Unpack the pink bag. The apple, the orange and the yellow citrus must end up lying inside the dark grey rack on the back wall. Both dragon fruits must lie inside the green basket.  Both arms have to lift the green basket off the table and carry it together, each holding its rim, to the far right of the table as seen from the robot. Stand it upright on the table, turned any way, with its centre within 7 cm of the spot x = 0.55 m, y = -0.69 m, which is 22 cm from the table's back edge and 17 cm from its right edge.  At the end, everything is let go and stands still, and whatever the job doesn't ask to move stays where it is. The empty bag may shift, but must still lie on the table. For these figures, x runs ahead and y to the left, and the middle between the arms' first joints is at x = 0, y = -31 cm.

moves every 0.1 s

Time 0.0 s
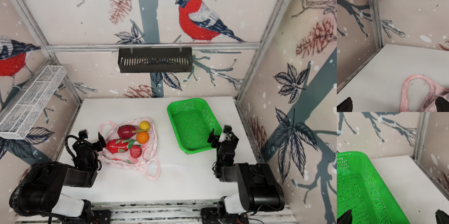C550 R573685372522515596597497478091 L396688370463514592593502537091

R487498500496498501500
R474497501492496503500
R461493502489495504500
R458491503488495505500
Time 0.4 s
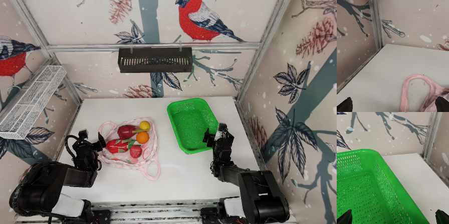C550 R564683373515520597599498485091 L396688370463514592593502537091

R459499500484497505500
R474508497485500503500
R474510496484500502500
R472508496484500503500
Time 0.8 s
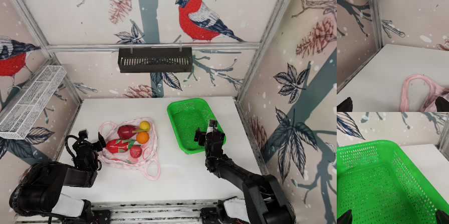C550 R552683373509533594600500491091 L396688370463514592593502537091

R462500498484498504500
R472499498488499503500
R473504497486499503500
R471511495484499502500
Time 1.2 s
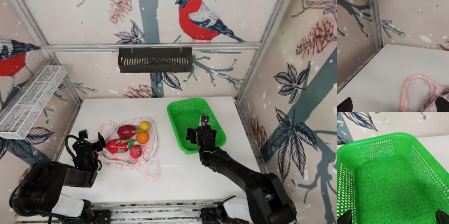C550 R541681374502544590600504496091 L396688370463514592593502537091

R461508497483497503500
R470504497487498502500
R472505497487499502500
R469508496485498502500
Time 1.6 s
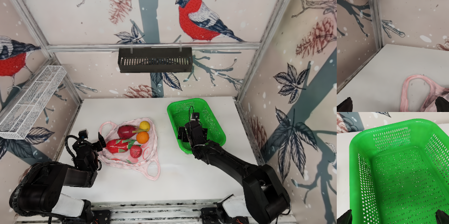C550 R529682374497555584600506500091 L396688370463514592593502537091

R459507497484496503500
R468505496487497503500
R468506494487496503500
R465508494485496503500
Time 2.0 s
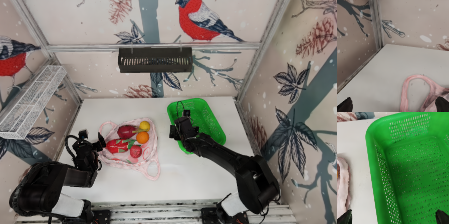C550 R518682375492564576600510503091 L396688370463514592593502537091

R456508496484494504500
R465507495487495504500
R466508492486495503500
R464509492485495503500
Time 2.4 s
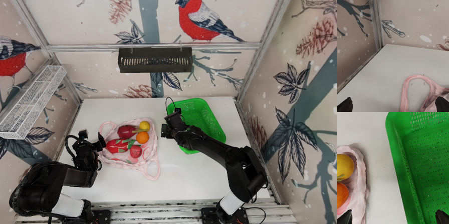C550 R507684376485572568599514507091 L396688370463514592593502537091

R454508495484494504500
R465508493486495503500
R467511491485495503500
R465511490484495503500
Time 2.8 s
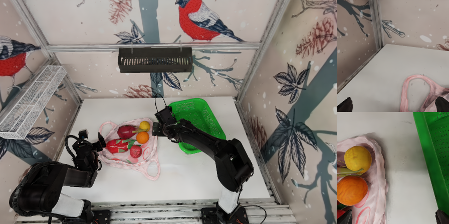C550 R495685377478579558598519510091 L396688370463514592593502537091

R458511493484494503500
R465511491486494502500
R472512489487495501500
R477511489488496501500
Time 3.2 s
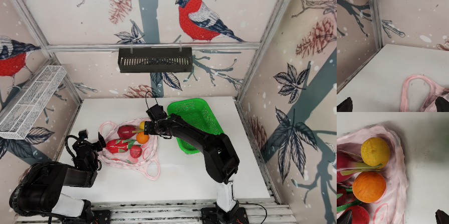C550 R484687377473584547596524512090 L396688370463514592593502537091

R477508491490496501500
R479508491491496501500
R483508491491497500500
R486507492492497500500
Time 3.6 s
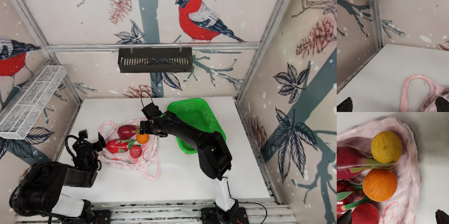C550 R478689377470586541595527513090 L396688370463514592593502537091

R488507492493497500500
R489507492494497500500
R488507492494498500500
R487506493494498500500
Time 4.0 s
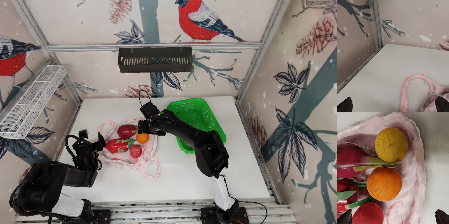C550 R475689377468587538595529514090 L396688370463514592593502537091

R489505493495498499500
R493505493496498499500
R497505493497499498500
R498504494497499498500
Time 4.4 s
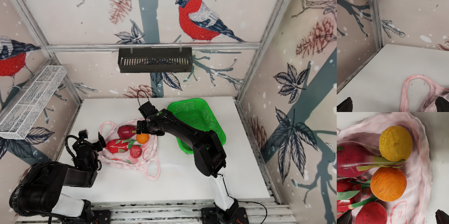C550 R474690377468588536595529514090 L396688370463514592593502537091

R498504494497499498500
R497504494497499499500
R497504495
R498503496
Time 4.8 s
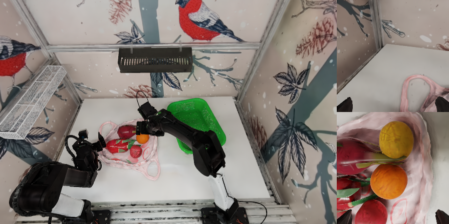C550 R473691375468589534595529514090 L396688370463514592593502537091

R499501498
R500500500
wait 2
R495508504
R489516507
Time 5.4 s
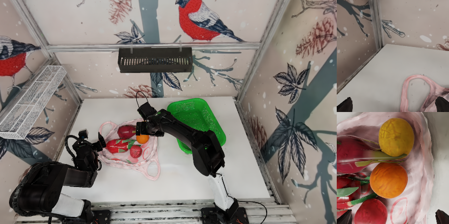C550 R473692375469589533595528514090 L396688370463514592593502537091

R483528511
R479534513
R480532514
R485517512503500502500
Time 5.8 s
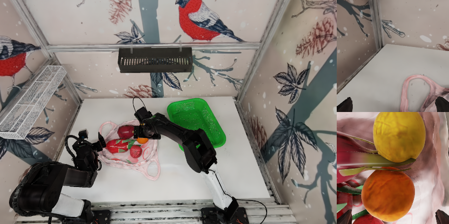C550 R468704377470591530595527513090 L396688370463514592593502537091

R487510512504500503500
R488505512504500503500
R488508513504500503500
R490512510503500502500
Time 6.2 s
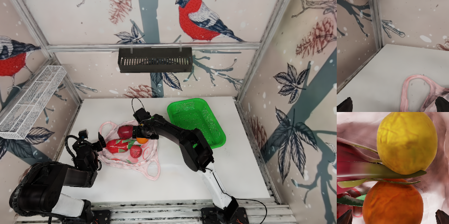C550 R466707380469590532595528514090 L396688370463514592593502537091

R493512508
R493509507
R493507507
R493506508
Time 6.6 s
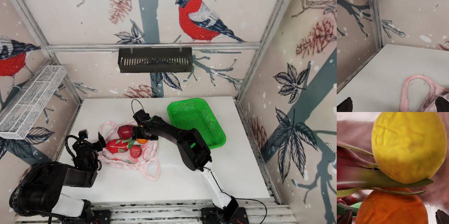C550 R465711381469590531595528514090 L396688370463514592593502537091

R494505507
R495503506
R496501505
R497498504
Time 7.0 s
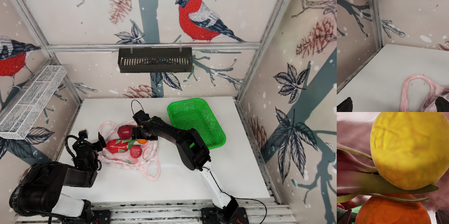C550 R464712381469590532595528514090 L396688370463514592593502537091

R497497503
R498497503502500501495
R498497503502500501495
R498497503502500501490
R498497503502500501490
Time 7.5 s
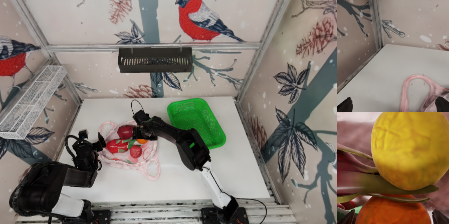C550 R464712381469589532595528514081 L396688370463514592593502537091

R498497503502500501490
R498497503502500501490
R499498502501501500490
R499498502501501500490
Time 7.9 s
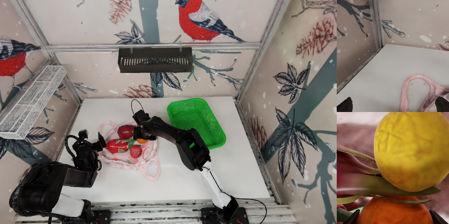C550 R463712382468589532595529514072 L396688370463514592593502537091

R500499501501500500490
R500499502501500500490
R501499502501501500495
R501500501500501500495
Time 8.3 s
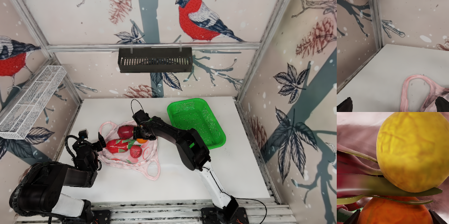C550 R463711382468589533595529514071 L396688370463514592593502537091

R501500501500501500495
R501500500500500500505
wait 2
R503487499503501499500
R504475497507501499500
R509453496513502498500
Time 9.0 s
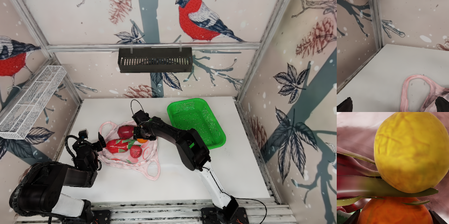C550 R464711382470589535595527514071 L396688370463514592593502537091

R514431495518502499500
R520412501523502500500
R516428506519502501500
R521434509520502499500
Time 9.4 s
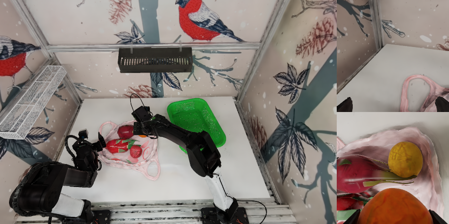C550 R468690381470581551595525517071 L396688370463514592593502537091

R530445511519502497500
R540445511521502495500
R548436518523503496500
R551428524526503498500
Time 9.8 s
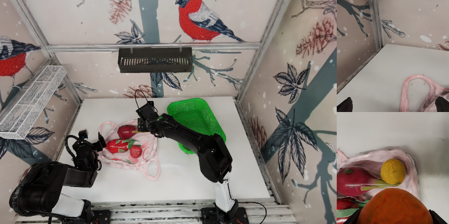C550 R477677382474572564596518520071 L396688370463514592593502537091

R540445522520503499500
R540450521519502498500
R541453521519502497500
R549449521520501497500
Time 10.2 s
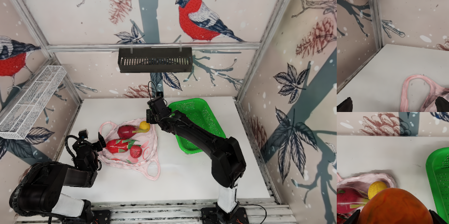C550 R489665389477561576597513520071 L396688370463514592593502537091

R554438524522502498500
R555430526523502499500
R551429524522501499500
R547434523521500498500
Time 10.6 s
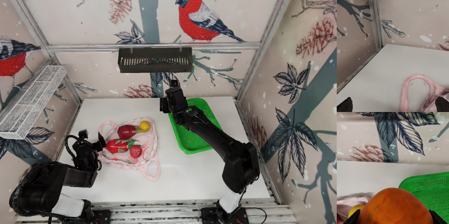C550 R506648397482546587598507516071 L396688370463514592593502537091

R544436522521499498500
R541432524523498498500
R539424525525498499500
R525433516522497500500
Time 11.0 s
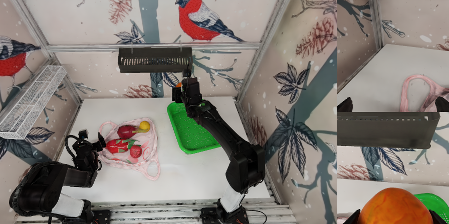C550 R521636407487533594599501513071 L396688370463514592593502537091

R521431517524497500500
R520433520526497498500
R518430526529498498500
R516431533532500497500
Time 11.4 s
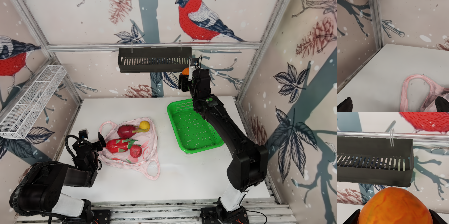C550 R527620413488511599599497512071 L396688370463514592593502537091

R507453525523499497500
R500473514515498497500
R499482503509497498500
R499482499507497500500
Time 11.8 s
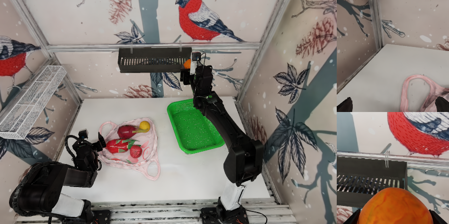C550 R528615418489500599599494511071 L396688370463514592593502537091

R499485499506497500500
R499486499505498500500
R499488499504498500500
R501491499503499500500
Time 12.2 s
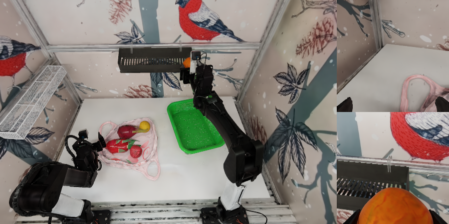C550 R528612418487497599599493513071 L396688370463514592593502537091

R501494500
R502497500
R502499500
hold
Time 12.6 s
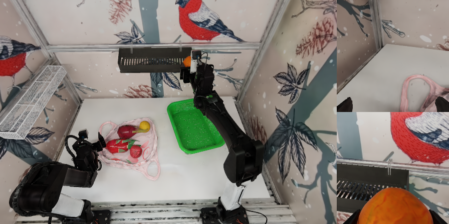C550 R528611418486495599599493514071 L396688370463514592593502537091

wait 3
R498500512
R497500524499500500500
R495503538497500500500
R493515546494500499500
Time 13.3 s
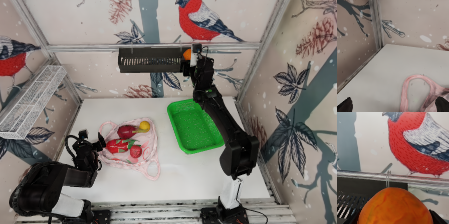C550 R528605425487489599599494512071 L396688370463514592593502537091

R491524549491499498500
R490530545490499498500
R491531539490499498500
R493531532490499498500
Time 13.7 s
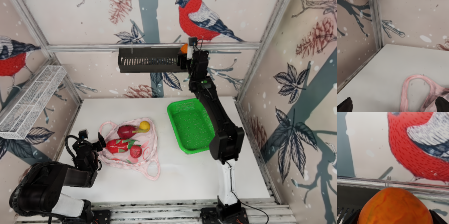C550 R525606439487491599599494513071 L396688370463514592593502537091

R494529526491499498500
R496529520491499499500
R497532515491499499500
R497534512491500499500
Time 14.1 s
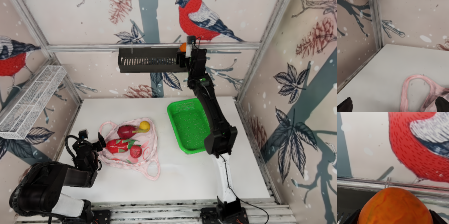C550 R525608443486492599599493513072 L396688370463514592593502537091

R497533511492500499500
R496533511493500499500
R496535512493500499500
R496537513493500499500
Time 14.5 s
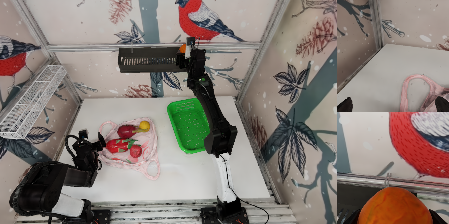C550 R524611444486495599599493513072 L396688370463514592593502537091

R497533512494500500500
R497527510496500500500
R497524509496500500500
R498522508496500500500
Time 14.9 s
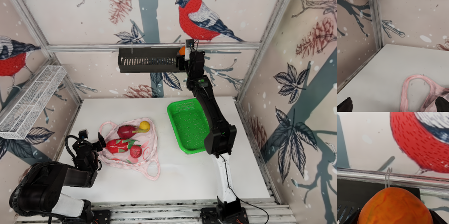C550 R524614445486496599599493514072 L396688370463514592593502537091

R498519507496500500500
R498519507496500500519
R498519507496500500519
R498518506497500500513
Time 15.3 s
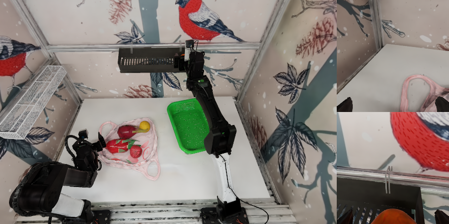C550 R524615446486497599599493514089 L396688370463514592593502537091

R499515505
R499510503
R500503501
hold
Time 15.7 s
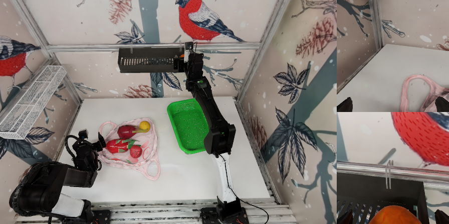C550 R524618447486499599599493514089 L396688370463514592593502537091

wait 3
R502499488 L510498497496499498500
R503497475 L521495494492498496500
R505497460496500499500 L529493491488497494500
R506494452494500498500 L530495489485495493500
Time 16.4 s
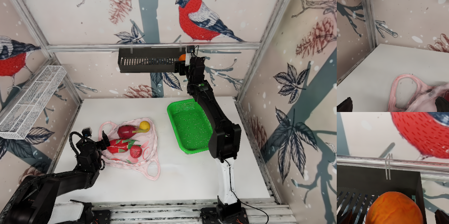C550 R525621441486501599599495514089 L405683370467518593594499534091

R507489449494500498500 L526507485480492493500
R505483459497500498500 L514517485480492496500
R506483458495499498500 L512518483479491496500
R507486454493499498500 L515515481480491496500
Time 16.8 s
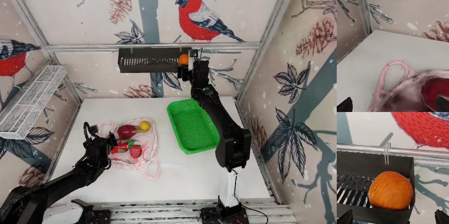C550 R528622431486508599599494515089 L414684367466534588593498536091

R509493446489498498500 L524507481481491494500
R507488455492498498500 L516504484486492496500
R513492460492498499500 L511509482484491497500
R519503465491498499500 L513515480482491498500
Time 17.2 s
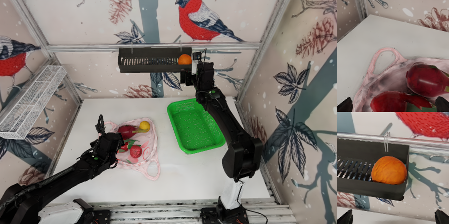C550 R531622420485517597598494516089 L424684364468548582592496539091

R525518464487498498500 L522511480481491497500
R522511471490499499500 L516507484486493498500
R523508473491498499500 L512508482486492498500
R523508474492497499500 L513511479484492498500
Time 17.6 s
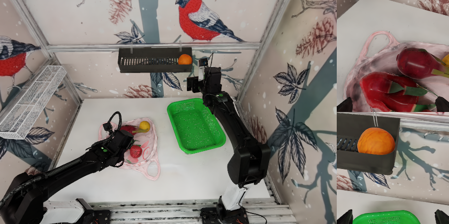C550 R539630415486530594598494517089 L433686361468560573590496543091

R527514473490496499500 L522509481483492497500
R522508477492497499500 L518508483486494497500
R520508477491496498500 L516510481485494497500
R520510476490495498500 L517513479484494497500
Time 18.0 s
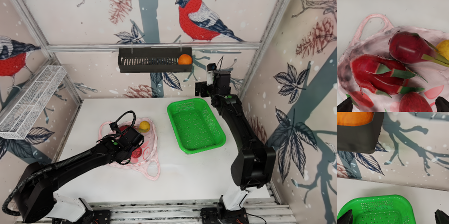C550 R548638412486540591599496517089 L442687358470571564588495547091

R524515473488494497500 L526513480482495496500
R520509475491495497500 L519511482485496497500
R519511475491495498500 L517512481484495498500
R518512475490494498500 L518513479484495498500
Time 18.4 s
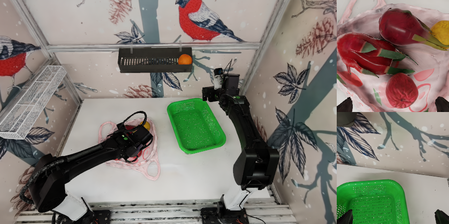C550 R558645409485550585598497518089 L452690355474580554587495549091

R522516473489494498500 L527514479482496497500
R518509477492495498500 L518513481485496498500
R517513477492495498500 L505508484489497500500
R517516477491494498500 L495504488493497503500
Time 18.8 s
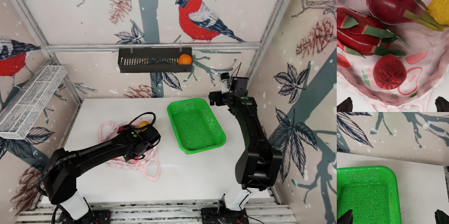C550 R566651405485558580598498520089 L460693352478587545586495552091

R521521476490494498500 L492502491495498504500
R517515479492495498500 L493501493496499504500
R516519480491495498500 L493500494496499504500
R516523480490494498500 L493500494497499504500
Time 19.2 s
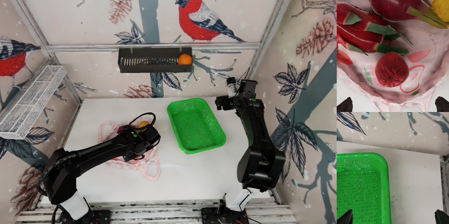C550 R575656401486564576598498520089 L459694351477587543585496552091

R519528480489494499500 L494500495497499504500
R517527482489495499500 L495501496498500503500
R513525484490495500500 L497501498
R507520485491494500500
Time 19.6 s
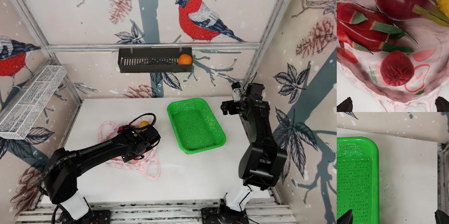C550 R583663398486570570598498521089 L458694350475588541585500553091

R506517486493494500500
R506514486493495500500
R504511487494496500500
R501510488495496501500
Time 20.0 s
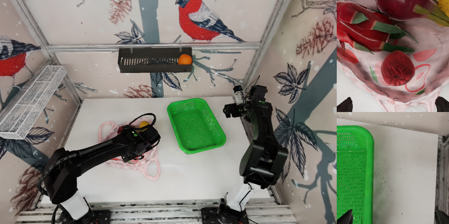C550 R587667397486573567597498523089 L458694350475588541585500553091

R499508489495496501500
R499508490495496501500
R499509490495496501500
R500509490495496501500
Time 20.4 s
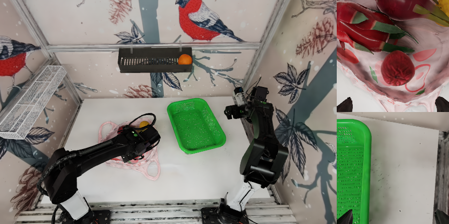C550 R589670396486575565597498523089 L458694350475588541585500553091

R499505491496497502500
R496502491497497502500
R493501492497497502500
R492499493498496501500
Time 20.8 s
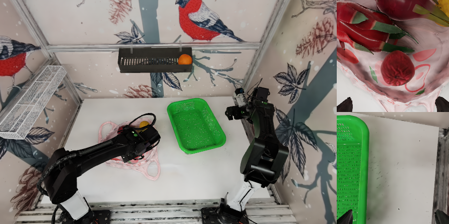C550 R590671395486576564597499523089 L458694350475588541585500553091

R493499493498496501500
R493499493498497502500
R494499494498497501500
R496498496
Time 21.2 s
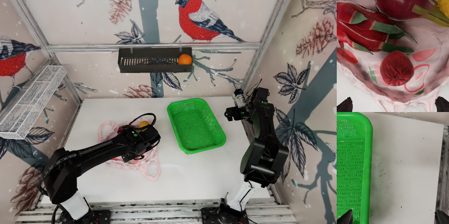C550 R589672394483577562597501526089 L458694350475588541585499553091

R497496498
R499495500
R499494501
R500494502
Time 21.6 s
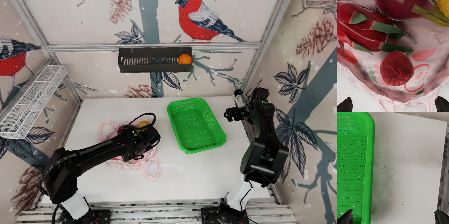C550 R588672393482578560596501527089 L458694350475588541585500553091

R500494502
R501494501
R501496501
R501497501
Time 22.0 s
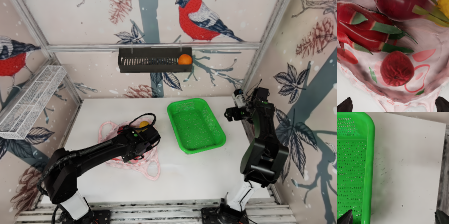C550 R588671393482577561596501527089 L458694350475588541585500553091

R500497500
R501497500
R500498500
R500498500
R500498500
R501498500
R501498500
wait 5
L500509505
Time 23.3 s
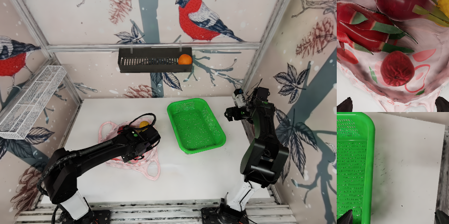C550 R588671393483577561596500527089 L458694350475588541585500553091

L499518509
L497530516
L496536520
L495536522
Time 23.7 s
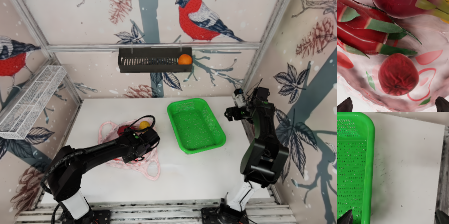C550 R588671393483577562596500527089 L457702352474588540585502552091

L497530521
L499523518
L500519516
L499517513
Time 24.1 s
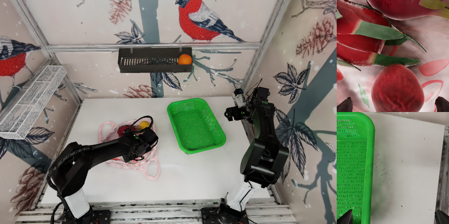C550 R588671394483577562596500527089 L455709356474587541586501552091

L499515511
L498514509
L497513508
L497514508
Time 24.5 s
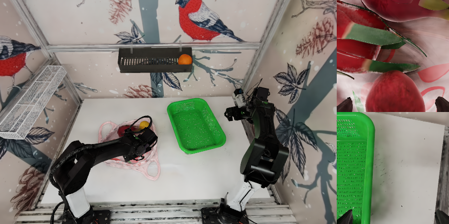C550 R588671394483577562596500527089 L455711358475587542586500552091

L497513507
L498510505
L499508503
L499505502
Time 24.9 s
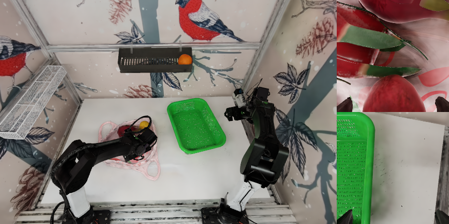C550 R588671394483577562596500527089 L455713359475587543586500551091

L499504501
L499504501498499499495
L499504501498498499495
L499504501498499499490
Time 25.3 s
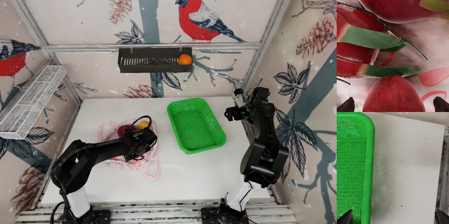C550 R588671394483577562596500527089 L455713359475587543586500551085

L499504501498499499490
L499504501498498499490
L499504501498499499490
L500503501499499499490
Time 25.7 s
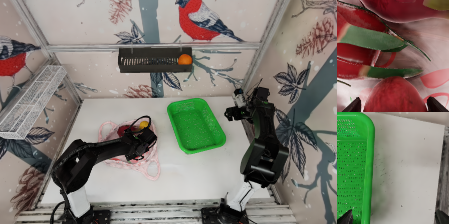C550 R588671394483577562596500527089 L454714359474587542585500552070

L501501500499499499490
L502500500500500499490
L502500501500500500490
L502499501500500500490
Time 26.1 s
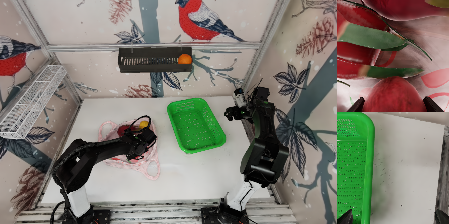C550 R588671394483577562596500527089 L454714359474588541585501552063

L501499501500500500490
L501498501501500499495
L501499500501500500495
L500499500501500500495
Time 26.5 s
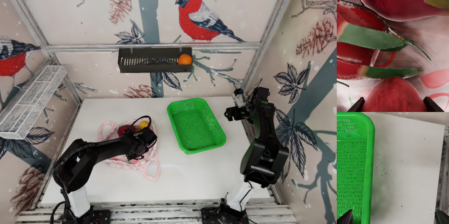C550 R588671394483577562596500527089 L454714359474588541585501552063

L500499500501500500505
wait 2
L502486499504501500500
L503474497507503501500
L502451498512506503500
L502431498518509504500
L498421505521511506500
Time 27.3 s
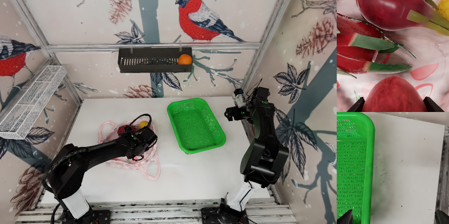C550 R588671394483577562596500527089 L456702359478583551588495547063

L494419512522512508500
L490423522522512510500
L489424529522512510500
L487426537522512510500
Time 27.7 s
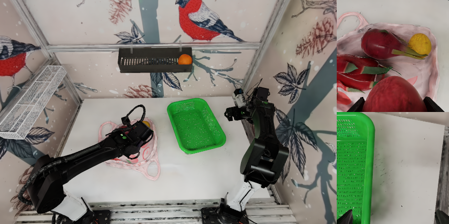C550 R588671394483577562596500527089 L455681364480571568594493535063

L486426544523512508500
L485425549524512507500
L488425550524513507500
L491422550523513506500
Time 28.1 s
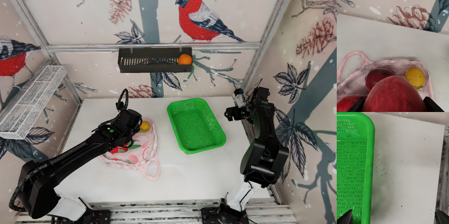C550 R588671394483577562596500527089 L449665378482556581597495525063

L494420550522513504500
L500438535517511502500
L501441535517511502500
L501446538516512503500
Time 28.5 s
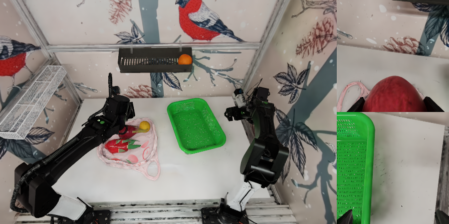C550 R588671394483577562596500527089 L446648389488543589599495516063

L497437547518513504500
L497430551521514504500
L500428550524516505500
L503429549525517505500
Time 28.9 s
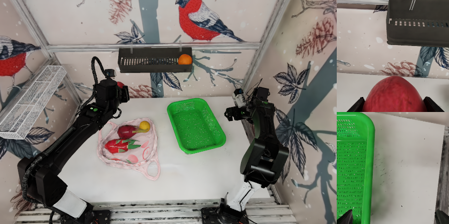C550 R588671394483577562596500527089 L441632404494529596600497507063

L506433546526518506500
L508435543528519506500
L510450528522515505500
L511462514517511503500
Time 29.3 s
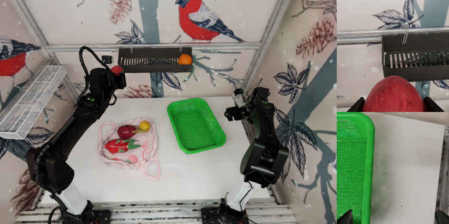C550 R588671394483577562596500527089 L440621417504513599600501496063

L511471503512508502500
L508473500511506501500
L506476500509505500500
L504477500509504500500
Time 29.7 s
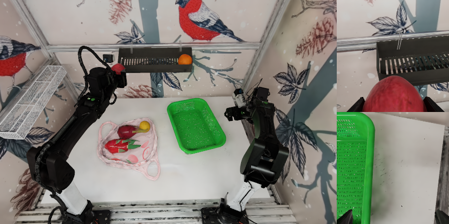C550 R588671394483577562596500527089 L442618418509509599600503491063

L503480500508502499500
L501485500506501499500
L499492500503500500500
L499497500
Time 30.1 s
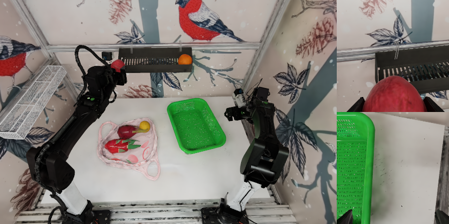C550 R588671394483577562596500527089 L443613418511503599599503489063

hold
L499503501
L499503501
L499502500
L499503501
L499503500
L499503501
L500503500
L500503500
L500503501
L500503500
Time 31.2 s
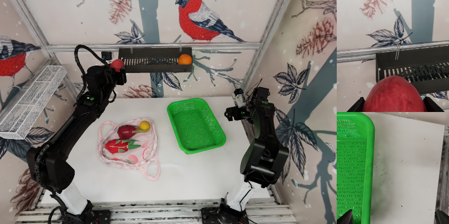C550 R588671393483577562596500527089 L443613418510503599599503489063

hold
hold
hold
L502501513
L503501526
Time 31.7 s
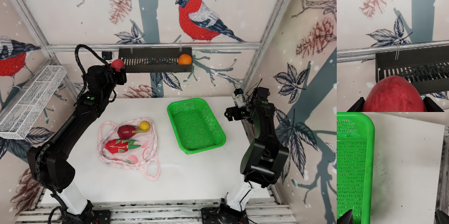C550 R588671393483577562596500527089 L443613420510503599599503490063

L503501539
L502504543
L503505544
L503504529
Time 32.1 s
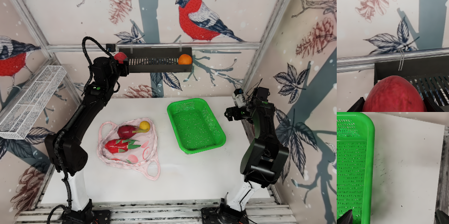C550 R588671393483577562596500527089 L443613434509502600600503491063

L504506527
L504508525
L504506527
L503512525
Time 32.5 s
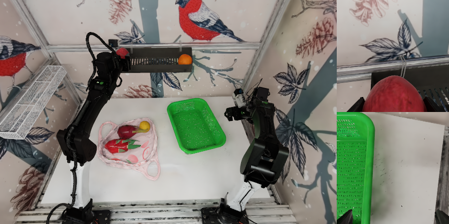C550 R588671393483577562596500527089 L444612443509501600600503491063

L503514519496501500500
L503516513497501500500
L502516508497501500500
L502516505
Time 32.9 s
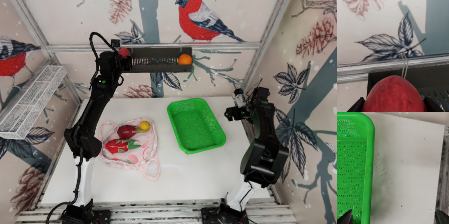C550 R588671393483577562596500527089 L445615447509502600600503491063

L502515506
L502517507
L502514506
L501514507
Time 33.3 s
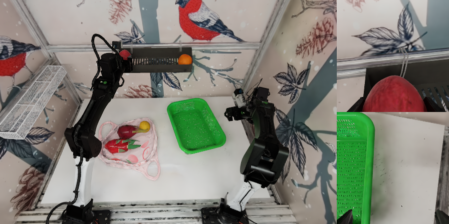C550 R588671393483577562596500527089 L445619448509504600600504491063

L501510505
L501503503
L501503503
L501504503
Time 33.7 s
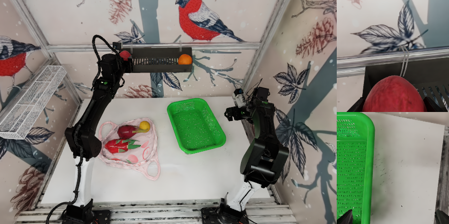C550 R588671393483577562596500527089 L445620448509504600600504491063

L501504503500502499528
L501505503500502499528
L501506502500501499517
L501506502
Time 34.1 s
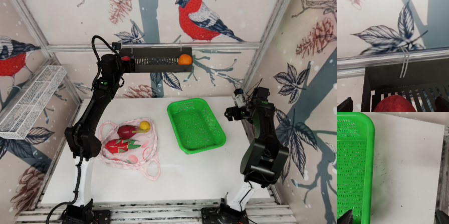C550 R588671393483577562596500527089 L445620449510503599599503490090

L502505501
hold
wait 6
L499499487
L498497474
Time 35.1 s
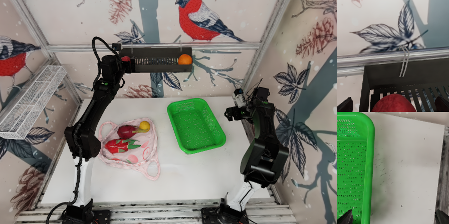C550 R588671393483577562596500527089 L445621448510503599600502490090

L496496460496501502500
L495493453495502504500
L495488451495503504500
L497483461498503503500
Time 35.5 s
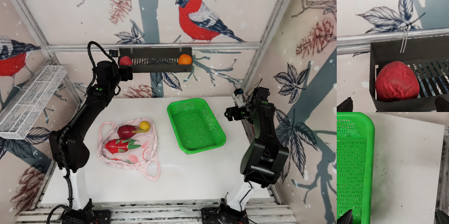C550 R588671393483577562596500527089 L442625436510513599599503489090

L499482460495505503500
L500486456492506504500
L500492455490507505500
L502501455488508505500
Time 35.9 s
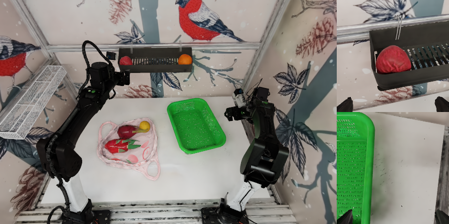C550 R588671393483577562596500527089 L442625425514523596599505484090

L505511459487508505500
L506519463486508506500
L509528469486508506500
L511530472487508505500
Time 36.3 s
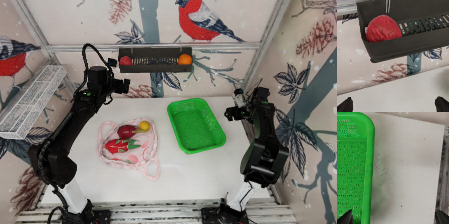C550 R588671393483577562596500527089 L442635416519539590597506477090

L513531473488508505500
L510516479493506503500
L510513481493507504500
L511513481492508504500
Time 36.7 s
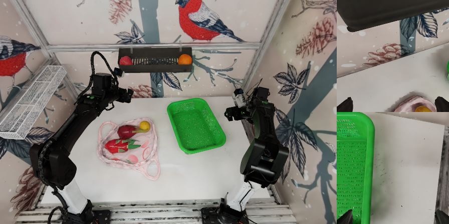C550 R588671393483577562596500527089 L445647411522552583596506471090

L511514482491508504500
L513523481489508504500
L513531482487508505500
L514538483486508505500
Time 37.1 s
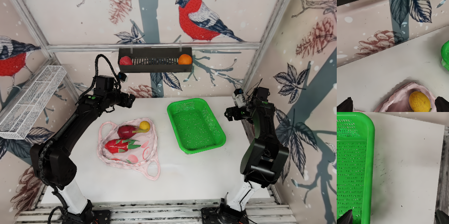C550 R588671393483577562596500527089 L448654406525561575593506465090

L515546483485508506500
L515551483484508506500
L514551483484508506500
L511536487489507504500
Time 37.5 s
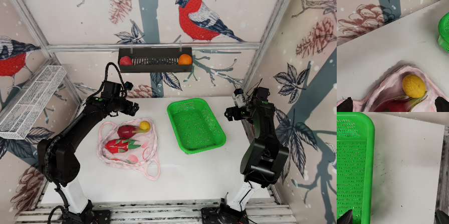C550 R588671393483577562596500527089 L451669401526574563591504458090

L511534487490507504500
L512535486490507503500
L514539486489507504500
L512535487490506503500
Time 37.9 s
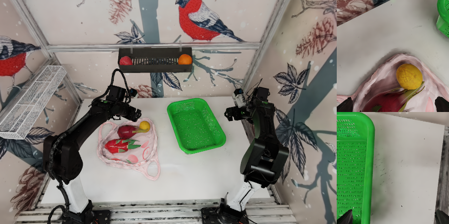C550 R588671393483577562596500527089 L454680398526580553588502453090

L510532488491505503500
L508525489493505502500
L509522491494505502500
L509520491494504502500
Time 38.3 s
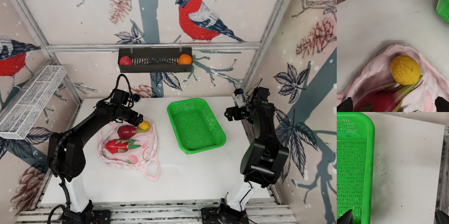C550 R588671393483577562596500527089 L455687395526584547587501451090

L508519492495504502500
L507516492495504502500
L506514493496503502500
L505513494496503501500
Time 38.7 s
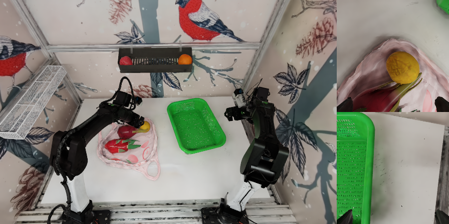C550 R588671393483577562596500527089 L456691394526586543586500450090

L506512493496503501500
L505512493496503501500
L505511493497503501500
L505509494497503501500
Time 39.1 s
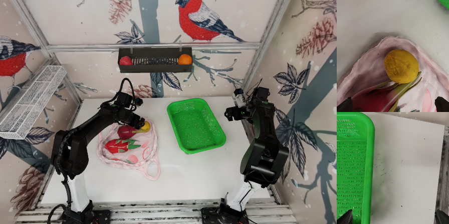C550 R588671393483577562596500527089 L457693393525587541586499449090

L504506495498503501500
L504504496
L504503497
L504503497
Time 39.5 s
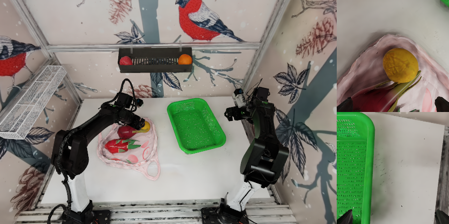C550 R588671393483577562596500527089 L457694393526588541585499448090

L504503497
L502502497
hold
hold
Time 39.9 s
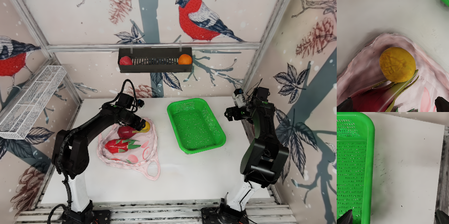C550 R588671393483577562596500527089 L458695392526588539585499447090

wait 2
L505508504
L511516508
L516528514
L518531519
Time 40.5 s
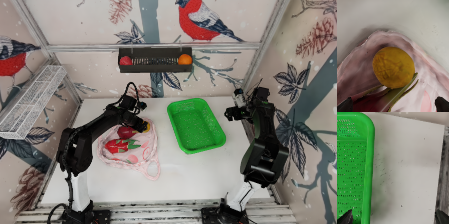C550 R588671393483577562596500527089 L461702392526590536583498445090

L517526522503498499500
L511510520505497498500
L509501522507497498500
L508498523507497498500
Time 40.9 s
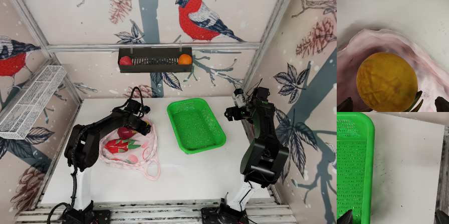C550 R588671393483577562596500527089 L464711394526590534583497445090

L508502523506497498500
L507506520505497499500
L506504516505497499500
L505500516505497499500
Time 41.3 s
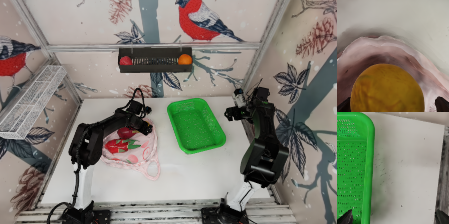C550 R588671393483577562596500527089 L465715397526590535583497445090

L505497517505497499500
L504498517505497499500
L504499515505497499500
L503497513504497500500
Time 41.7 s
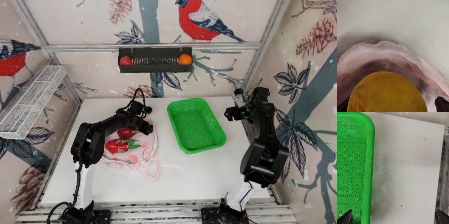C550 R588671393483577562596500527089 L466717398527590535583497445090

L503495512504497500500
L502492511504497500500
L500491509504498499500
L500490509504498499495
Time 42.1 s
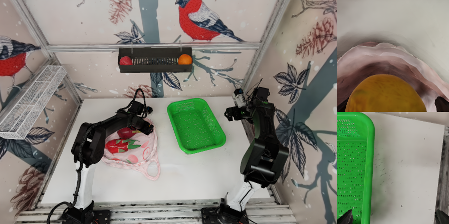C550 R588671393483577562596500527089 L467717399527590536583497445089

L500491509504498499495
L499491509504497500490
L499491510504497500490
L499491509504497500490
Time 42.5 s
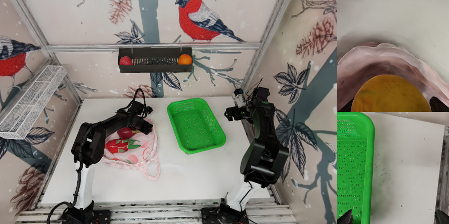C550 R588671393483577562596500527089 L466717399526590536584498445076

L500491509504498500490
L500491508503498499490
L501492506502499499490
L501494504502499499490
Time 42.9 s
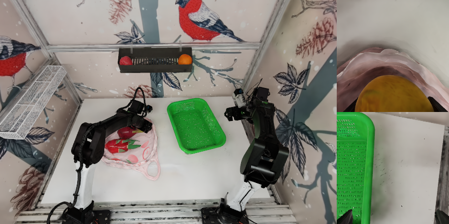C550 R588671393483577562596500527089 L467716401526588538584498446069

L500497502501500500490
L499499500500500500490
L500499499500500500495
L500499499500500500495
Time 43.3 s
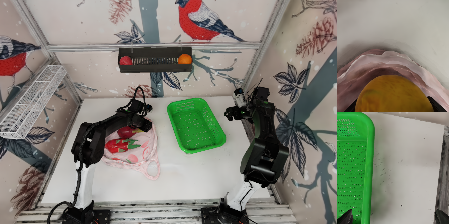C550 R588671393483577562596500527089 L467715401526588539585499447068

L500499499500500500495
L500499499500500500505
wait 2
L498487498504499499500
L497475496508498498500
L495453494514496495500
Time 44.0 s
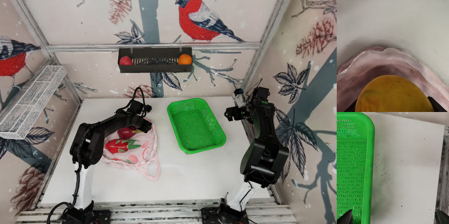C550 R588671393483577562596500527089 L466714400526587541585500448068

L495432495520495493500
L496419500525494492500
L497416503527493491500
L496421504526493492500
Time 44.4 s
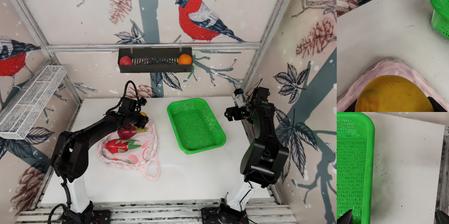C550 R588671393483577562596500527089 L464690399529573561588505453068

L495427504524493492500
L494429506523492493500
L493428507524492492500
L493427508524492493500
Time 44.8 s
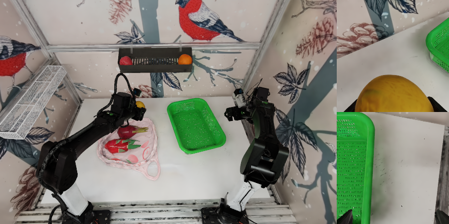C550 R588671393483577562596500527089 L462667401528555579592508461068

L492426508523493493500
L492424510523493493500
L492420512523494493500
L493413516525493492500
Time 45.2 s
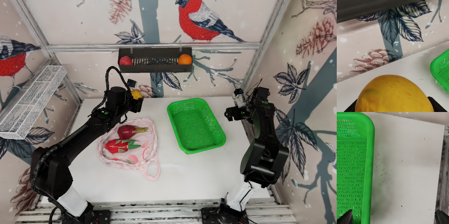C550 R588671393483577562596500527089 L460649405526538589594510468068

L492409517527493491500
L492412519528492491500
L492420522528492491500
L494432528527492492500
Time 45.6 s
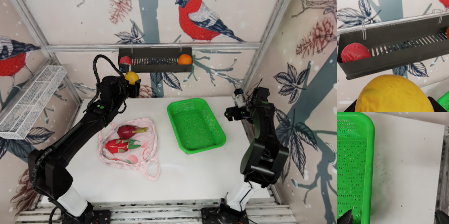C550 R588671393483577562596500527089 L459622410522511597597508477068

L496446535526492493500
L496471529518494496500
L495486519511495499500
L494492508506497500500
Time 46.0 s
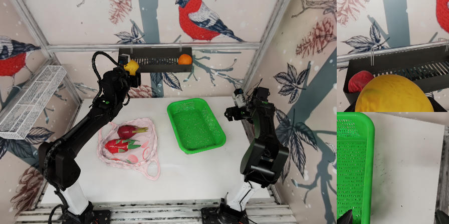C550 R588671393483577562596500527089 L460614417518495598598507483068

L494490505505498500500
L496493504504498500500
L496494504504498500500
L496496504503499501500
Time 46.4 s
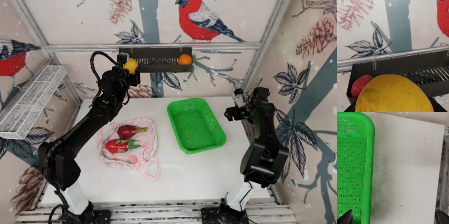C550 R588671393483577562596500527089 L459611418517491598598507484068

L498500504
L499503504
L502504502
L502503501
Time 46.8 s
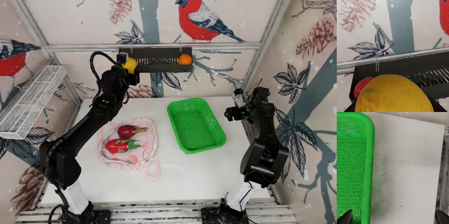C550 R588671393483577562596500527089 L458612419516491598599508485068

L502501500
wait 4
L503500512
L505500525
L507502537
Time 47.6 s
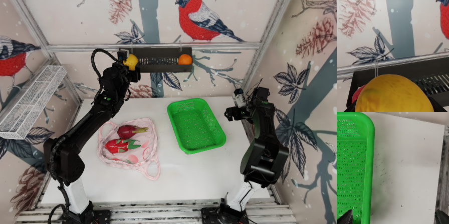C550 R588671393483577562596500527089 L459609423515488598599507486068

L507508543
L508511545497501501500
L506511531496501501500
L506514528496501501500
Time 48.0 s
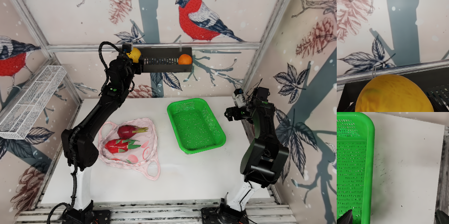C550 R588671393483577562596500527089 L461609437514487598599507487068

L506514526496501501500
L506511528498501501500
L505517527496501501500
L504521522494502502500
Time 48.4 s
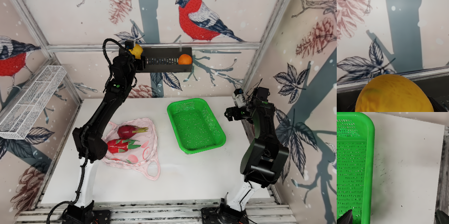C550 R588671393483577562596500527089 L462609444514484598599507487068

L503523516494502502500
L503524510494502502500
L502523508494501502500
L502523508495501501500
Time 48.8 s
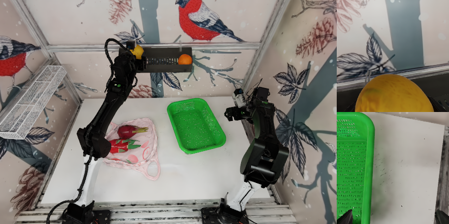C550 R588671393483577562596500527089 L463611447514486598599507487068

L503524509496501501500
L503526510496501501500
L502525510496501501500
L502521508497501500500
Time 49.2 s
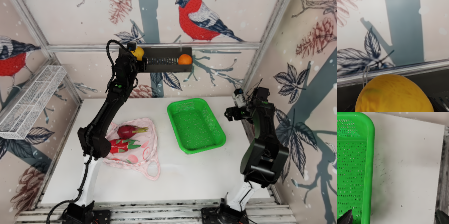C550 R588671393483577562596500527089 L463614448514487598599508486068

L502518507
L502516506
L501513505
L501513505498501500523
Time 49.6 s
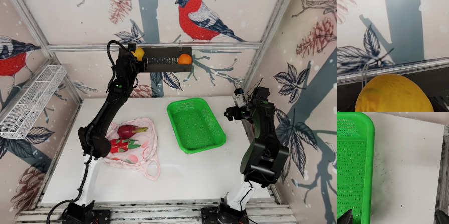C550 R588671393483577562596500527089 L463615448515488598599508486072

L501513505498501500523
L501513504498501501515
L501510503
L501506501
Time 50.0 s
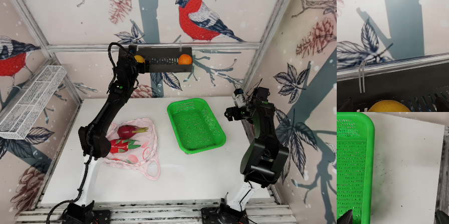C550 R588671393483577562596500527089 L463618449515489598599508486090

L500501500
hold
hold
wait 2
R487502497502497500500 L497499487
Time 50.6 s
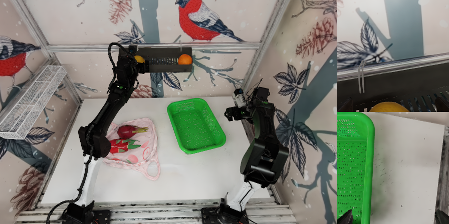C550 R588671393483577562596500527089 L463618449516488598599508485090

R474504495503493499500 L495497475
R462504492504489498500 L493496462497499500500
R454496494508486497500 L493490456497499500500
R453492496510485496500 L494484452499498499500
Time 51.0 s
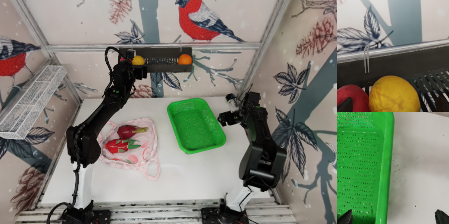C550 R578676389477578559594501535089 L460623440516497599598508484090

R466490498510488496500 L495478461
R466492499510488497500 L495475458502498498500
R463495498509488497500 L493473455502497497500
R455497495509486497500 L489476448499496497500
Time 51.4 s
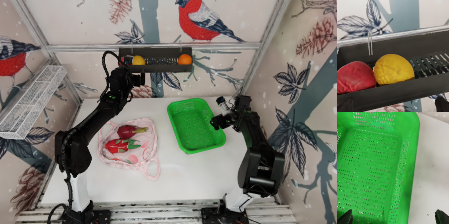C550 R566678387472576559589497546089 L458627430515504599598509485090

R464494498509488497500 L491471457501496496500
R466493498509488497500 L487477460501496496500
R466494498510488497500 L482489462499496496500
R457497495509486497500 L477502460495496497500
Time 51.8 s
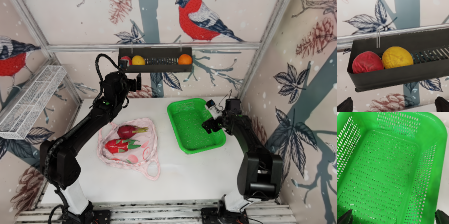C550 R554679385466574558582493557089 L455626418513508599599507487090

R465496497508489497500 L481496468497497497500
R467494498509490497500 L479493470499497497500
R466495498509490496500 L474496471499497497500
R459497495510487496500 L468504469497496498500
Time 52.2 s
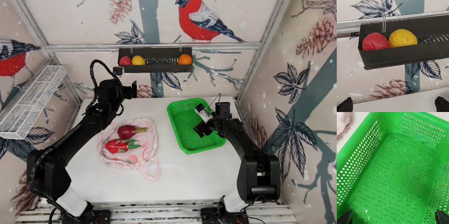C550 R542681382460572557574489566089 L449631410510514598599506489090

R467495497509490497500 L474498475498497497500
R468496498509490497500 L476497475498497497500
R467495498509490497500 L476500473497498497500
R459497496510487497500 L471508470494498498500
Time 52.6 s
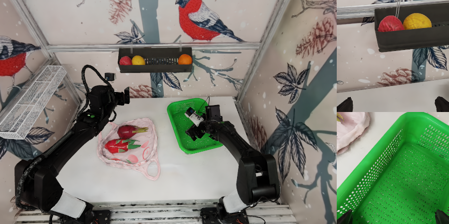C550 R531683380455571554565484574089 L440636403507521598600504492090

R467496497508490498500 L476503475496498498500
R468497497508490498500 L478502476496498497500
R466498498509490497500 L478506475496499497500
R458502495509488497500 L473511471494498498500
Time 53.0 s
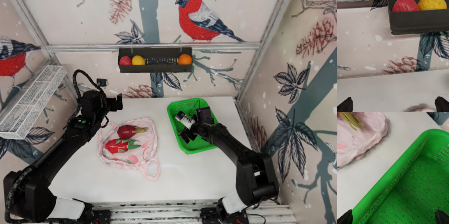C550 R519683377449568553555479581089 L432641397504529596600503495090

R466503496507490497500 L478506476496499498500
R467505498506491497500 L480504476497499498500
R465508499506490497500 L479507475496500498500
R457509496506488497500 L474513471495499498500
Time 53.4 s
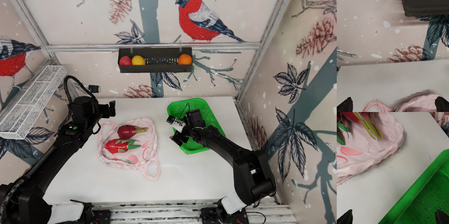C550 R508684374445568549545474586089 L423647390502536593600501497090

R466506498506490497500 L480507477497499498500
R466504499507490498500 L482506477497500499500
R463501501508490498500 L481508477497500499500
R455502499508488498500 L475513473496500499500
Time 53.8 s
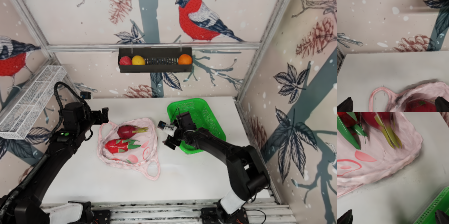C550 R497688371442568544534471590089 L415652383500542591600499500090

R462499501508490498500 L482508477
R462497502509490499500 L484507478498501500500
R461496503509490499500 L483508477498502501500
R453498500509488499500 L476513474496501501500
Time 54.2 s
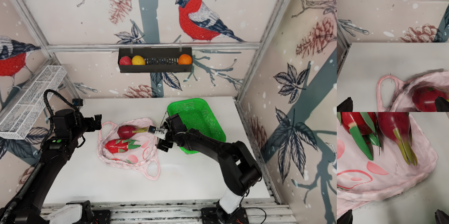C550 R485690368438568540522467592089 L407658376498547588600498503090

R461498501508490499500 L483508478
R462499500508490499500 L485509479498502501500
R460499500508489499500 L485511478497503501500
R452500499508487499500 L478515474496502501500
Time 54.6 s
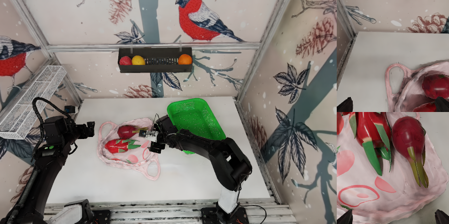C550 R474692366435568535511462592089 L398664369497552585600497506090

R460500499507489500500 L485509480498502501500
R461501498507489499500 L497502488500504501500
R460502497507489499500 L505496495502505502500
R453502496507488499500 L506493497502504502500
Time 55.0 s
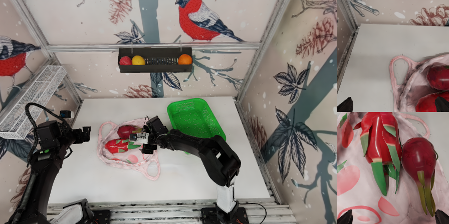C550 R462693364432567531499458591089 L395667366498555584600496505090

R461503494506489499500 L503493497503503502500
R468504495505491498500 L503493498503502502500
R473504497504492498500 L502492498503501502500
R473503498504493498500 L502493499503501502500
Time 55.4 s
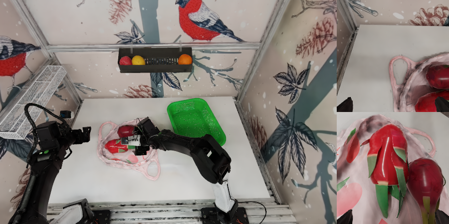C550 R452694363430566527490454588089 L396666365498554584600497504090

R476505496503493498500 L501495500
R481507495502494498500 L501498501
R484506496502495498500
R485506497502495498500
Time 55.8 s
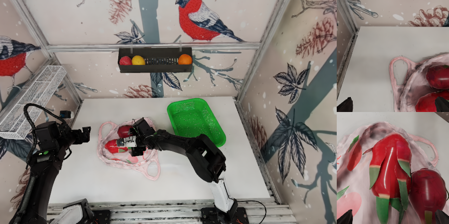C550 R448695362430567525485452587089 L396665365498553585600498503090

R485504497502496499500
R485504496501496499500
R485505496501496499500
R487505497501496499500
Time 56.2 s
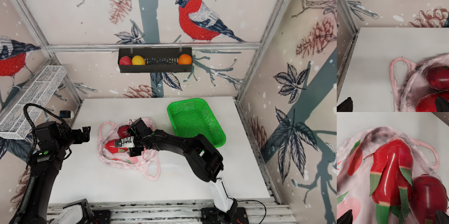C550 R445695361429567524483451586089 L396665365498552585600498503090

R490505497501497499500
R493504497
R493503498
R493503498
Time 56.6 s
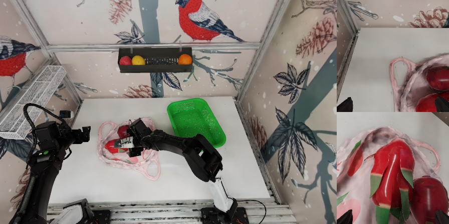C550 R444695361429567523482451585089 L396665365498552585600498503090

R493503498
R494503498
R497503498
hold
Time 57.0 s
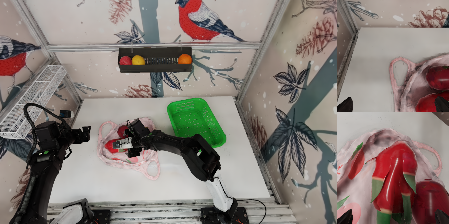C550 R443696360429567522480451585089 L396665365498552585600498503090

hold
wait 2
R492506502500504500500
R484512504500507500500
R474521507500509500500
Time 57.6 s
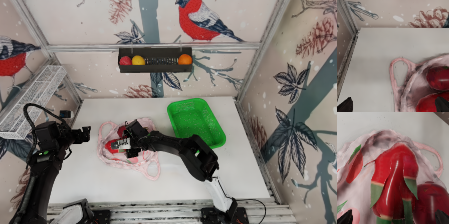C550 R440698360430568524481451585089 L396665365498552585600498503090

R471525510500509501500
R473522513500509502500
R484511513501507502500
R487505513501506503500
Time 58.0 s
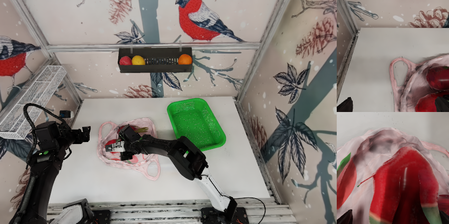C550 R432707362433569527485452586089 L396665365498552585600498503090

R487504511501504503500
R486508510501503502500
R488511508
R490509506
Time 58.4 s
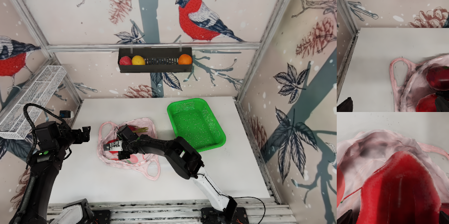C550 R429710365432568528486451586089 L396665365498552585600498503090

R492505506
R492504506
R493504505
R494505504
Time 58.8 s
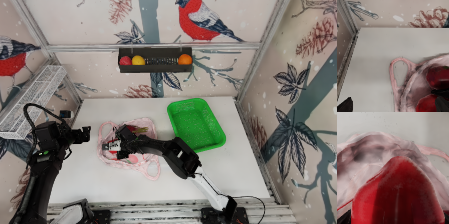C550 R426711366432567528487450586089 L396665365498552585600498503090

R497505502
R499504502
R501503501
R502502500
R502502500499502500495
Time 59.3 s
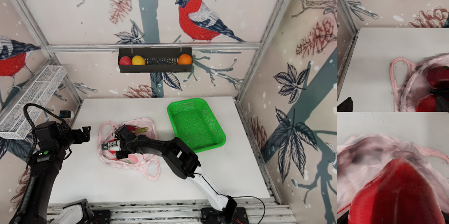C550 R425711366431567528487450586089 L396665365498552585600498503090

R502502500499502500495
R502503500499502500490
R502503500499502500490
R502502500499502500490
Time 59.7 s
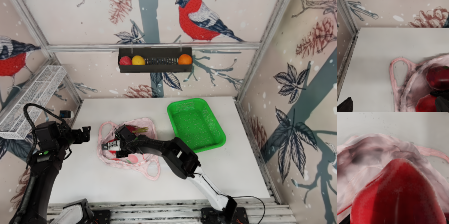C550 R425711366431567528487451586078 L396665365498552585600498503090

R502502501500502500490
R502502500500501500490
R502502500500501500490
R501502500500501500490
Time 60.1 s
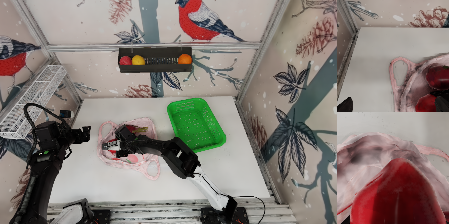C550 R426711366432567529489451586075 L396665365498552585600498503090

R501501500500500499495
R502501500500500499495
R501501499500500499495
R501501499500500499505
hold
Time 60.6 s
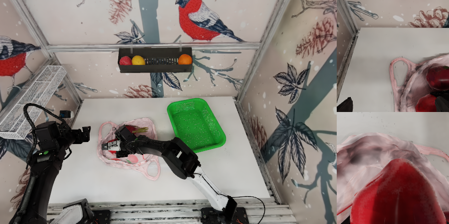C550 R425711366432567530489450586075 L396665365498552585600498503090

R501501499
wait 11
R505488500498500500500
R509476501497501500500
R516454502495502500500
R521433505494503502500
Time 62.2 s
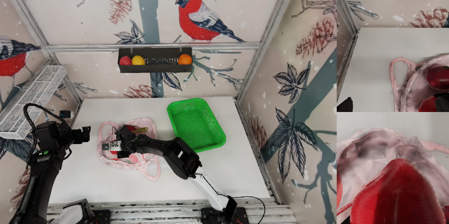C550 R429710364436572527486455588075 L396665365498552585600498503090

R526415509494504505500
R516420512497503509500
R518415515498504511500
R522429512496504510500
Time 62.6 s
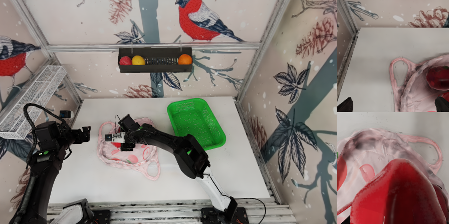C550 R437694367438574525490460591075 L396665365498552585600498503090

R529439511494504509500
R532443509493504509500
R524451509495503510500
R526460508495503510500
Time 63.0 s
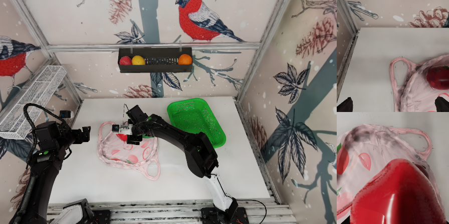C550 R448685370439575523496467594075 L396665365498552585600498503090

R530470506494503509500
R536474506492503508500
R526472506495502509500
R527469509496503510500
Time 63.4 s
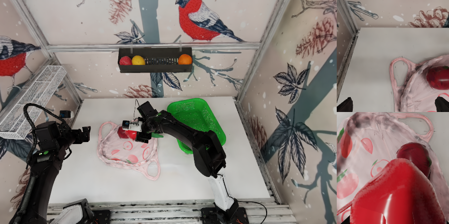C550 R460684371440578519500476597075 L396665365498552585600498503090

R529470508496503510500
R535472507495503510500
R525472506497501510500
R527473508498502510500
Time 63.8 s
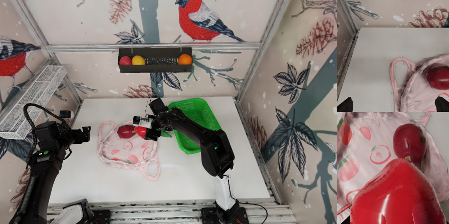C550 R472683374440578516506484599075 L396665365498552585600498503090

R528474508497501510500
R535476507496501509500
R525475505498500509500
R529475506498501508500
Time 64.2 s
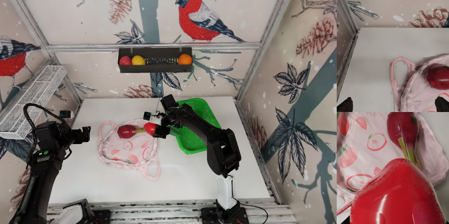C550 R484683376440579513512492599075 L396665365498552585600498503090

R530476505498500508500
R535477505496500509500
R527477504498500508500
R529478505498501508500
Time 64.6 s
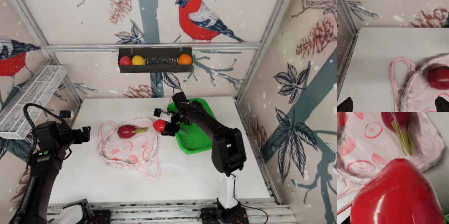C550 R495683378440579510516500599075 L396665365498552585600498503090

R529477504498500508500
R534476505497500509500
R527475506499500509500
R528478508500501508500
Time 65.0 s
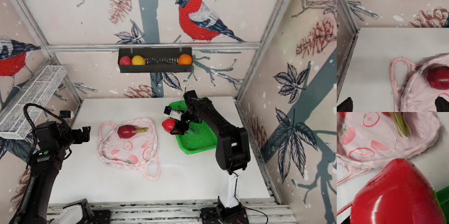C550 R507683379439579507520507598075 L396665365498552585600498503090

R527482508499500508500
R532486509497501508500
R524487509498500508500
R524501509497501507500
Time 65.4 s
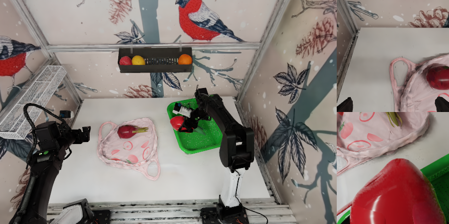C550 R518681381438578506524511597075 L396665365498552585600498503090

R522513507496500507500
R525520508496500507500
R519516507497500507500
R516522506497501507500
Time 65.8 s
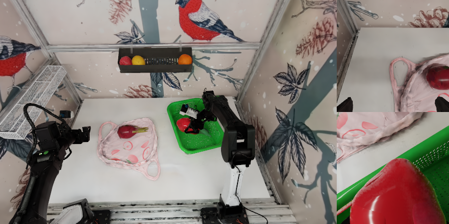C550 R527688383437578503525516595075 L396665365498552585600498503090

R511527505498500507500
R510532505498500507500
R508527508500500507500
R506524511502501506500
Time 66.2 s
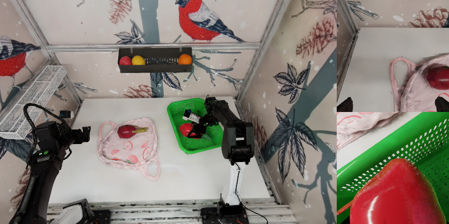C550 R531698381437578498526523594075 L396665365498552585600498503090

R503518512504501506500
R500517511504500506500
R499516510503500506500
R500514510503500506500
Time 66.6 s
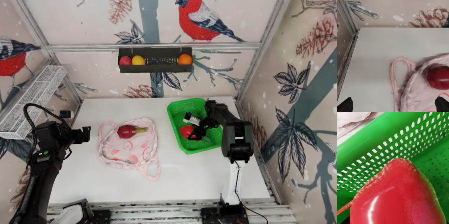C550 R532704382437578498525522594075 L396665365498552585600498503090

R500510510503501506500
R500508509503501506500
R500507509503501506500
R500508508503501506500
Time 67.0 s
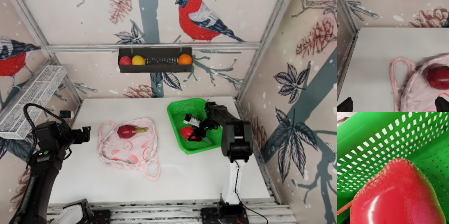C550 R532707382437578499525522594075 L396665365498552585600498503090

R500508508502501506500
R499506508502501506500
R498503508502501507500
R498500507503501507500
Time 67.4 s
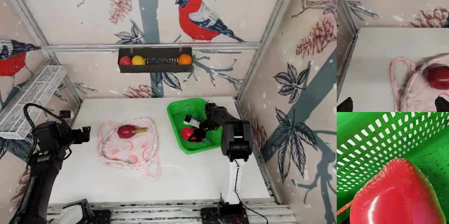C550 R533710382437577499526522594075 L396665365498552585600498503090

R498499507503501506515
R499498507502501506515
R498498506502501506510
R499498506502500505500
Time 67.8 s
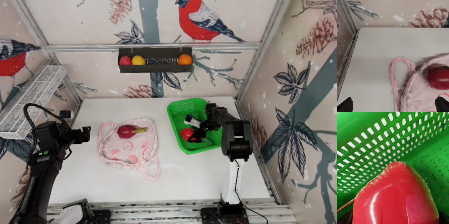C550 R532709383434575500525522594089 L396665365498552585600498503090

R499499505501500503500
R499500503
R499499502
R500497503
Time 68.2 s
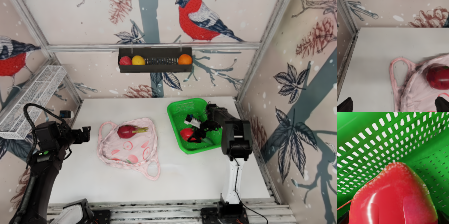C550 R532710383432574500525523594089 L396665365498552585600498503090

R500497503
R500498502
hold
hold
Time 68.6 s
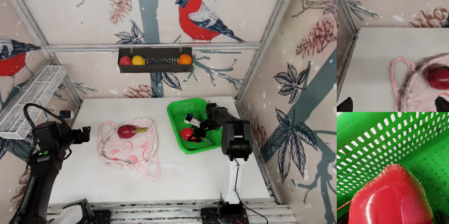C550 R532709384432574501525522594089 L396665365498552585600498503090

hold
R507489499
R515478499
R522456498503499500500
R526439496506497501500
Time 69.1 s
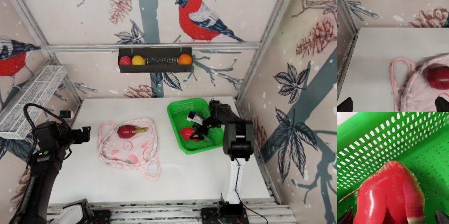C550 R537704386432574502525520595089 L396665365498552585600498503090

R512429492511493502500
R497422491517490503500
R475441488516489503500
R460462489514490503500
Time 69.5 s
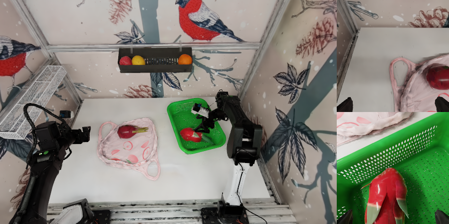C550 R537685387431572509518505598089 L396665365498552585600498503090

R449482490511491503500
R460493493508494502500
R464496499509497502500
R464495503512498502500
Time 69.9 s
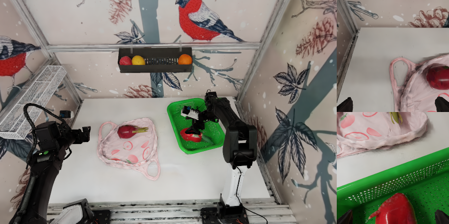C550 R524686384429570507509499600089 L396665365498552585600498503090

R458495503514497503500
R463492502513497502500
R464492505514498502500
R465494506514498502500
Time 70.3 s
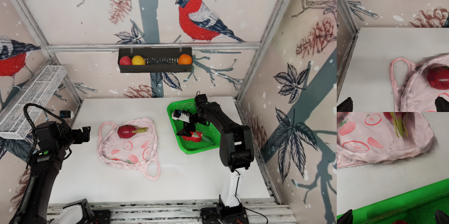C550 R512688383427568509504491600089 L396665365498552585600498503090

R459496506516498502500
R466495505514498501500
R466495507514499501500
R466494509514500501500
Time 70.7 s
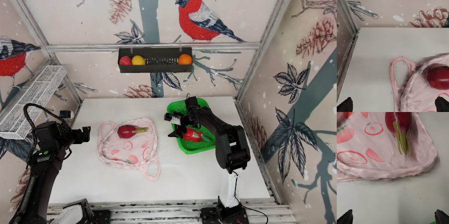C550 R500689383425565511498482598089 L396665365498552585600498503090

R460499508514499501500
R467501505511500501500
R466505507511500501500
R466511508510501500500
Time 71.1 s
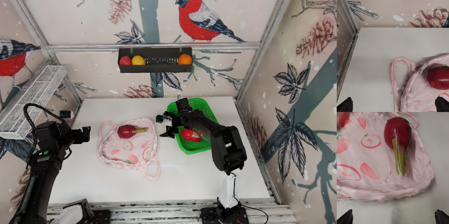C550 R488688383422561514494471596089 L396665365498552585600498503090

R459515508510500500500
R466514506508501500500
R466511508509501500500
R465508510510502501500
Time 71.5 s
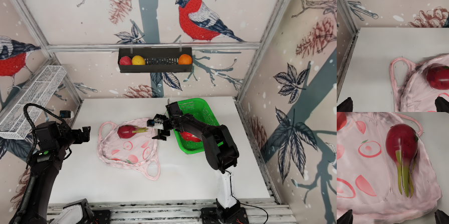C550 R477693382422561514491466593089 L396665365498552585600498503090

R460507511511501501500
R464505510510501501500
R468501512510502502500
R473498513510503502500
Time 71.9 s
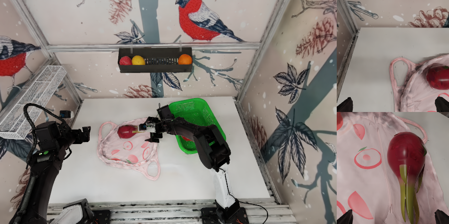C550 R467697381421560515487461591089 L396665365498552585600498503090

R475497513509503502500
R476498511508502502500
R480498509507502502500
R483497509506503502500
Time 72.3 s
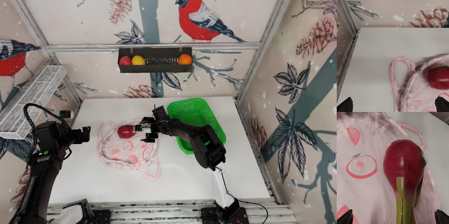C550 R461699382420558516487457589089 L396665365498552585600498503090

R486497509506503501500
R485496509506503501500
R485497508506503501500
R486498507505503502500
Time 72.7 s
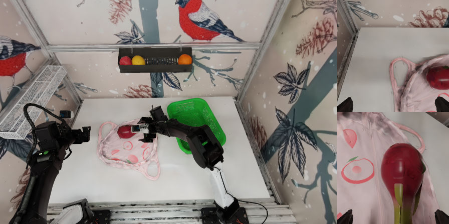C550 R458699382420558517486455588089 L396665365498552585600498503090

R488498507505503502500
R491497508504503502500
R493495508504503501500
R494494508504503501500
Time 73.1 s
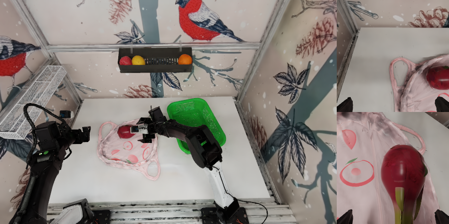C550 R457699382420557518486454588089 L396665365498552585600498503090

R494494507504503501500
R495496506503503501500
R495497505503503501500
R496497504502502501500
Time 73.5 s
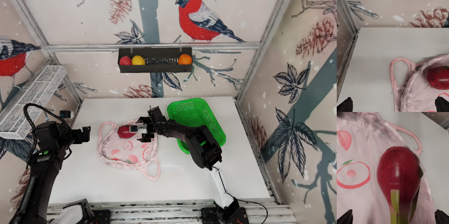C550 R455699383420557520488452587089 L396665365498552585600498503090

R498498503
R500499502
hold
hold
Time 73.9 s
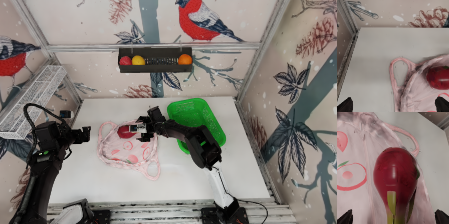C550 R455698384420556522489451586089 L396665365498552585600498503090

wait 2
R492506502
R483511505
R472519508
R467522507
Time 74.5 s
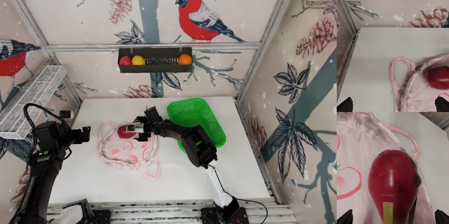C550 R449702387420556522489451586089 L396665365498552585600498503090

R469521507
R481513504
R486509504
R488508504
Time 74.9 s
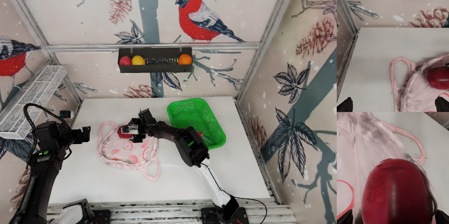C550 R442707388420555522489450586089 L396665365498552585600498503090

R486508505
R488513501
R490514499498499498500
R493512499498499498500
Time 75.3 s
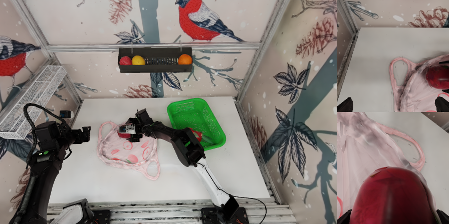C550 R437709390419554522489449586089 L396665365498552585600498503090

R494510499
R494509498
R494508497
R496508497498500498500
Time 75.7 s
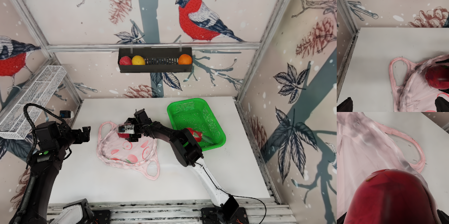C550 R435710391419554522489449585089 L396665365498552585600498503090

R499507496498500497500
R501507495497500497500
R503506495498500498500
R502505495498500498495
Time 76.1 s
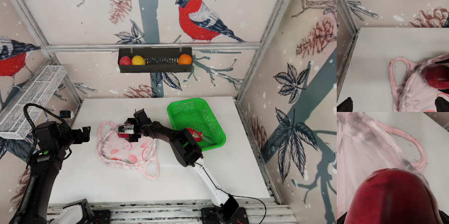C550 R435710391419555522489449586088 L396665365498552585600498503090

R502505496498500498495
R502504495498500498490
R502504496498500498490
R502504496498500499490
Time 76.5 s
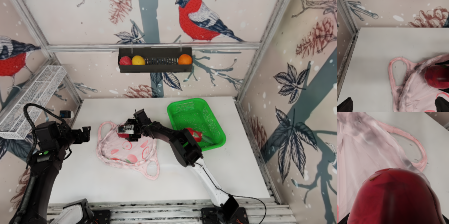C550 R435711391419555522489450586081 L396665365498552585600498503090

R502504496499500499490
R502504496499500499490
R502503497499500499490
R502503496498500498495
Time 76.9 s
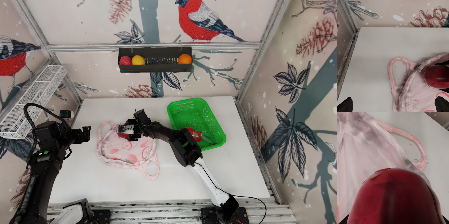C550 R435711391419555522489449586079 L396665365498552585600498503090

R502503497498500498495
R502503497498500498495
R502503497498500498505
R502503497
R502502497
R501502497
R502502498
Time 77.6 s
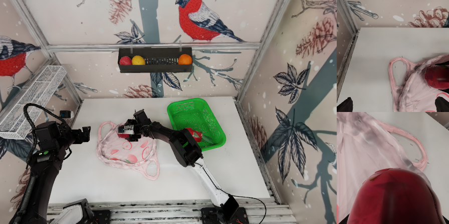C550 R435711391420555522489450586079 L396665365498552585600498503090

R501502498
R501501499
hold
hold
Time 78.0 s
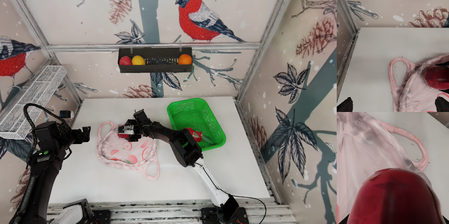C550 R435711390420556522489450586079 L396665365498552585600498503090

R504489501499500500500
R507476502498501501500
R513454504496503501500
R517434507495505503500
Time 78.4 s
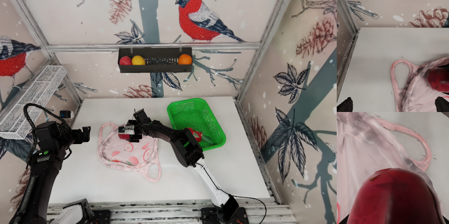C550 R438710387424562518487458590079 L396665365498552585600498503090

R523415515497506506500
R514417519503505509500
R506426523507503511500
R510423523507503512500
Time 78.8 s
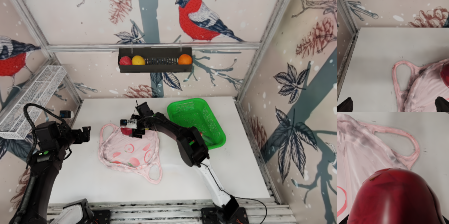C550 R445699388426565518491465593079 L396665365498552585600498503090

R519431523503505512500
R527428523501507512500
R519430523504506513500
R522433524504506513500
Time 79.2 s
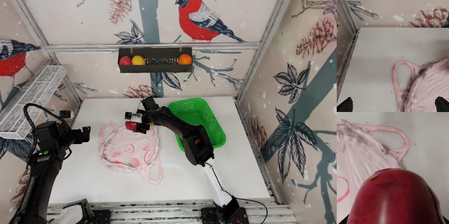C550 R453691392427566519499472596079 L396665365498552585600498503090

R512446518505503512500
R519454518502504512500
R526456520501506512500
R535456522500507512500
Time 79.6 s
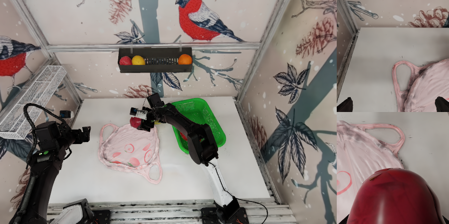C550 R461689393428567518505480598079 L396665365498552585600498503090

R529455523503506512500
R530455524504506512500
R529459522503506512500
R533461520501506512500
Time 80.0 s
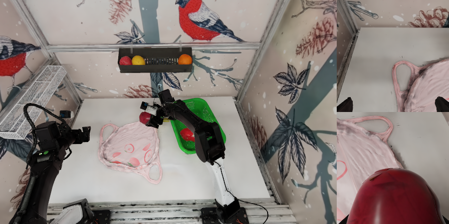C550 R473687397428567520516488598079 L396665365498552585600498503090

R524462518504504511500
R528461521504505511500
R531461522504505511500
R537462523502506511500
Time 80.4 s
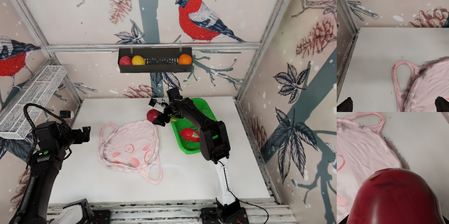C550 R484687400428567520524497597079 L396665365498552585600498503090

R528462520504504510500
R530463520504505509500
R531462520504505510500
R535461522504506510500
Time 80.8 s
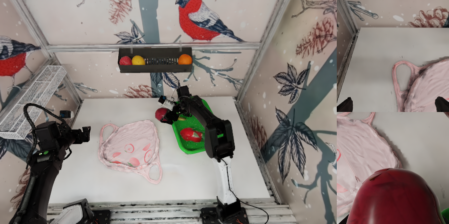C550 R495688403429568519532506595079 L396665365498552585600498503090

R526459521506504510500
R530461524506505509500
R532465525506506508500
R537471525504506509500
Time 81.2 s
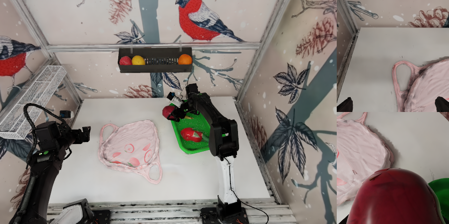C550 R506686405429567520539513591079 L396665365498552585600498503090

R529475523505505508500
R527486523505504508500
R525498523504503507500
R527508524503504507500
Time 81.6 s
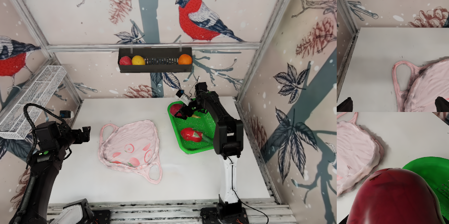C550 R516686408429567522545519587079 L396665365498552585600498503090

R519508522504502507500
R518516522505502506500
R515522520506501506500
R514528521506501506500
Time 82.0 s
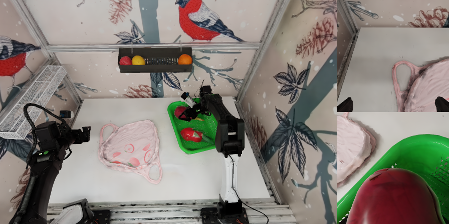C550 R522694409429567521549524584079 L396665365498552585600498503090

R511523522507501506500
R509519523509501505500
R507513523511500505500
R504510523512500505500
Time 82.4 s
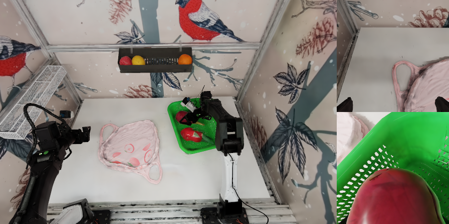C550 R524703409429568520550527582079 L396665365498552585600498503090

R504509523511499505500
R504508522511500505500
R505505522511500505500
R504502521511500505500
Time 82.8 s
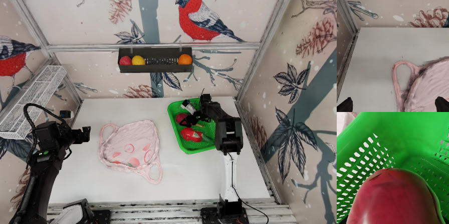C550 R525708409429568521550527582079 L396665365498552585600498503090

R504501522511499505500
R504501521510499505500
R504503520510499505500
R504500520510500505500
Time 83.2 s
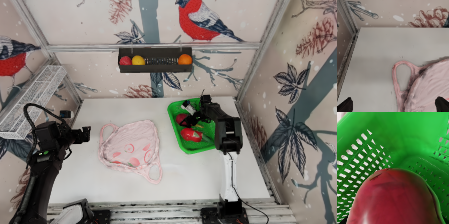C550 R525710410429567521550527582079 L396665365498552585600498503090

R505499519510500504500
R505499518509500504500
R504498517509499503514
R505498517509499503511
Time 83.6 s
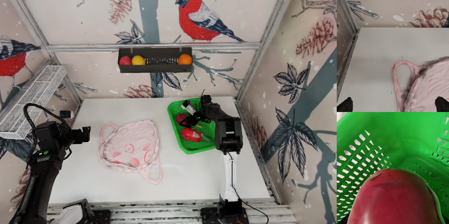C550 R525710410428566522550527582085 L396665365498552585600498503090

R504498517509499503508
R504498516509499503500
R503498514508499501500
R503497512506500500500
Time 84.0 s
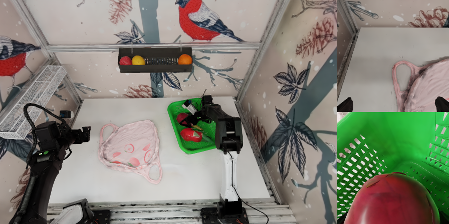C550 R525710413426562525549525584089 L396665365498552585600498503090

R502498508505500499500
R501498504
R501498502
hold
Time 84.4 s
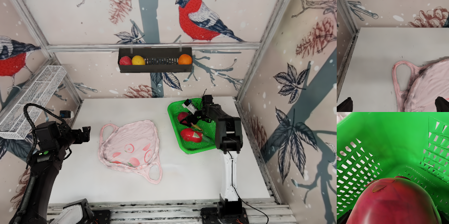C550 R526710414426561527548521585089 L396665365498552585600498503090

hold
hold
L513503498499500497495
L526506497498500494495
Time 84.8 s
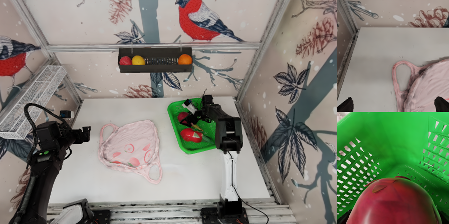C550 R526710414426562527548521585089 L397665365499553585600498503087

L539509495498499491490
L541512493497497489490
L539512492497495489490
L525509495497494491490
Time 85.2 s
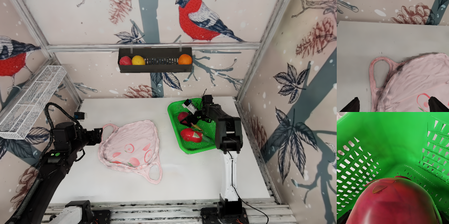C550 R526710414426562527549521585089 L414668364508555583599489498073

L524509495497493491490
R499499499 L527509495498493490490
R499498499 L535512494497494489493
R499498499 L527510496498494491500
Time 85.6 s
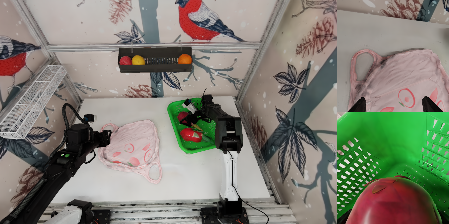C550 R526710414426562527549521585089 L426671362512557581598480500061

R503492497 L524507498499493491500
R507485496 L527509499499493490500
R510478495 L535511499498494489500
R508476496 L527509500498494491500
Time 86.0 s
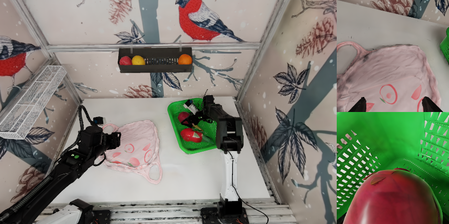C550 R528711413427563525550525583089 L437674360516558580596472502061

R509463497502501500495 L526508501499493491500
R509453498503504499495 L529506500500493490500
R511445497503506499490 L536507500500494489500
R510451499503506499490 L528505500500494490500
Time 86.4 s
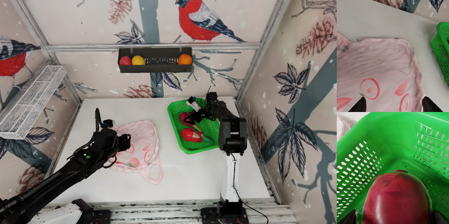C550 R531701412429564529554524581080 L449678359519559578593465504061

R511456498502509499490 L527504502500493490500
R512462497499512499490 L530503502500493489500
R513463496497514498490 L539504501500495488500
R511467498498512498490 L530499503501495490500
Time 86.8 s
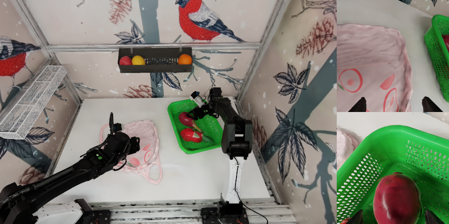C550 R535691412433565535562524575065 L459683357522561576591458507061

R515469500499513498493 L531495505502494488500
R519472501498514498500 L535493505502494487500
R523473502498516498500 L543496504501495486500
R519476502499513498500 L534496504501495489500
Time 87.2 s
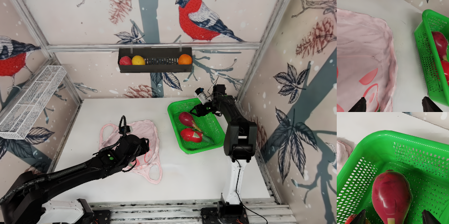C550 R541686412440568541572525565060 L471685357527560575586450510061

R521478505500513498500 L533496504501494489500
R522481506500514498500 L535496504501494488500
R526482508500515497500 L542499502500495487500
R522481508501513498500 L533499503500496489500
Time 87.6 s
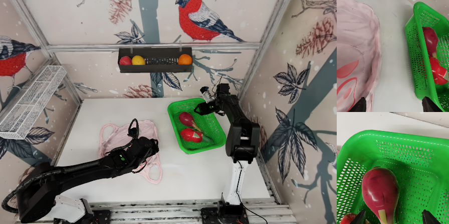C550 R547686413447571546581526553060 L483688356530559574581443512061

R524482509502513497500 L533499503500495489500
R527483511502513497500 L536498503501495488500
R531483513503514497500 L543500502500496488500
R527483513504512497500 L535500501500496490500
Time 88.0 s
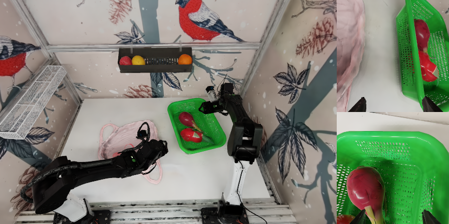C550 R555686414455574550588525541060 L494690355535558574575436515061

R525487513503511497500 L529499503500496490500
R522490513504510497500 L525497503501495491500
R520491514504509498500 L524498503501496492500
R519494513503508498500 L522499502501497494500
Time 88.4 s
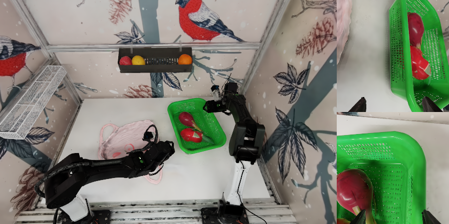C550 R562686415462575553592524532060 L502691355538556574570431517061

R517495513503506498500 L517499503501497495500
R513496513504505498500 L514498503501497495500
R511498512503504498500 L513497503501497496500
R510502511502504499500 L512498502501498496500
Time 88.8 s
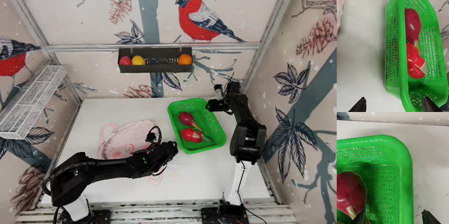C550 R565685416465576555593523528060 L506691355539555574567428518061

R510503511502503499500 L512498502501498497500
R511503512502503499500 L512499502500498497500
R509502512503503498500 L510499502501498498500
R506500512503502498500 L507499502
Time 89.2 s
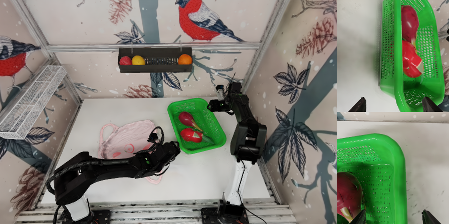C550 R568686416467576556594523525060 L509691355540554574565427518061

R504499511503501499500 L503499502
R503499510503500499500 L502499503
R502499510503500499500 L502499503
R502499510503500499500 L502499503
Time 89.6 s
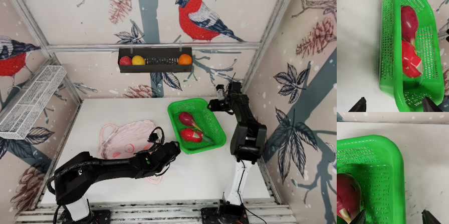C550 R568686417468576556594522524060 L509692355540554574565426518061

R502499509 L502499502
R502499506 L502499501
R501499503
hold
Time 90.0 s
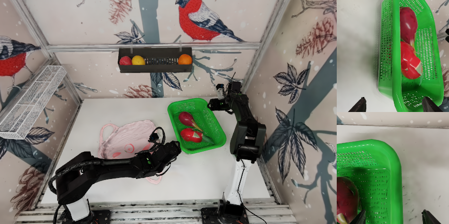C550 R568686419468575558595521525060 L510691355539553575565426518061

hold
hold
hold
R498511504 L508507506
R496522508500499500500 L516513513499502500500
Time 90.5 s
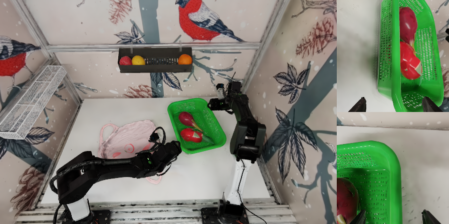C550 R569686420468575559595521525060 L511692356539553575565426518061

R496521507 L514512512
R494527506 L513513510
R493526503 L512511510
R492526503 L514510512
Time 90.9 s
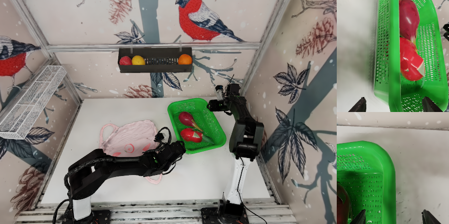C550 R569692423469574559595520525060 L516696358540553575565426518061

R490526501 L512512512
R489524501 L508511510
R488520500 L506508509
R489518500 L505506508
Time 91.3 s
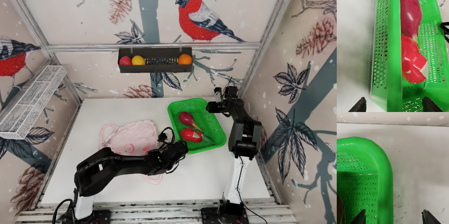C550 R569696424469574560595520525060 L520700361540553575565426518061

R489518499 L505505508
R490519498 L505506508
R490518497497498501500 L503506506
R491514496497498501500 L500504504
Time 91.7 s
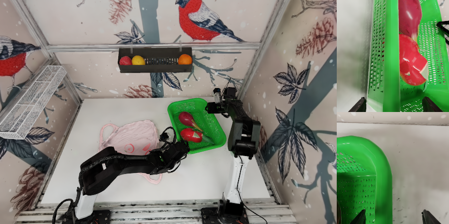C550 R568699425469574560595520525060 L521701362540553575564426518061

R491509495497498501500 L497502503
R491507495498498501460 L497501503500502501460
R491506495498498501460 L497501503500502501460
R491506495498499501460 L497501503500502501460
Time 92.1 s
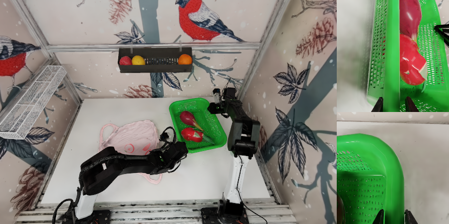C550 R568699425469574559595520524021 L522700362541552575563424518022

R493506495498499500478 L495503502499502502478
R492506495498498500480 L495504501500503504480
R491506495498497500480 L496504499501503505480
R491506494498497500480 L496504498501503506481
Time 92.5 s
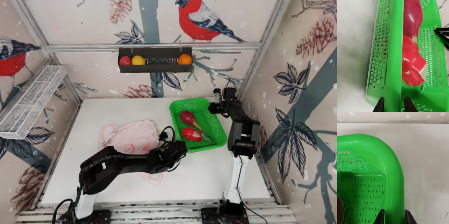C550 R568699425470574560595521523020 L522700363541552575561423520020

R491506494498497500490 L497504498501503506490
R492506494498497500490 L497503498501503505490
R492506494498497500490 L497503498501503505490
R492506494498497500490 L497503498501503505490
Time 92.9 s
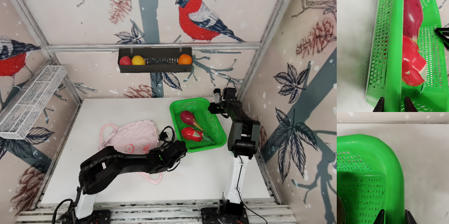C550 R568699425470574560595520522020 L521700363542552575561423520020

R491506494498496500490 L497503497501503505490
R491506494498496500490 L498503497501503505490
R491506494497496500490 L498503497501502505490
R491506494497496500490 L497503498501501505490
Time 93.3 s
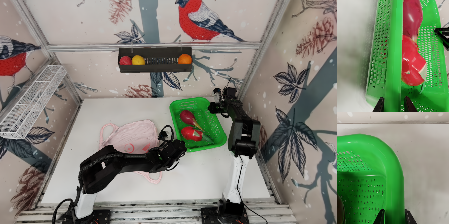C550 R568699425470574561595521522020 L521700364542552575561423519020

R491506494498496500490 L497503498501501505490
R491506494498495500490 L497502498501501504490
R491506494497495500490 L498503498501501504490
R491506494497495500490 L498503498500501504490
R491506494498495499490 L498503498500501504490
R491506494497495499490 L498503498500501504490
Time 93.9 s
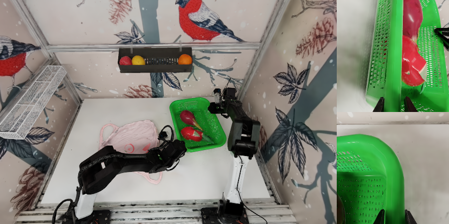C550 R568699425470574561595521522020 L521700364542552575561423519020

R492506494498495499490 L498503498500501504490
R492507494498495499490 L499503499500501503490
R493506494498496499490 L499504499500501503490
R493506494498496499490 L499504499500501503490
R493507494498496499490 L499504499500501503490
R494506494498496499490 L500503499501501503490
R494506494498496499490 L499504499501501503490
R494506494498496499490 L500503499501501503490
R494506494498496499490 L499503499501501503490
R494506494498496499490 L500503499501501503490
R494506494498496499490 L499503499500501503490
R494499494498496499490 L499496500501501503490
R495492494498497499490 L499488500501502503490
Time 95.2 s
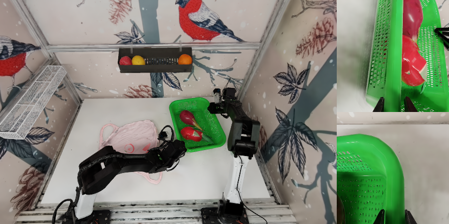C550 R568699425469574560595521522020 L520700364541552575562424519020

R496478494498497499490 L499476501500502503490
R498465495 L500464502501503502490
R505455498499499499490 L505455506501503501490
R511448501 L511449510501503496490
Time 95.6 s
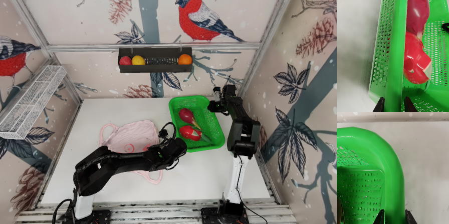C550 R567694424469576556595523521020 L519697362536558573572433518020

R526451503503504498490 L517446520501507491490
R540460502504511498490 L521444528501511486490
R541474500502512498490 L522449526501512484490
R548478500503515497490 L528454529501514482490
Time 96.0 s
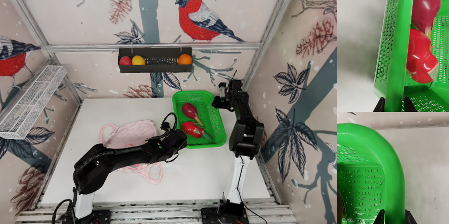C550 R573687423471577557596525514020 L519692366539563567578439512019

R553475503505516496490 L533457534501514480490
R551473506506515495490 L534459534502513480490
R555473507507515494490 L539461538502514479490
R556474509508516494490 L540462540502514478490
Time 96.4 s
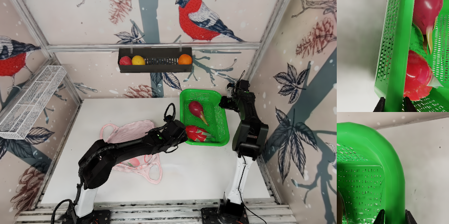C550 R584687422480578559597525501020 L523692373547565559580439504019

R551476509507514495490 L538463537503512479490
R553482507507516496490 L539465540503514478490
R553486506507517496490 L538468543502515479490
R549486505507517496490 L536467541502514479490
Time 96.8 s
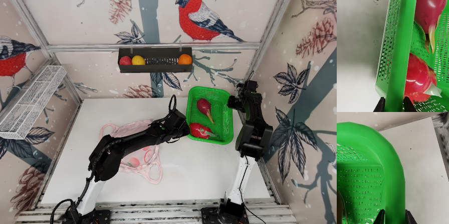C550 R597687421490579561597522487020 L530694382556566550579439493019

R545494505507515496490 L535475539502513479490
R539501507507513497490 L532480534501511479490
R532498508507510497490 L528477529501507479490
R526500510507507497490 L527479523501504479490
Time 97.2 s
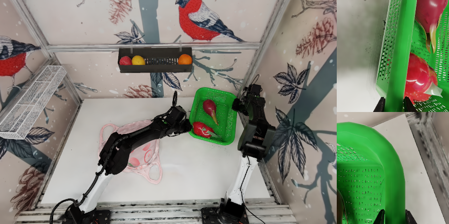C550 R605693420498580560595521476020 L534699388561567542577438486019

R521498512508504497490 L524477519502501479490
R521501513508503497490 L524480519503499479490
R520500512508503497490 L523479519503498479490
R520504512508503497490 L523482519504498480490
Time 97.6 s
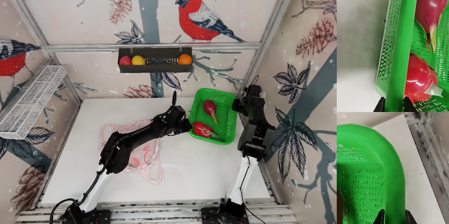C550 R605694421498579561595521476020 L534701389563567540576437486019

R520507511507503497490 L523484518504498480490
R521509510506503497490 L523486517505499481490
R522510508505504497490 L524487517505499481490
R522513507505504497490 L523490517506499482490
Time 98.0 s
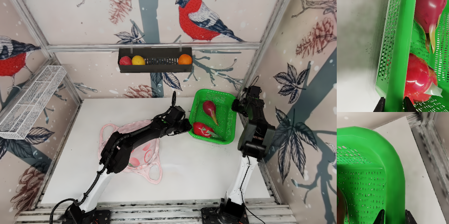C550 R605695422497578563595522477020 L534701389563566540575435488019

R522515507504504497490 L523493516506499482490
R522516506504504497490 L523495516506499482490
R521514505503504496490 L523495515506500483490
R520514505503504496490 L522495514506500484490
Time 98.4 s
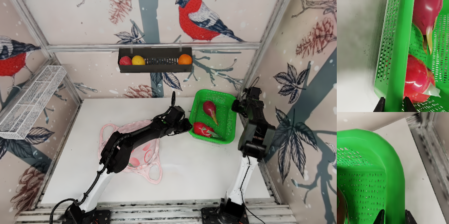C550 R606696422497576565594523477020 L535701390565565540574433488019

R520513504502503496490 L521495514506500485490
R520512504502503496490 L521495513506500486490
R519511503501503496540 L521495513506500486540
R519512503501503496540 L521495513506500486540
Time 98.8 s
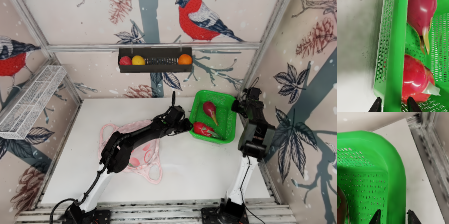C550 R606698422497576564595521479043 L536703390565564540574435483042

R519511503501504497540 L520496512503499485540
R518498504503507499512 L515482513499494482514
R515484506506507500507 L509477513497493483508
R513480506506507500500 L508475513497492484500
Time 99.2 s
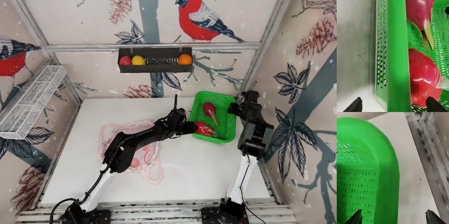C550 R608703423499577563596519479069 L538707390567562541573436477070

R509482503504505501500 L508474512496492484500
R504485502503503501500 L508475511496493485500
R500485502503502501500 L507475509497493486500
R499486502 L506478508497494488500
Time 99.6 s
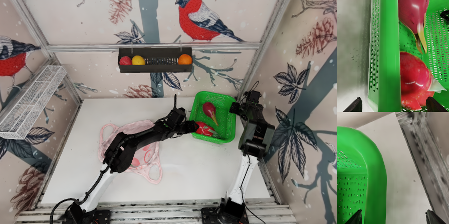C550 R610703423501577564595520475069 L540704391570558541569431479070

R499486502 L504482507498494491500
R499487502 L501487505498495494500
R499489502 L500490504498497496500
R499493502 L499492503499498498500
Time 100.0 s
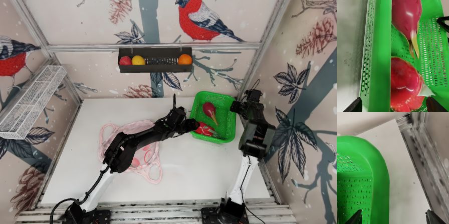C550 R610699423501575566594521475069 L541702392572554543565426483070

R499498501 L498494503
R498503500 L498494502
R499504499 L499494502
R499503499 L500494501
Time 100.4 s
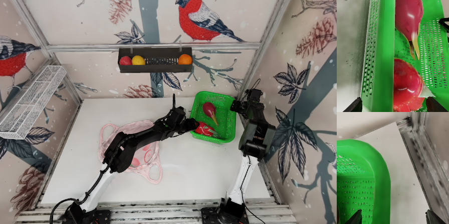C550 R610699424502575566595521475069 L541702392572554543565426484070

R499503499 L500494500
R499503499 L500494500
R499503499 L500495500
R499503499 L500495500
R499503499 L500495500
R499503499 L500495500
R499503499 L500496500
R499503499 L500497500
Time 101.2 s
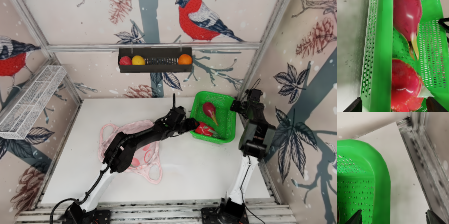C550 R610699424502575566595521475069 L541701393572554543565426484070

R499503499 L500497500
R499503499 L500497500
R499503499 L500497500
R500503499 L500497500
R499503499 L500498500
R499503499
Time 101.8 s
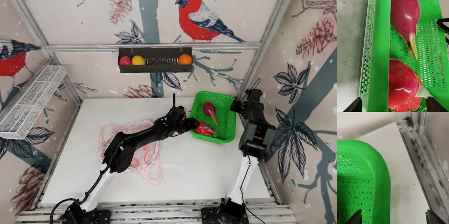C550 R610699424502575566595521475069 L541701393572554543565426484070

R499503499
R500503499
R500502499
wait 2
R500490497 L490494497
R501478495 L480487494
R500457487 L465475489
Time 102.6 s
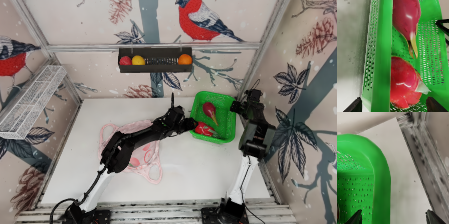C550 R609699422500577564594521474069 L537698391571555543566427485070

R500435481 L456464487
R497420471503500498500 L453458485
R498433477504500498500 L470471490
R493442471503500498500 L472476487
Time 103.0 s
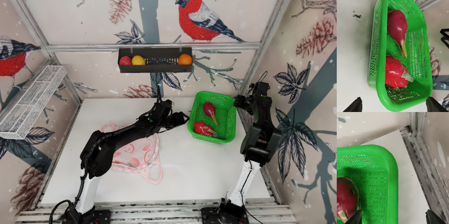C550 R608679416501574567595520475069 L523681389572551547564425483070

R494472478 L485498488498502501500
R496493483497500501500 L489513489496502502500
R500501492497500501500 L497517494496502502500
R501504495497500501500 L499519495496502502500
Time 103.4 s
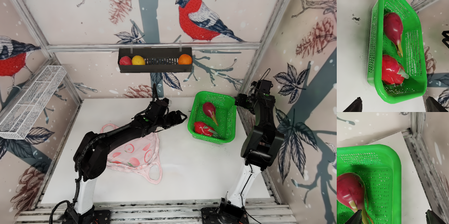C550 R607674412501574567595520476069 L520678387573551546564425482070

R502502496 L499518496496502502500
R503501498 L499518496496501503500
R503500499 L499517497497501502500
R502499500 L499515498497501502500
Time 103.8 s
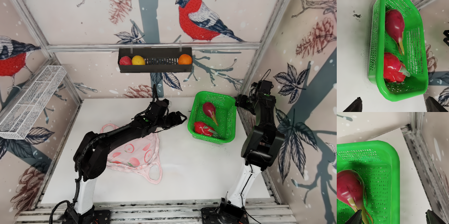C550 R607675411501576565595520475069 L520680386573552544564425483070

R501498502 L500513499
R501498502 L500507501
R501498502 L501507501
R500500502 L501507501
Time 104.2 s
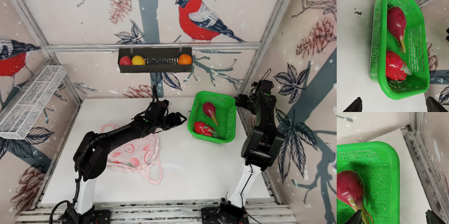C550 R607674411501575566595520475069 L520681385573553543564425483070

L501507501
L501505501
L501502501
R500502501
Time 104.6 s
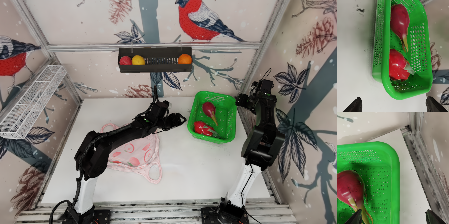C550 R607674411501575566595520475069 L520683386572554543565426484070

L500497500
L500497500
L500497500
L500497500
L500497500
L500497500
L500497500
L500497500
L500497500
L500498500
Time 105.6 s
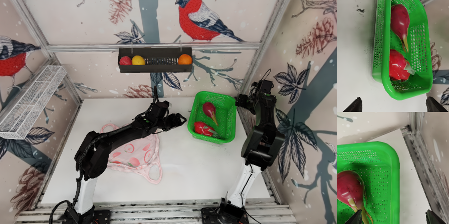C550 R607674411501575566595520475069 L520683385572554543565426484070

L500497500
L500497500
L500498500
L500498501
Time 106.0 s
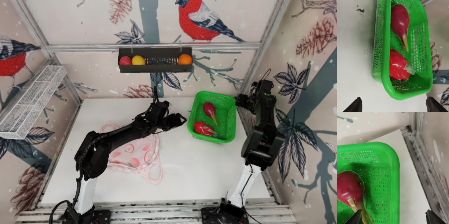C550 R607674411501575566595520475069 L520683385572554543565426484070

L500498500
L500498500
L500498500
L500498500
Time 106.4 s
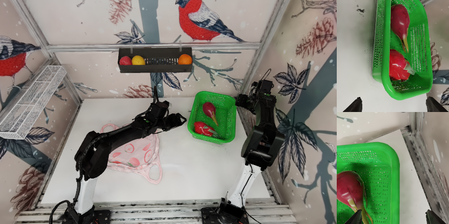C550 R607674411501575566595520475069 L520683386572554543565426484070

L500498500
L500498500
L500498500
hold
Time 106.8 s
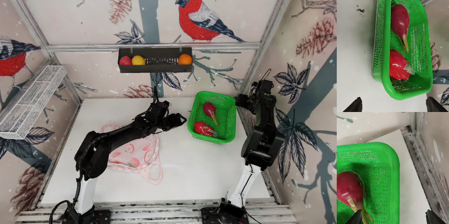C550 R607674411501575566595520475069 L520683386572554543565426484070

done
